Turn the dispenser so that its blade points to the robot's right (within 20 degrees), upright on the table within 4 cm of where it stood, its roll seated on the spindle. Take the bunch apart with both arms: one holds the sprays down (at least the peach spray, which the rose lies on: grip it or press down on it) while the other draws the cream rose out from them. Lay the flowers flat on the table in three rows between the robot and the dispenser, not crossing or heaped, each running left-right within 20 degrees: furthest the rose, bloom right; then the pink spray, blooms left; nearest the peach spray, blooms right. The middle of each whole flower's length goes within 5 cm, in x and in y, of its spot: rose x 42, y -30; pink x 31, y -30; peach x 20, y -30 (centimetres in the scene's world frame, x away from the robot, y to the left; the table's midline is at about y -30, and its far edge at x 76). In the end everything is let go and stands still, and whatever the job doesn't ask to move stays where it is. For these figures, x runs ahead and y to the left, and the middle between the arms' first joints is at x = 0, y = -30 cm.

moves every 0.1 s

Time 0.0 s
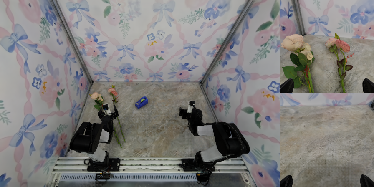C551 R599702375507541591600499493093 L441689372481514597598499520093

L508498504497504501500
L517497507493507502500
L529492513489513503500
L539487518487517505500
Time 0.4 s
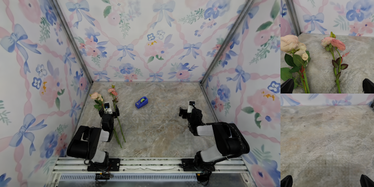C551 R599702375507541591600499493093 L445687374486519597599501514093

L544493519483520506500
L546502517478521507500
L546509514476522508500
L546509513476522508500
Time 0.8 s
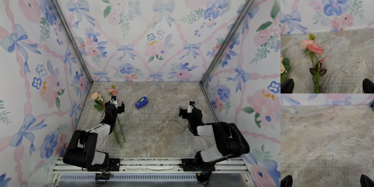C551 R599702375507541591600499493093 L459684382504533594600506494093

L546509511477523508500
L546511511478523508500
L546517510477523508500
L546519509477523508500
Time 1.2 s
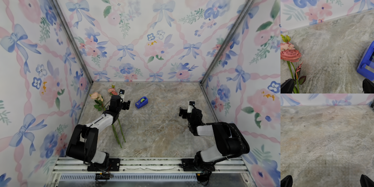C551 R599702375507541591600499493093 L472685387520552583595509471093

L546518508478523507500
L545518508479523507500
L545519507480523507500
L543520506480522506500
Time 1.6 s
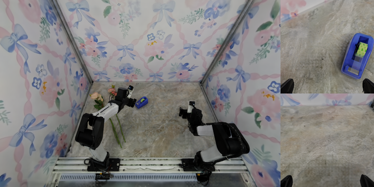C551 R599702375507541591600499493093 L486690393532568566587507451093

L532516500485517505500
L527515498486515504500
L523512497488513504500
L524509502489513503500
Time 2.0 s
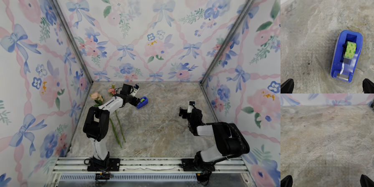C551 R599702375507541591600499493093 L494694395537577552579504439093

L522508501491512502500
L517506497493509502500
L514506496494508501500
L514504497494507501500
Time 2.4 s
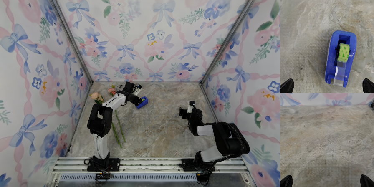C551 R599702375507541591600499493093 L498697395539581544575501434093

L514503500495507501500
L514502501495507501500
L514503499495507501500
L514503499495507501500
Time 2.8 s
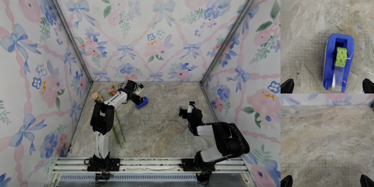C551 R599702375507541591600499493093 L500697397539583540572499431093

L511503498496506500500
L509502497497505500500
L506501496498504500500
L506499498499503499500
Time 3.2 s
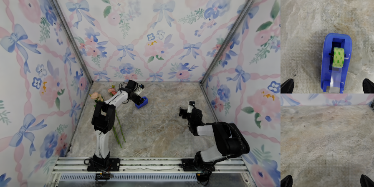C551 R599702375507541591600499493093 L501699396540584537570498429093

L506498499
L506498499
L506498499
L504499499
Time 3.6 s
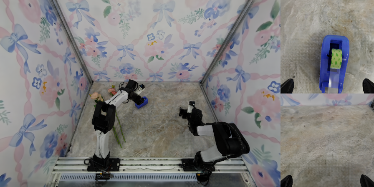C551 R599702375507541591600499493093 L502698396541584536569497428093

L503500499
hold
hold
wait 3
L505510503500503500500
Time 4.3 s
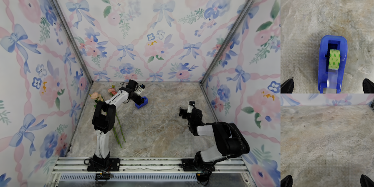C551 R599702375507541591600499493093 L503698396541584535568497427093

L511520504500506500500
L514530505500507500500
L514530505501507500500
L512524507502506499500
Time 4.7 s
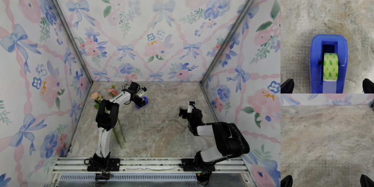C551 R599702375507541591600499493093 L507708396542586530564495423093

L510516508503505499500
L507509507504503499500
L506506507504502499500
L506505506504501498500
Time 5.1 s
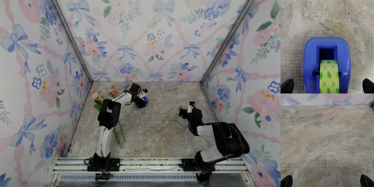C551 R599702375507541591600499493093 L508712397543585530561496421093

L504507506503501499500
L503511504
L503512502
L503512502
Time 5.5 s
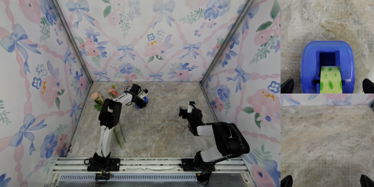C551 R599702375507541591600499493093 L509714398544585530561497421093

L503510502
L501508502
L500506501
L499505500
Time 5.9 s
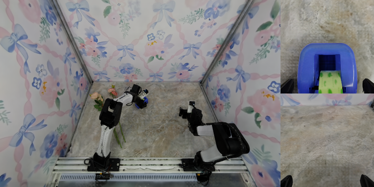C551 R599702375507541591600499493093 L510715399544584530561497421093

L499504500
L499504500
L499505499
L499505498
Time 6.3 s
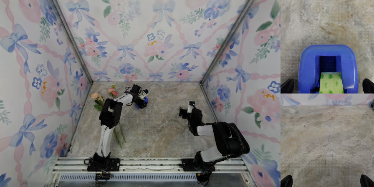C551 R599702375507541591600499493093 L510716399545584531561497421093

L499504498
L499502499
hold
hold
hold
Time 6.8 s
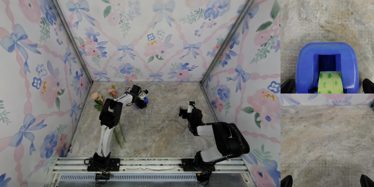C551 R599702375507541591600499493093 L510716399544584531561497421093

L499500500500500500460
L499500500499500500460
L500500500500500500460
L500500500499500500460
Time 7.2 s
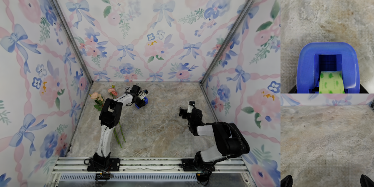C551 R599702375507541591600499493093 L510716399544584531561498421060

L500500500499500500460
L500500500499500500460
L500487500499495500490
L500475500499491500490
L499469502500484500490
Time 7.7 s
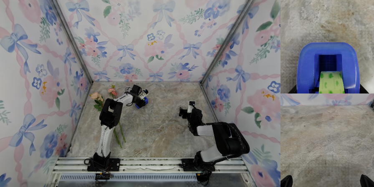C551 R599702375507541591600499493093 L510716399543585531563497422060

L497465504500478500490
L495466507502473499490
L493466510503470499490
L491467513504467499490
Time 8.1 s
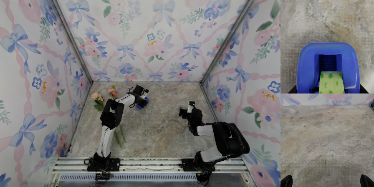C551 R599702375507541591600499493093 L512716398536586535576494436060

L489467516506465500490
L486468518506464500490
L484468521507463500490
L482468523508462500490
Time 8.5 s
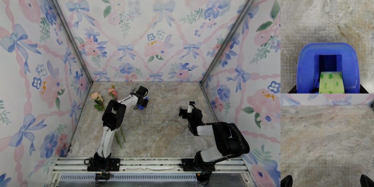C551 R599702375507541591600499493093 L510715399523588541591496459060

L485468525509462500490
L490471525509464500490
L494474522509465499490
L494478518508466499490
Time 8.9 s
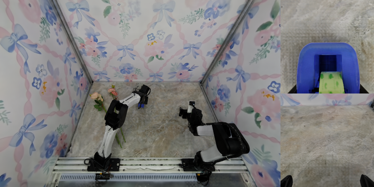C551 R599702375507541591600499493093 L508714403507588547599498488060

L491479516508467500490
L491485515508474500490
L491489513509482500490
L492489511509488501490
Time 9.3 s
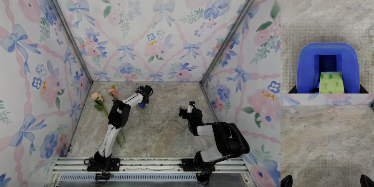C551 R599702375507541591600499493093 L507716404498588548600499507060

L493490511509491501490
L494493511508493501490
L494495511508494501490
L494498511508494501490
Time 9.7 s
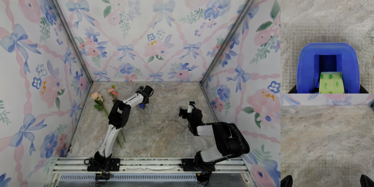C551 R599702375507541591600499493093 L507716404496587548600499509060

L494501511507495501490
L495503510506495500490
L495504510506496500490
L495503510506496500490
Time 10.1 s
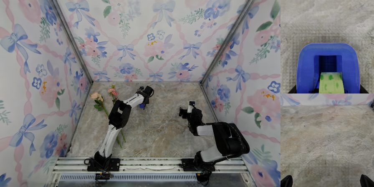C551 R599702375507541591600499493093 L507716404495586550600500510060

L495503511506496500490
L495503511505496499490
L495502511505496499490
L495502511505496499490
L495502511505496499490
L495503511505496499490
L495502511505496499490
L495503511505496499534
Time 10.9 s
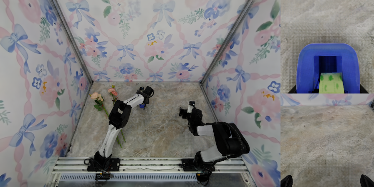C551 R599702375507541591600499493093 L507716404495586550599500510062

L495502511505496499534
L495502510505496499529
L493500505503496500500
L494496503502497501500
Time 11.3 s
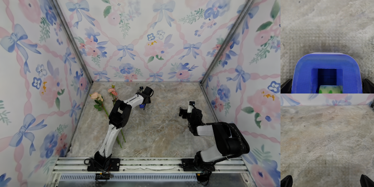C551 R599702375507541591600499493093 L507718407495584554599498512092

L495496500
L497482497
L499468494
L500454492
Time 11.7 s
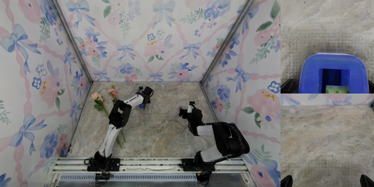C551 R599702375507541591600499493093 L506717406493585553599500514092

L502440491
L503427492
L503434493503501498500
L495439490502500499500
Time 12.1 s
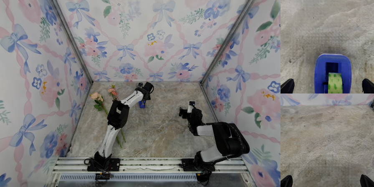C551 R599702375507541591600499493093 L505705407492584553599499515092

L486446485500499500500
L480446483499498500500
L486452487
R492498502 L476456489501497498500
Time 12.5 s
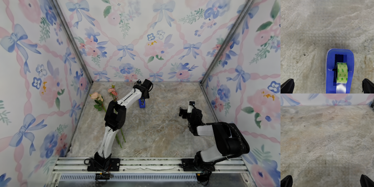C551 R599702375507541591600499493093 L502696403491585551599501516092

R484496503499499500500 L467463489501495498500
R477495505 L458468486499494498500
R484494506 L466473487499496498500
R480491508499502501500 L468476487499496498500
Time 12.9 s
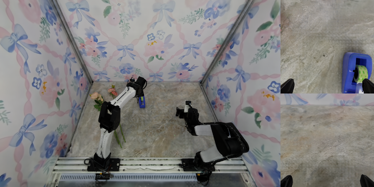C551 R592702376504542591600498497093 L489689402487585551597501525092

R474490509497502501500 L469479485499497497500
R465489510497501501500 L464479483498496497500
R475491508497502500500 L471479487499498497500
R478495506496503500500 L471478488500498497495
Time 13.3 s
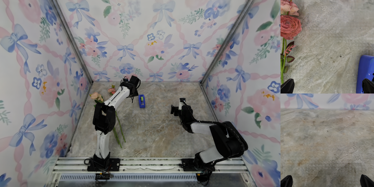C551 R581698379500542591600499500093 L477687399483586548595501532091

R476499506495503500500 L470481485499498497495
R467497508495502500500 L465483482498498497500
R474498506496502500500 L472482486499499497500
R476499506495503499500 L472483486499499497492
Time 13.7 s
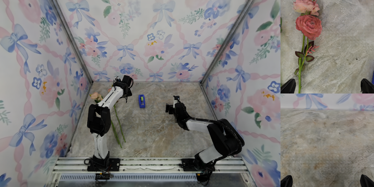C551 R570696382498545589600499502093 L464686397481587546592500539086

R475500506495503499500 L472485484499499497492
R467500508495502499500 L467487481498499497495
R474499506496502499500 L474486485
R475501506496503499500 L474486486500500497489
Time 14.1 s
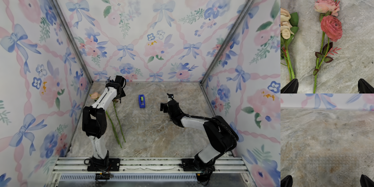C551 R560695384497547588600499504093 L454686393479588543590500544080

R474502506495503499500 L474488485500500497489
R466501508495502499500 L468491483500499497494
R474500506496501499500 L475489488
R475502506496502499500 L475488489502499497487
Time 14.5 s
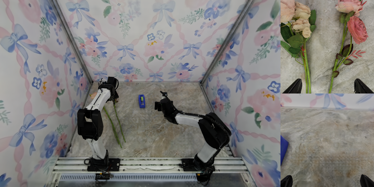C551 R549694386495549587600499506093 L442687389477589539587501550070

R474504506496502499500 L475489489502500497487
R466505508495502499500 L469491487501499497493
R472503504496501499500 L475490489
R473504505496502499500 L481489491502501498492
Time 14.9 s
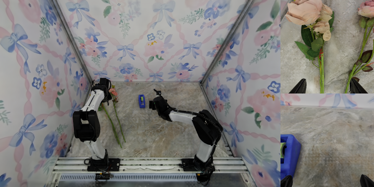C551 R538695389494552585600500507093 L430688386475590536583501555058

R472506506496502498500 L486489492502502498492
R464507508496501498500 L484490492502501498500
R460508507495500498500 L488489494502502498500
R465508506495501498500 L497488496503503498500
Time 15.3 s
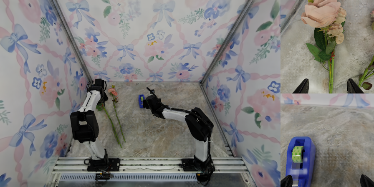C551 R524696392491554584600501510093 L423688383474590534581502558051

R472508505496502498500 L506487499503505498500
R479508504496502497500 L508486499503505498500
R487508501496502497500 L508486499503505498500
R490507501497502497500 L508486499503504498500
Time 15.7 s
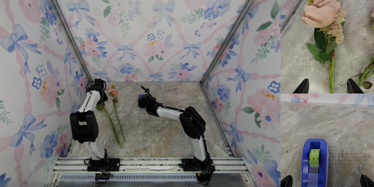C551 R516697394490556582599501511093 L423688383475590535582500557051

R492506501497502497500 L507488499503504498500
R491506502498502498500 L504493499
R491505501498502498500 L502499499
R492505501498502498500 L501502499
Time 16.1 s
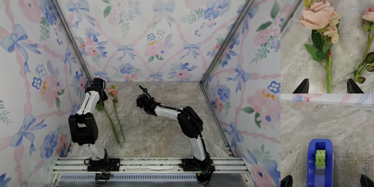C551 R513698394490558581599501511093 L424684383478590538584497555051

R492504501498502498500 L501503499
R493504501499502498500 L500502499
R494505500499502497500 L500502499
R497505500499502497500 L499502499
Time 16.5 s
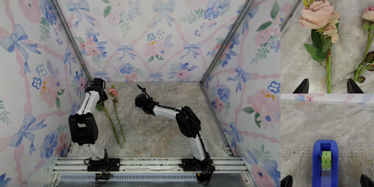C551 R510698395490558581599501511093 L424685383478590538584497554051

R499504500499502497500 L499502499
R501503500499502498500
R502502500499502498500
R501502500
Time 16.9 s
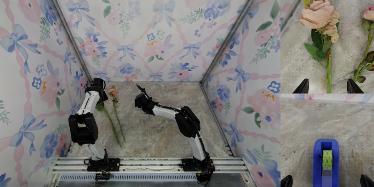C551 R510699395491559580599500511093 L424685383478590538584498554051

R501502500
R501502500
R501503500
R501502499
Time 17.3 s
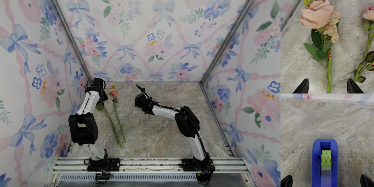C551 R510699395492559580600499510093 L424685383478590538584498554051

hold
hold
hold
hold
R498508507
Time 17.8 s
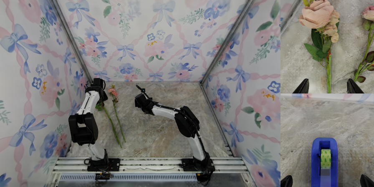C551 R510699395493559580600499510093 L424685383478590538584498554051

R496516514
R495525519
R496528519
R498523517
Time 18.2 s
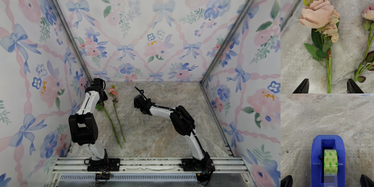C551 R508707397494560579600498509093 L424685383478590538584498554051

R498514516502499502500
R497505513503498503500
R496502512503498503500
R497504510502498502500
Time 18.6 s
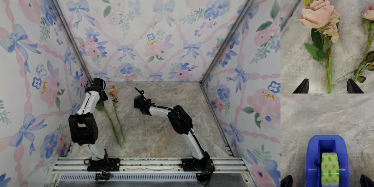C551 R508712401495560580600498508093 L424685383478590538584498554051

R497506510501498501500
R498508509
R499509508
R499508508501497501500
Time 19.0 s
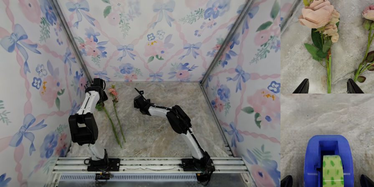C551 R508714402495559580600498508093 L424685383478590538584498554051

R499507508501497501500
R499504507501497501500
R499502505
R499500504
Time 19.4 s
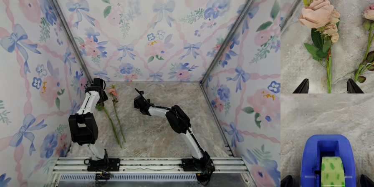C551 R508716403494559581600498508093 L424685383478590538584498554051

R499500504
R500501503
R500502502
R500503500
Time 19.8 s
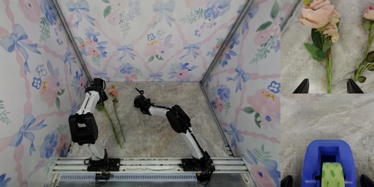C551 R508715404492558581600500510093 L424685383478590538584498554051

R500503499
R500503498
R501503498
R501502499
R501502499
R501503499
R501502499
R501502499
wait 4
R501501499499500500460
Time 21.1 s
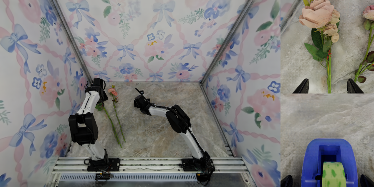C551 R508716404492558581599499510093 L424685383478590538584498554051

R501501499499500500460
R500500499499500500460
R499500499499500501460
R499500499499500500460
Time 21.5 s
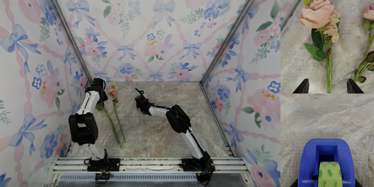C551 R508716404493558581599499510060 L424685383478590538584498554051

R499500499499500500460
R499488499499496500490
R499475500499492500490
R498470499500485500490
R498464498500479501490
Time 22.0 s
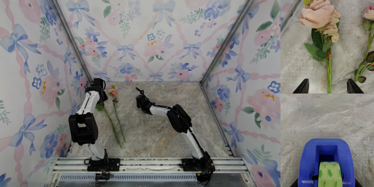C551 R508715404490560579599499514060 L424685383478590538584498554051

R496466497501474501490
R492467497503471502490
R489467498505469503490
R486467498506468504490
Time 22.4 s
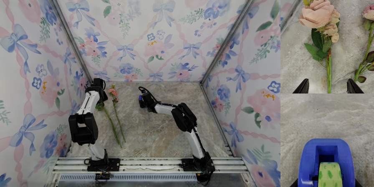C551 R511715404474565572594499535060 L424685383478590538584498554051

R484467498506467505490
R482468497506466506490
R480468497507465506490
R479468495507464507490
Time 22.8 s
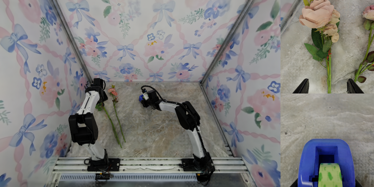C551 R513715405455566560580501560060 L424685383478590538584498554051

R478467493507464507490
R476467492507463507490
R474467492507463507490
R476468496507463508490
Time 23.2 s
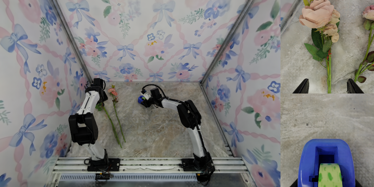C551 R510715402438566541559505581060 L424685383478590538584498554051

R481469499508465508490
R486469500508466508490
R489470499508466507490
R489470497507466507490
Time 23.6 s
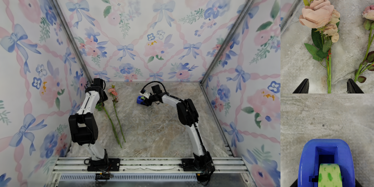C551 R508714403427565522534507594060 L424685383478590538584498554051

R489472494507467508490
R490476491506468508490
R492485489504475507490
R494491489503483507490
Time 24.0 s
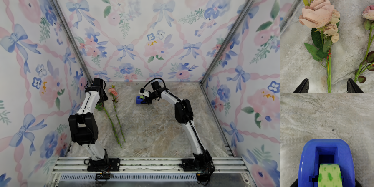C551 R506714403423563505510505599060 L424685383478590538584498554051

R496491489502489506490
R494489492503492507490
R493492494502494506490
R493494494501494506490
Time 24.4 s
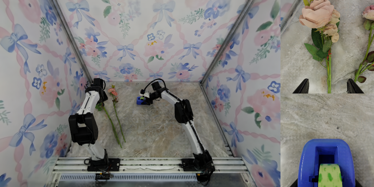C551 R507715402422562503506504600060 L424685383478590538584498554051

R495497496501496505490
R495500496501496505490
R495503496501496505490
R495503496501496505490
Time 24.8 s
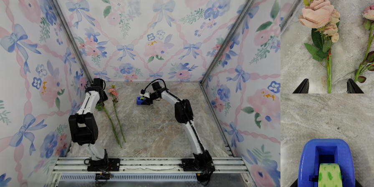C551 R507715402421561502506504600060 L424685383478590538584498554051

R495503496501496504490
R495503496501497503490
R495503496501497503490
R495503496501497503490
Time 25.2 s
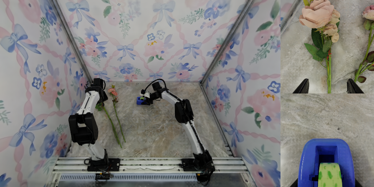C551 R507715402420560502505504600060 L424685383478590538584498554051

R495503496501497502490
R495503496501497502490
R495503496501497502490
R495503496501497502490
R495503496501497501534
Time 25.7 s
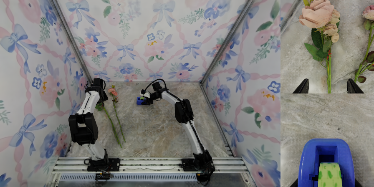C551 R507715402420560501505504600060 L424685383478590538584498554051

R495503496501497501534
R495503496501497501529
R496501497
R497501497
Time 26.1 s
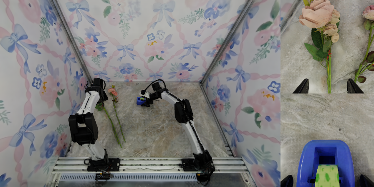C551 R506716402419559501503503600092 L424685383478590538584498554051

R497501498
R497501498
R501487499
R505474499
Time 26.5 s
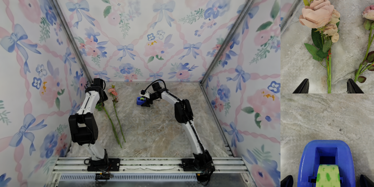C551 R506715402419559500502503600092 L424685383478590538584498554051

R509456500
R514439503
R511429499501506500500
R506427491501510500500
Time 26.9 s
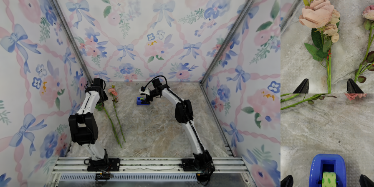C551 R506704401419558499501504600092 L424685383478590538584498554051

R496444481499517499500
R484449481502522499500
R477456486506522500500
R473460492508524501500
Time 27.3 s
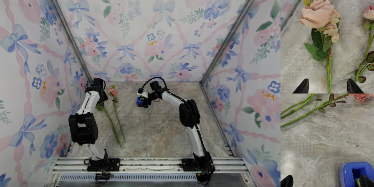C551 R500698388421561504512509599092 L424685383478590538584498554051

R476463498508528502500
R483464502508528502500
R482461502509530503500
R479458500509531504500
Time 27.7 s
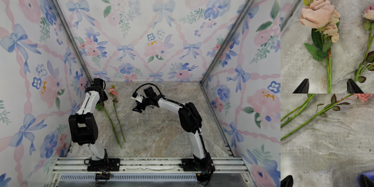C551 R491699379425564517529508595092 L424685383478590538584498554051

R483459502509529504500
R483460500509530504491
R484463500509532504491
R490465503508530505495
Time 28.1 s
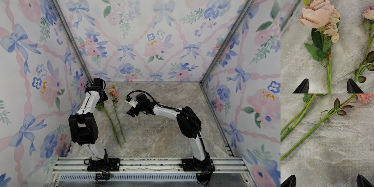C551 R481700371432566532546504589084 L424685383478590538584498554051

R488467500508530505491
R488467499508532506491
R492467503508530506495
R490472499507531506488
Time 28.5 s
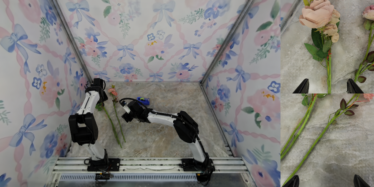C551 R474700362439566545560501580073 L424685383478590538584498554051

R489478499507533506488
R492480504507531506493
R492486503506530505488
R497490505505528504488
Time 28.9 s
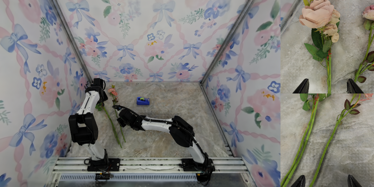C551 R466701355447563557573500568056 L424685383478590538584498554051

R499489507505527504493
R501487508505525504500
R504483510505521504500
R505482512505519503492
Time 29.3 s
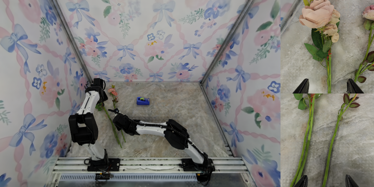C551 R463703351456563563582499558051 L424685383478590538584498554051

R507482513505518503492
R506482512505517503500
R506484510505516503500
R505484509505515503500
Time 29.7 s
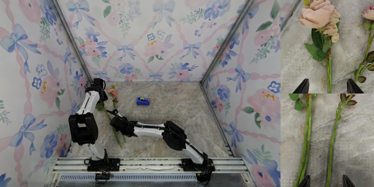C551 R462704350460563567586499552045 L424685383478590538584498554051

R504483509505514503500
R505482510505514503500
R507481513506512503500
R509480514506511503500
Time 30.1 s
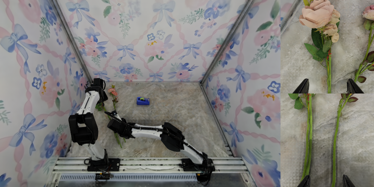C551 R460705348463563568588499548045 L424685383478590538584498554051

R510480516506510503500
R509480516506510503500
R509480515505510503500
R509481515505509503500
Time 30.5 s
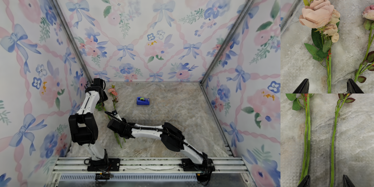C551 R461704349465563570589499546045 L424685383478590538584498554051

R507482514505508503500
R506485511504506502500
R504486508503504502500
R502489506502502501500
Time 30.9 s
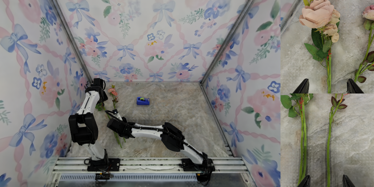C551 R462702351468560573591499541045 L424685383478590538584498554051

R502492504
R501494502
R500495500
R499496499
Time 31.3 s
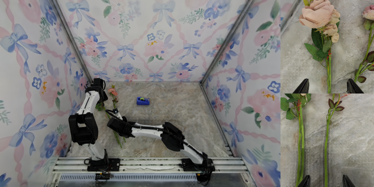C551 R462701352468559574591498540045 L424685383478590538584498554051

R499496499
R499496499
R499496499
R499496499
R499496499
R499496499
R499496499
R499497499
R499498499
hold
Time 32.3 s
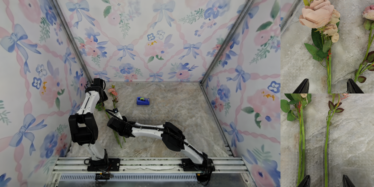C551 R462700352468559574591499540045 L424685383478590538584498554051

hold
hold
R495510508
R491518518
R488528525500500500495
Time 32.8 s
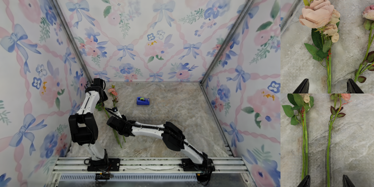C551 R460697354465557575591501541044 L424685383478590538584498554051

R490544527499501498495
R493557522498500495500
R494558515498500494500
R494544509499499496500
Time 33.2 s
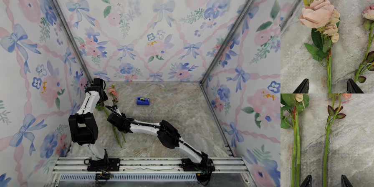C551 R459705361467558575592500540041 L424685383478590538584498554051

R494535506
R495532505
R496534506
R497538506
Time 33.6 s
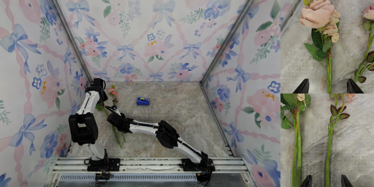C551 R457706362466557575591501541041 L424685383478590538584498554051

R499540506498500497500
R499538505498500497500
R498537505
R499534504
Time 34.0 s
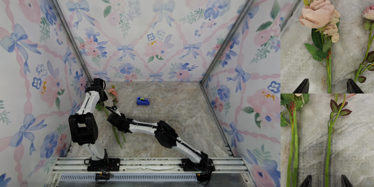C551 R457710363466558574591501541041 L424685383478590538584498554051

R499532503
R501531502
R501530502
R501530502
R501530502
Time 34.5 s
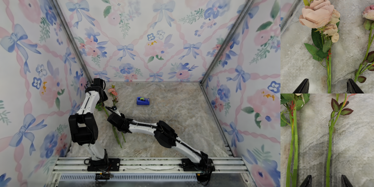C551 R456710364466558574591501541041 L424685383478590538584498554051

R502528501
R502519500
R500506500
hold
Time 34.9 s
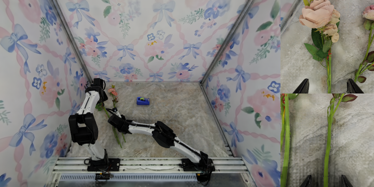C551 R457717364468559574591499541041 L424685383478590538584498554051

hold
R500501500500500500460
R500501500500500500460
R500500500500500500481
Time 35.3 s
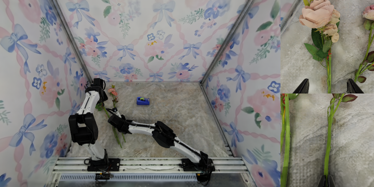C551 R457717364467559574591499541004 L424685383478590538584498554051

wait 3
R500490500
R500479500
R504464499
R507451499
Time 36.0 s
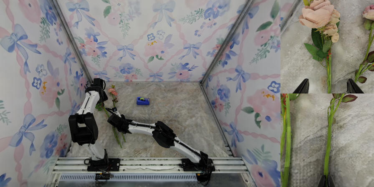C551 R457716364468560573591499541004 L424685383478590538584498554051

R517439498501498501497
R525423497501496503497
R522431498502497504497
R518436500503497505497
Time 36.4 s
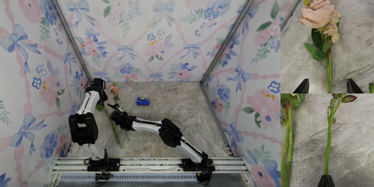C551 R463705363467561572590497543004 L424685383478590538584498554051

R515450498502497503497
R513470495
R508476496
R506477497
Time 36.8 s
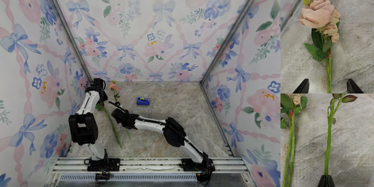C551 R465698363465561572589498545004 L424685383478590538584498554051

R506478498
R506477498
R505476498501500503497
R504476499502500503497
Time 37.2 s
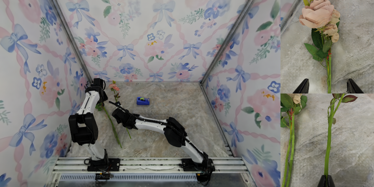C551 R466696363465561571589498546004 L424685383478590538584498554051

R502481500502500503497
R501491500
hold
R500507501
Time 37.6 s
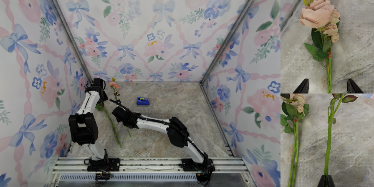C551 R466691363463559572589500546004 L424685383478590538584498554051

R499506501
R499504501
R499504501
R499504501
R499504501
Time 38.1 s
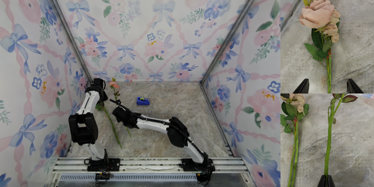C551 R466691363463559572589500546004 L424685383478590538584498554051

R499504501
R500505500
R500505500
R500505500
R500505500
R500505500
R500505500
R500504500
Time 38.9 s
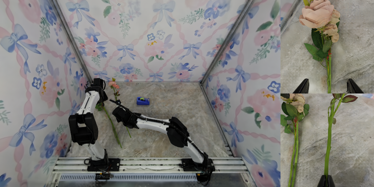C551 R466691363463558572589500546004 L424685383478590538584498554051

R500503500
hold
hold
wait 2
R513499500500496500497
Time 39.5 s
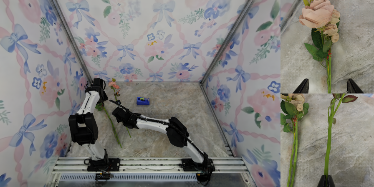C551 R466693363463559572589499546004 L424685383478590538584498554051

R527499500500491500497
R540496499500487500497 L505506495
R539475501501483505497 L509513489
R530456501503481511497 L511518484
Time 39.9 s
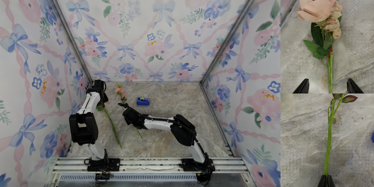C551 R482704362466567566585492552004 L425688381478591536584499554051

R525452499504479513497 L516516480
R524459496504478512497 L518512481506498501500
R526469494503477510497 L519512480507498501500
R514474493503481508497 L513506489507497501500
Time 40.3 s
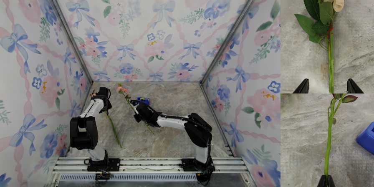C551 R496698364452564559576498565004 L432699371479592532585501553051

R515475492503480507497 L511509491506497501500
R519474492503479508497 L511513492507497501500
R528475489502477507497 L514520486506497501500
R519475492503482507497 L510511491505498500500
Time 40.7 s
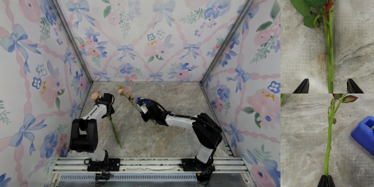C551 R507698364444565552567499574004 L436707365478592532584502554051

R518475492503481507497 L504509500506497500500
R519478489503479507497 L500511507508497500500
R529481486502476507497 L501520504506498501500
R521480489502482506497 L501516503504499501500
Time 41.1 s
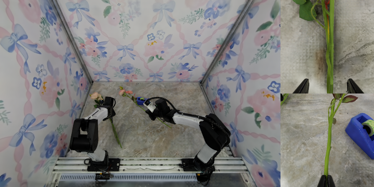C551 R518697366437563545558500582004 L437713364477591534584500555051

R520481487502480506497 L501513505503499501500
R521484482501478505497 L500510507504499500500
R530488480500475505497 L499513505503499500500
R524488483500481504497 L499511502
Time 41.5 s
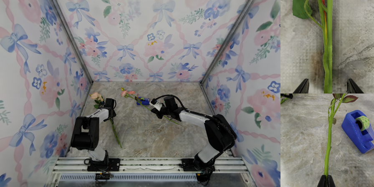C551 R528696367431562537547500588004 L437717365477590536584499555051

R522489480500479505497 L500509502
R519489477500478505497 L500507502
R522489477499478505497 L500507502
R522488481499481505497 L499508500
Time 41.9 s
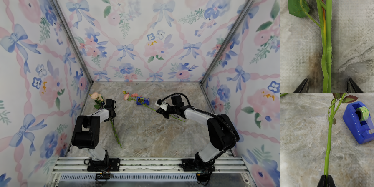C551 R537698365427563527536501593004 L437718366477590537584498555051

R511485481500483506497 L499506500
R505482483501484506497 L499506498
R503483485500486506497 L500506497
R503484487499487506497 L500506496
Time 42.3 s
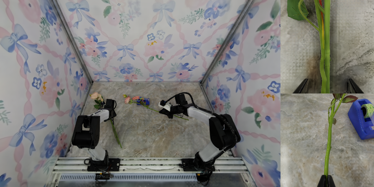C551 R542697364425563521526500596004 L437718367477589539584497555051

R504486488499489506497 L500506496
R503489488498490506497 L500506495
R502490487497491506497 L500506495
R502490488496491507497 L500506495
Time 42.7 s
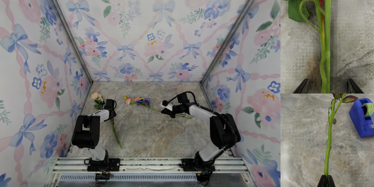C551 R545697363424563518522499598004 L437718367476589540583497555051

R501488489497492507497 L501506494
R498488489497493507497 L501506494
R495488489497494507497 L501506494497500499500
R493487489497494507497 L501506494497500499500
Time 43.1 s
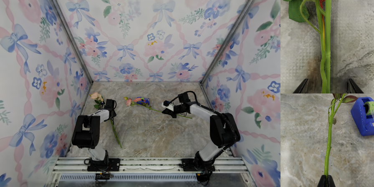C551 R547697363424563516519499598004 L436718368476589540583498555051

R493487491497495507497 L501506494497500499500
R493487491497496507497 L501506494497500499500
R493487492497496507497 L501506494497500499500
R494488492497497506497 L501506494497500499500
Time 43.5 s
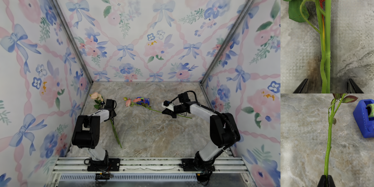C551 R546696362422561513517501599004 L436718368476589540583498555051

R495490494498497505497 L501506494497500499500
R496493496499498504497 L501506494497500499500
R498495498 L501506494497500499500
R499497499 L501506494497500499500
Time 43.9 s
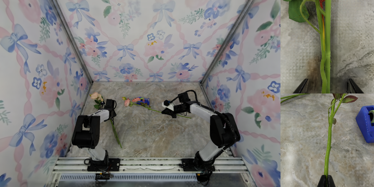C551 R545694361419558510515503599004 L436718368476589540583498555051

L501506494497500499500
L502506494497500499500
L502506494497500499500
L501506494497500499500
L500503497497498499476
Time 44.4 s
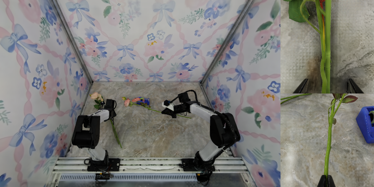C551 R545694361419558510515503599004 L436718368476589540583498556045

L498501499497497499476
L499501499497498499460
L501501498497499499473
L502501498497500499490
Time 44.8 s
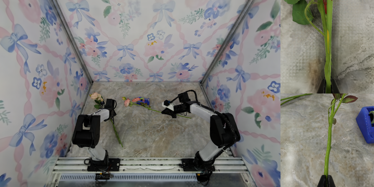C551 R545694361419558510515503599004 L436718368475588539582498557004

L502501497497500499500
L501501497497500499500
L501501497497500499500
R501502500 L500490497497500499497
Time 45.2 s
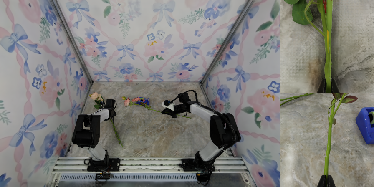C551 R545694361419557511515502599004 L436718368475589539582498557004

L500478498
L499463501
L497450504
L496453505503500499497
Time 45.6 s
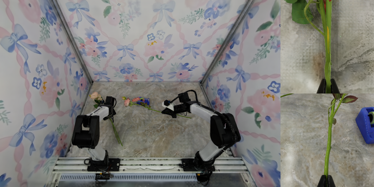C551 R545694361419557511515502599004 L436713366476591532582502557004

L493448508505500500497
L491446508505500500497
L490444510506500500497
L489439512507501500497
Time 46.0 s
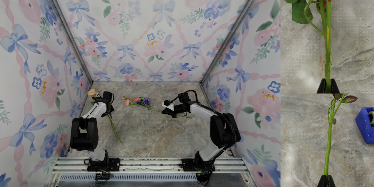C551 R545694361419557511515502599004 L434704367476592531581501559004

L489440510507502501497
R497511495499497499497 L492453508506502501497
R494521491499494499497 L495465505506502501497
R488532483499490499497 L498475503505502501497
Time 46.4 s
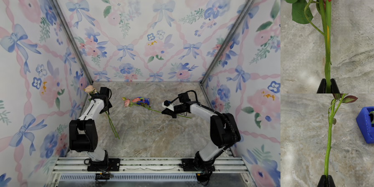C551 R545694361419558511514501599004 L432695369476592531581501559004

R485541478499487500497 L498477504506502501497
R482541477499486500497 L498476508508502502497
R483534481500488501497 L497475510509502502497
R485525486502490502497 L498477510509502501497
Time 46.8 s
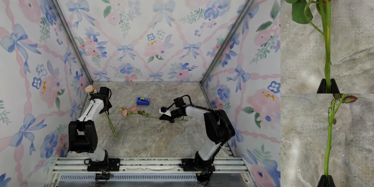C551 R541706354420560500502504600004 L432692368477592532581501558004

R487521489502492503497 L498483509507501501497
R489519491501493503497 L498492506504500501497
R491516492500494503497 L499499504
R492514493499495503497 L499501502
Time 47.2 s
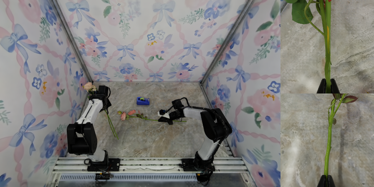C551 R539711352420560497498501600004 L432688370476590536582498557004

R493513493499496503497 L499502502
R494514494498497503497 L499502501
R494515493498497503497 L499502500
R494514494498497503497 L499502500
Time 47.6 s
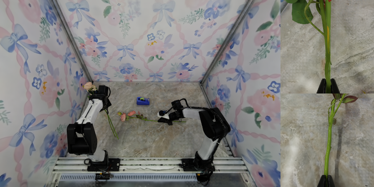C551 R539714352420560497497501600004 L432688370476590537582498557004

R494512493498497503497 L499502500
R494509494498497503497 L499502499
R495507493498497503497 L499502499
R495506493497497503497 L500502499
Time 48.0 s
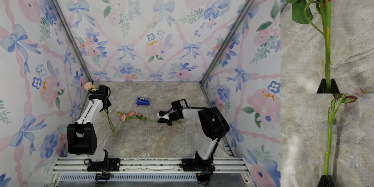C551 R539715352420560498497500600004 L432688370476590537582498557004

R495506493497497503497 L500502500
R495506492497497503497 L500502499
R495505493497497503497 L500502500
R495504493497498502497
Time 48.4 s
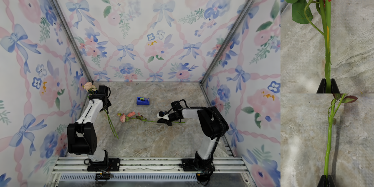C551 R538716351419559496496501600004 L431689370476590536582499558004

R497502496
R498501498
hold
hold
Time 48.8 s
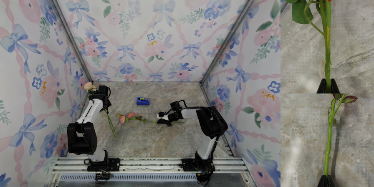C551 R537716351419558494494502600004 L431689370476590536582499558004

hold
hold
R500500500500500500539
R500500500500500500539
R501500500500500500526
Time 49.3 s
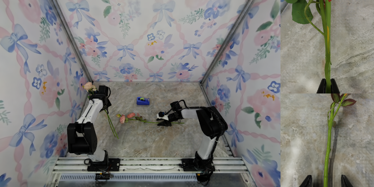C551 R537716351418557494494502600041 L431689370476590536582499558004

hold
hold
hold
R504490501 L510500500500505500497
R508479503 L519500501500510500497
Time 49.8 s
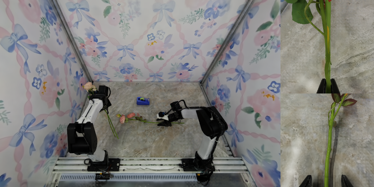C551 R538716350419558493494503600041 L432689370476590536582499557004

R512465503 L530500501500516500497
R515451507 L538501501500521499497
R513451506503500501500 L535501501501519499497
R519455501501501499500 L534501499501519498497
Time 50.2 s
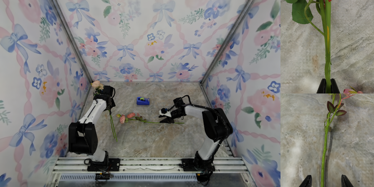C551 R541707353419558495495502600041 L440689371480590539589500545004

R525461497499503497500 L534500499501519498497
R531462496498505496500 L536499499501520498497
R537465499498507494500 L537498499502521498497
R542471500498509492500 L538498499502521498497
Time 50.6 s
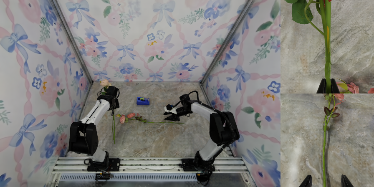C551 R550696354419559499501504600041 L450690372488590541596501527004

R544479500497510490500 L537498498501520498497
R547484500497512488500 L537498498501521498497
R547485500497512487500 L538498499501521497497
R546485501498512487500 L537498500502521497497
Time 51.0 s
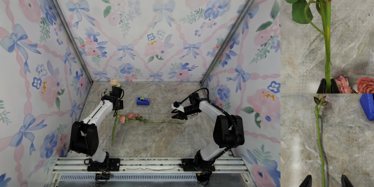C551 R564692355425565507515507599041 L460690372496591542600501509004

R547484502498512486495 L538498500502521497497
R548485501497512486495 L539498500501521497497
R547485501497512486500 L538499500501521497497
R548486500497512486500 L537499499501521497497
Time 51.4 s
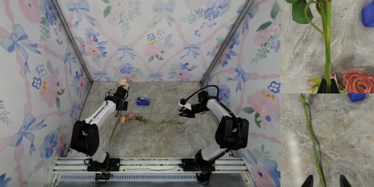C551 R579690358433573514530508595037 L470690371504591542600500491004

R548485499497512486500 L537498498501521497497
R547485499497512487500 L536497498501521497497
R548485499497512487495 L536497496502522497497
R548485499496512486495 L536497494502522497497
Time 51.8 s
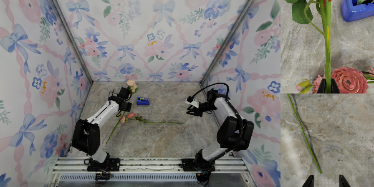C551 R593686359443579522543507590034 L478690370511591540596500473004

R547487499495512487500 L535498492501522497497
R548488499494513487500 L534498490501522497497
R549491498493514487500 L533498488501522497497
R548494498492514488500 L532498487501521496497
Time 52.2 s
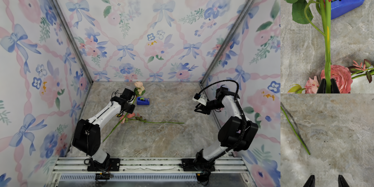C551 R608682361454585527554502584033 L486690367518591538590500456004

R546493498492514489500 L534499482500524496497
R544493498492514489500 L536499477500527496497
R531495496494510491500 L537500471500529496497
R518497494495507494500 L536500466500531497497
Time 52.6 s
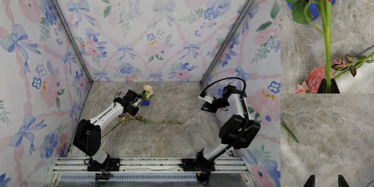C551 R619681363464589529563500577033 L495691361526591532578500437004

R508498493495504496500 L533500462500531497497
R506498494496503497500 L532498460500531496497
R506498495497503497500 L531496459500531496497
R506497496497502497500 L530497458499531496497
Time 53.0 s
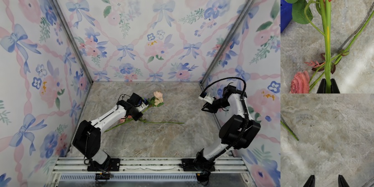C551 R620681362466590527564501577033 L504691352534591524557500418004

R505497497498502498500 L530498456498531496497
R504497498 L529499455498531497497
R502500498 L528499454497531497497
L527499454497531497497
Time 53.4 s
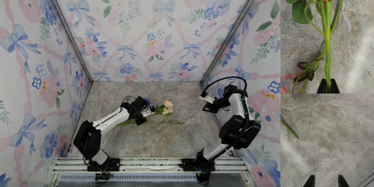C551 R621680361468591526566501576033 L512692342539591514533500406004

L527502455497531497497
L528505455497531496497
L523518462496526496497
L517532469496520497497
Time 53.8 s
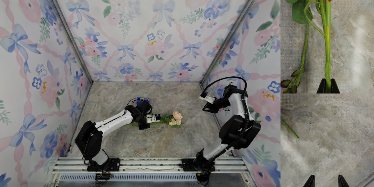C551 R621680361468591526566502575033 L519694332542591504508500400004

L513543474496516497497
L510544480496511497497
L511535486497508495497
L511526490499506494497
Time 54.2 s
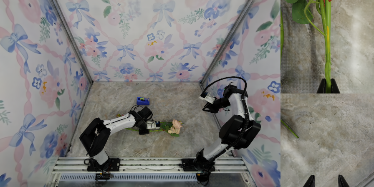C551 R621680361468591526566502575033 L519708328539592498501498400004

L511520491499505493497
L510517490498505494497
L509512490498505495497
L508510490497505495497
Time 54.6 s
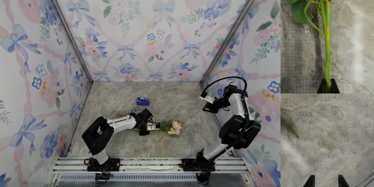C551 R621680361468591526566502575033 L520712328540592500500500400004

L507510489497504495497
L505512487496504496497
L504513487496504496497
L504512487496504497497
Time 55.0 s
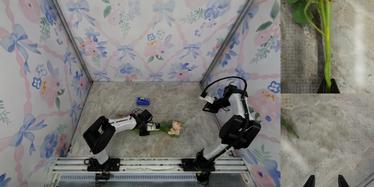C551 R621680361468591526566502575033 L521715329541591500500500400004

L504512487496504496497
L504510487496504497497
L503508486495504497497
L502506486495504498497
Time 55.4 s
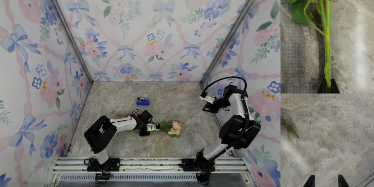C551 R621680361468591526566502575033 L521716329542591501500501400004

L502505486495504498497
L501505486495504498497
L501505485495504498497
L501504487496504498497
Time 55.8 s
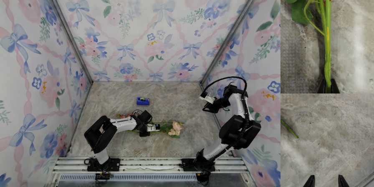C551 R621680361468591526566501575033 L521717327543590498498499400004

L501503490497503499497
L501501494
L500501497
hold
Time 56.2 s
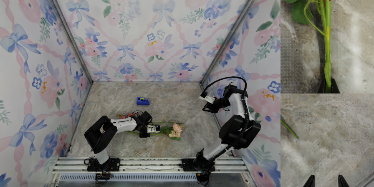C551 R621680361468591526566501575033 L522717325544590495496497400004

hold
hold
hold
L499500500500500501540
L499500500500500501540
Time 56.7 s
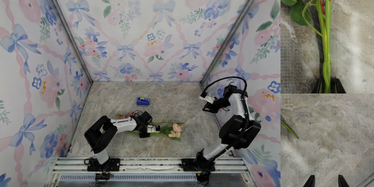C551 R621680361468591526566501575033 L522717325544590495496497400016

L499500500500500501534
L499500501500499501508
hold
hold
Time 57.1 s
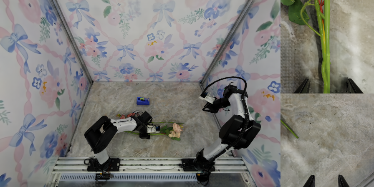C551 R621680361468591526566502575033 L522717325544590495496497400049

hold
hold
R486500496500498499500 L499487503
R472499493499495499500 L499474505
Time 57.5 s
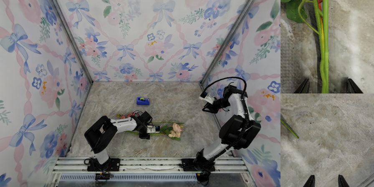C551 R619681360467591525565503576033 L521717325543590494496495400049

R460497490500493498500 L492463507
R455492490501492497500 L484455508
R457492489502493497500 L476453506
R472494492501497497500 L479465504
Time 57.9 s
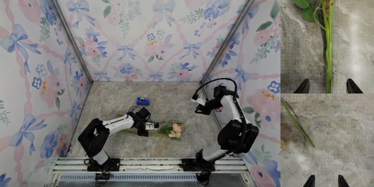C551 R606681357464591522557503582033 L518708326543590496497496400049

R473496493500497496500 L474475502500502499500
R470497493500497496500 L467482501499504499500
R463497490500495495500 L459482502500504499500
R472496492501497496500 L469484500500504498500
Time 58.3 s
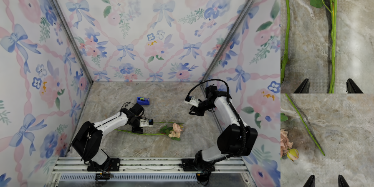C551 R592681354463591517550504587033 L507702330542591496498497400049

R474495493501498496500 L468489496500505498500
R472496494501497496500 L464495495499506499500
R464497491501496496500 L456496497499505499500
R472496493501497496500 L467495496500505499500
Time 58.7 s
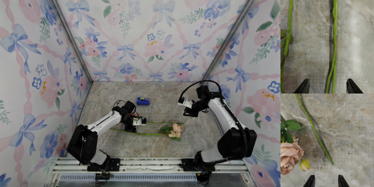C551 R581680351463592514544504590033 L495701331541591496497497400049

R474496493502498496500 L468494495500506498500
R471496494502498496500 L466495495500506498500
R464496493502496496500 L458495497499505498500
R473496495502498497500 L468495494499505498500
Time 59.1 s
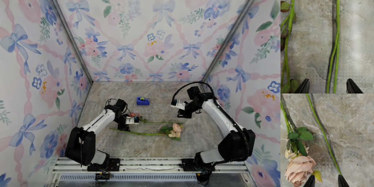C551 R571680349464592511538504592033 L485700333540592496496497400049

R474496496503499497500 L470495493499507498500
R472495496503498496500 L468494493500507498500
R463495494503496496500 L460494496500506498500
R472495497503497497500 L470493497501506498500
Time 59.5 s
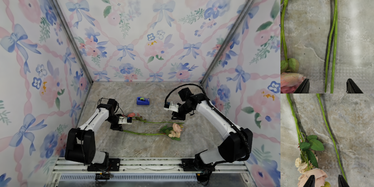C551 R558680344464593507530504595033 L472701333539592494494496400049

R472495500503499497500 L472494497501507498505
R469497502504498497500 L470496498500507498505
R460498500504496497500 L462499500500505498500
R469498502504498498500 L472499499500505498500
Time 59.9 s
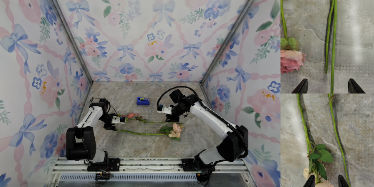C551 R547681340466594504524504597033 L461701335539592494492497400054

R470500502504499499500 L483507497500506498500
R468502501504499499500 L489514496500506499500
R460505498504497499500 L489523497499504499500
R467503501504497499500 L490520497
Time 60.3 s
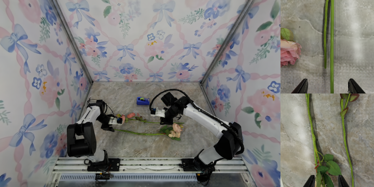C551 R538684336467594501518506598033 L457706334540591491487496401054

R468504502505498499500 L494518498
R467506502506498500500 L497516499
R461510498505497500500 L498518498
R468508500505498500500 L498515497
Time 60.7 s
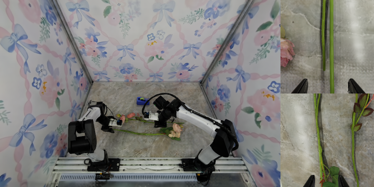C551 R528688333468595499513505599033 L457711334540591491486497401054

R469511500505499500500 L498509498
R468512500505499501500 L498503499
R462517496505497501500 L498502498
R469515498505498501500 L499501496
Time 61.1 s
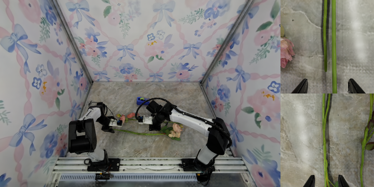C551 R519693329468595498508505600033 L456712335540592492486498401054

R474519500505499501500 L499501495
R478520502505500501500 L499501496
R480524501504500500500 L499500497
R481524500504500500500 L500500498
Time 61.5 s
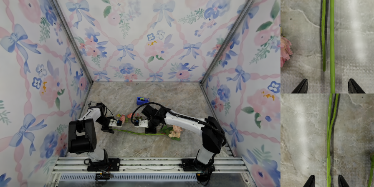C551 R513699327468595498505504600033 L456713334540591492486498401054

R486516502504500500500 L500500498
R489512505504501500493 L501500498
R491511506504501500493
R493514506504501500500
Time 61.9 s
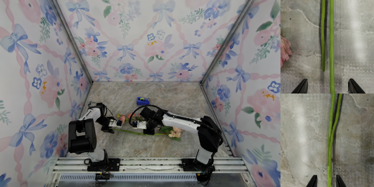C551 R511703327467594498505504600026 L456713334540591492486497401054

R495515504503501499500
R495514504503501499500
R494512504504501500500
R494512504504501500500
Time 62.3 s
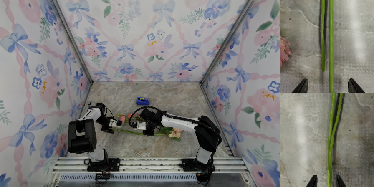C551 R511706327467594498505504600026 L456713334540591492486497401054

R495510504503501500500
R495507505503501499500
R496505505503501499500
R497504504503501499500
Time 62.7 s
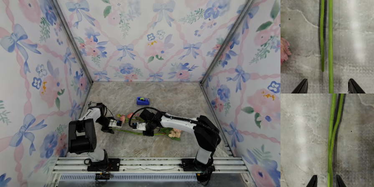C551 R510708327467594498505504600026 L456713334540591492486497401054

R497503504503501499500
R497503504503501499500
R497503503503501499500
R498501503
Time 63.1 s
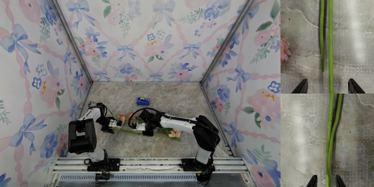C551 R510709327468595500505502600026 L456713334540591492486497401054

R498500502
R499499502
hold
hold
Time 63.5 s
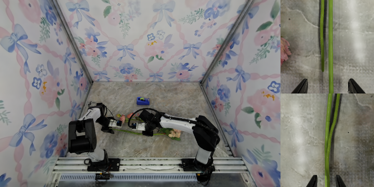C551 R510709328468595501506501600026 L456713334540591492486497401054

hold
L500499499500500500486
L499499497500500500486
L499499497500500500460
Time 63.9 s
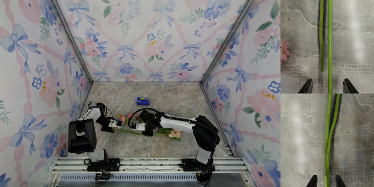C551 R510709328468595501506501600026 L456713333540591491486496401033

L500499498501500500460
L499498501501499500476
L499498501
L499498502
L499498502
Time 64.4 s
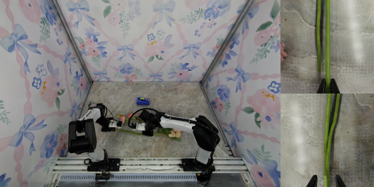C551 R510709328468595501506501600026 L456713333540591490486496401004

L499498493502497500497
L499498484502495500497
L499499475501493500497
L500499475501492500497
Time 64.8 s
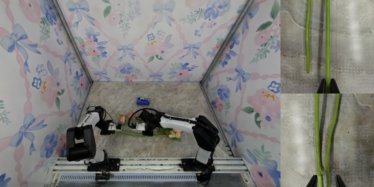C551 R510709328468595501506501600026 L456712326540591493490497401004

L500500484500494500497
R500506503500499501500 L500500486500494500497
R500512505500498501500 L500500487500494500497
R500516506500497501500 L500500485499494500497
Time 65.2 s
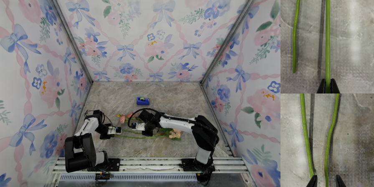C551 R509710328468595501505500600026 L456712321540592497496498400004

R502515504499497500500 L500500490499495500497
R503514502 L500500495499497499497
R504514500 L500501498
R504514499
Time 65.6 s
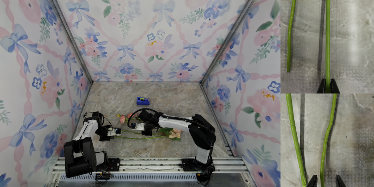C551 R508713330467594501504500600026 L456712319540592497498498400004

R505516498
R506516498
R505515498
R505512498
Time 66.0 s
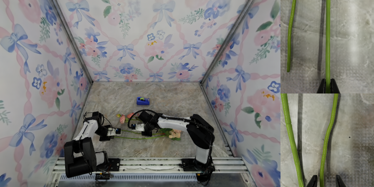C551 R508716330467595501504500600026 L456712319540592497498498400004

R505509499
R505507498
R506507498
R506507498
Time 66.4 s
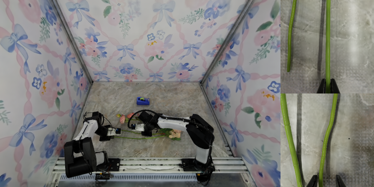C551 R508717330467594501504500600026 L456712319540591498499498400004

R507507497
R506506498
R503503498
hold
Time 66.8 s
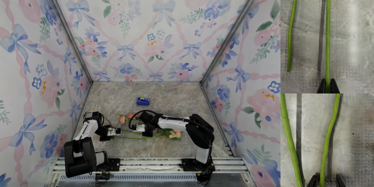C551 R510718329468595500503501600026 L456712319541591497499498400004

hold
hold
hold
R500500500500500500473
R500500500500500500473
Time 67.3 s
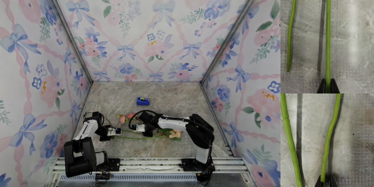C551 R509718329467595500503501600006 L456712319541591497499497400004

R500500500500500500490
hold
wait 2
R505494505
R509488509
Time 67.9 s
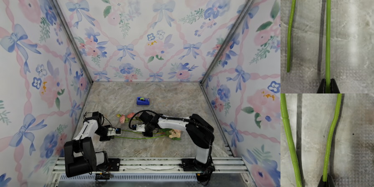C551 R509718329467595500503501600003 L456712319541591497499497400004

R513480514
R514471516
R510457518
R507446518502499502497
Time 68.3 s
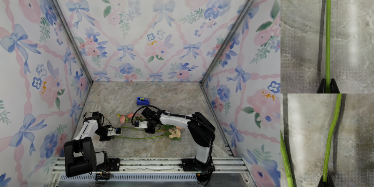C551 R514716334470595498504503600003 L456712319541591497499497400004

R504447515503498503497
R505447513502498502497
R507449512
R507451512
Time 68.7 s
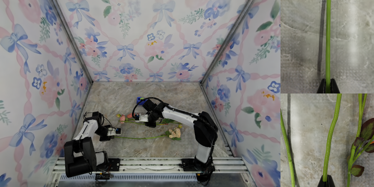C551 R514703340467595500503501600003 L456712319541591497499497400004

R505456520503498500497
R506464525504498499497
R505472528504498498497
R503484535505498498497
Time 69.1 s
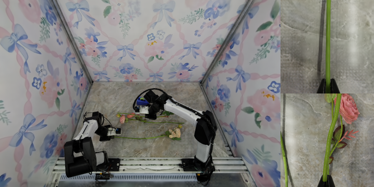C551 R514689351464593505503495600003 L456712319541591497499497400004

R502493538506497497497
R501498541508497497497
R500498544510497497497
R499497546511497498497
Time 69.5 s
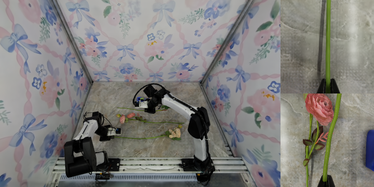C551 R513690364465593510500489599003 L456712319541591497499497400004

R498496547512498498497
R498504546513498498497
R499512544514498498497
R498517542515498499497
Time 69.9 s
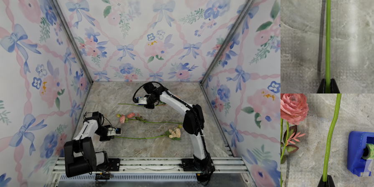C551 R512693376466592518497480598003 L456712319541591497499497400004

R497523538517499500497 L500500505500501501497
R498531531518500500497 L500500510500503501497
R498535525517500500497 L500499514500504501497
R497518523515500501497 L499498515502503501497
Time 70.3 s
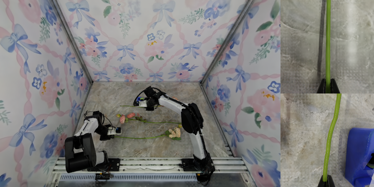C551 R514706380468591524495473596003 L456713320541591494499495400004

R493506525515501503497 L499497517503504501497
R492504524513501503497 L499498516503504501497
R496512517510501502497 L499497517503505501497
R498515513508501500497 L499497516503505501497
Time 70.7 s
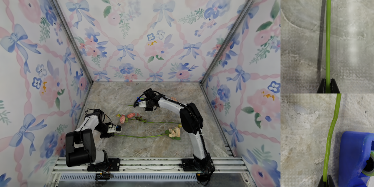C551 R512710385465587533495463593003 L456713323541591494496495400004

R499512511506501500497 L500497513503504501497
R499508512505502500497 L500498512503504501497
R499505511505502500497 L500498512503504501497
R500506510504502500497 L500498513503504501497
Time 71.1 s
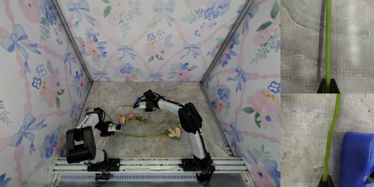C551 R512713386464586536495460592003 L456713326541591493494495400004

R501509509503502500497 L500498514503505501497
R501510508502502499497 L500498514502505501497
R502510508 L500498512502504501496
R502506507 L500498509502504502496
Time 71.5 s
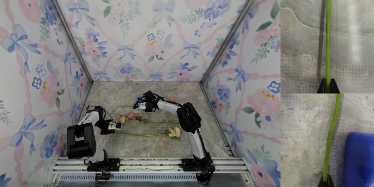C551 R512716387465586536495460592003 L456713329541591492492495400004

R502502507503502500497 L500497506502503502496
R502499507503502500497 L500498505502503502496
R502499506503501499497 L499498505502502501497
R502498507503501499497 L499498504502502501496
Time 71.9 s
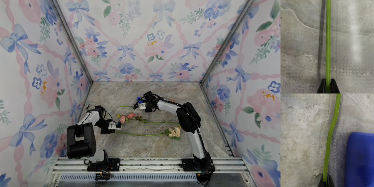C551 R512717387464586536495460592003 L456713329541591493491496400004

R502498507503502499497 L500499503
R501498506 L500499502
R501498505
R500499503
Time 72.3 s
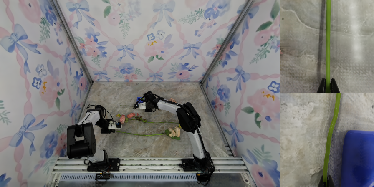C551 R512717388466586538496458591003 L456712330541591493490497401004

hold
hold
hold
hold
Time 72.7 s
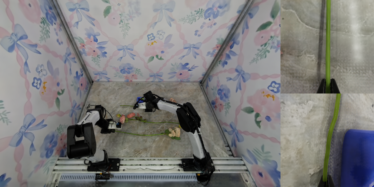C551 R512717388466586539496458591003 L456712330541591493490497401004

hold
R499498500
R499498500
R499498500500500501514 L500500500500500500537
R499498501500500501511 L500500500500500500537
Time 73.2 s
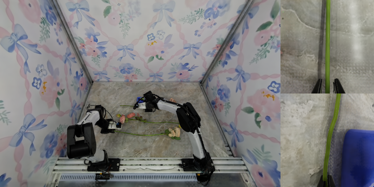C551 R512717388466586539496458590009 L456712330540591493490497401027

R499498501500500501509 L500500500500500500525
hold
hold
hold
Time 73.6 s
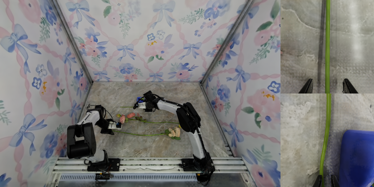C551 R512717389466585539496457590014 L456712330540591493490497401040

L499489500
L499478501
R502494496499500500506 L493465502
R505488493499500500506 L488458500
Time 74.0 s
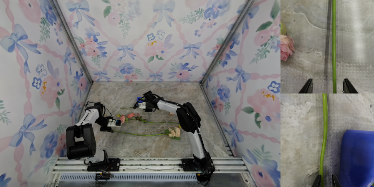C551 R512716389466585539496457590017 L455706333540592496489500401040

R506485492 L487463495
R509470489499500500505 L479463494496494499509
R511453486 L473462495495490498509
R511440488 L474468498495486498518
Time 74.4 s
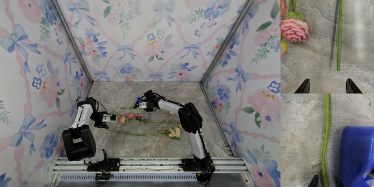C551 R514712387467587537496459591023 L447694337539592501496503400051

R509434491500500502500 L480478497495486497513
R507436493 L488490494493486495507
R516444491494504502509 L488493497494483495513
R525450486489507503509 L486491502496480495513
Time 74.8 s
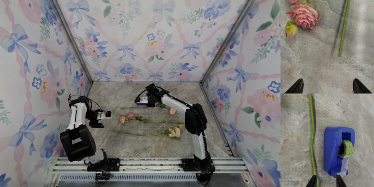C551 R516695387465586538499460591029 L440689338539592504509501400069

R526460485488508503505 L489491504497481495507
R531464483485510504509 L487489506497479494513
R532465481482511505509 L486488507498477493513
R536464480480513506514 L486489508498477493515
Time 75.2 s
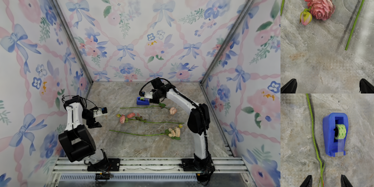C551 R525686387465589530512473595042 L434686340539591512528501404086

R539463480480515507510 L488490507498479493508
R541470476481515507514 L495494505498486494505
R542476472482515507509 L499496503498491494500
R535478473486512506505 L502498501499494495500
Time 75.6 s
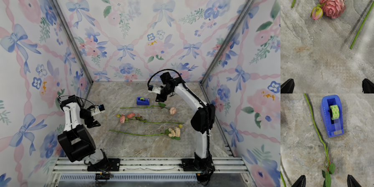C551 R538679385464591521530489595057 L432685342539591516538500408092

R536480474490511506509 L502498501499495495500
R537485474492511506509 L502498500499496496500
R541489473493512506505 L502498500499496496500
R543490476497513506506 L502499500499497496500
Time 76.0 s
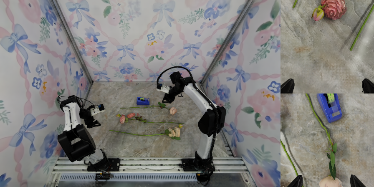C551 R549676381462591520541498591066 L432684342540590516540499408092

R542490478500513505506 L501499500499498497500
R540491481502512505500
R524490488503507504500
R524493489504507504507
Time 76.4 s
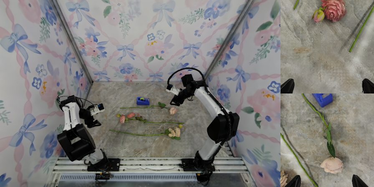C551 R565675375463590524556501583073 L432684342542589516542497409092

R528495488504508504507
R536497483503510504500
R527493488504508504500
R526493489505508504506
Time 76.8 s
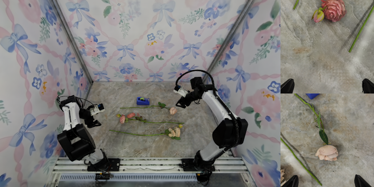C551 R577675372464588530565501576079 L432684342542589516542497409092

R526495488505508504506
R534498484504510504500
R526496488503507503500
R524495489504506503506
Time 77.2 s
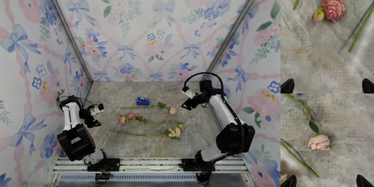C551 R587676370465587536573501568083 L432684342542589516542497409092

R522496489504505503506
R524499486503506503500
R524498486504506502500
R513497489504502501500
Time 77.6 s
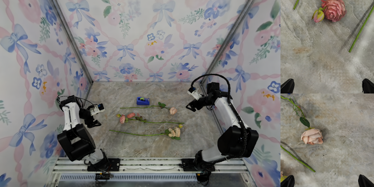C551 R597676367467585541580502560088 L432684342542589516542497409092

R508497491504500501500
R507497492503500501500
R507498491503500501500
R506498491
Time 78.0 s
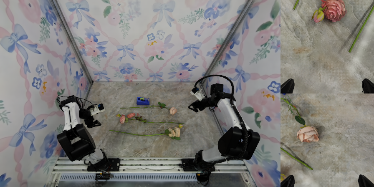C551 R601676366468584543583503556088 L432684342542589516542497409092

R504497491503499501500
R504497492503499501500
R504498491
R503498491503499500500
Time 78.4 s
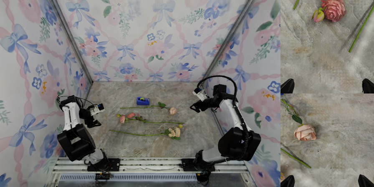C551 R604676365468584544584503554088 L432684342542589516542497409092

R499498492503498500500
R496498493502497500500
R495497494502497500500
R496498494502497500500
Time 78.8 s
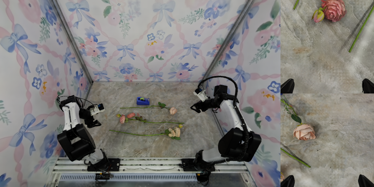C551 R604676365468584545584503554088 L432684342542589516542497409092

R496498494502497500500
R496498495502497500500
R498499497
hold
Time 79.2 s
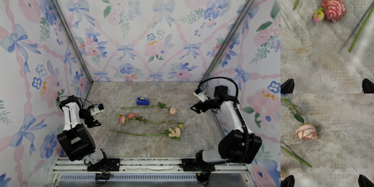C551 R603675364467583546583502556088 L432684342542589516542497409092

hold
hold
hold
hold
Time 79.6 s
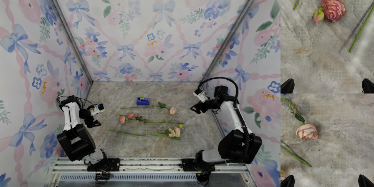C551 R603675364467583546583502556088 L432684342542589516542497409092

hold
hold
hold
hold
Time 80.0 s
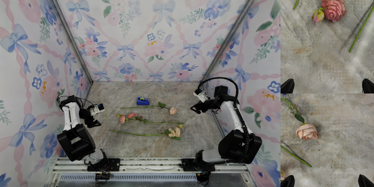C551 R603675364467583546583502556088 L432684342542589516542497409092

hold
hold
hold
hold
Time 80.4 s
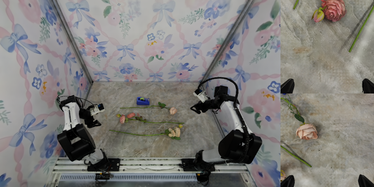C551 R603675364467583546583502556088 L432684342542589516542497409092

hold
hold
hold
hold
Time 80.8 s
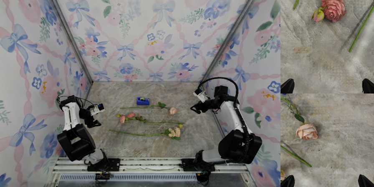C551 R603675364467583546583502556088 L432684342542589516542497409092

done
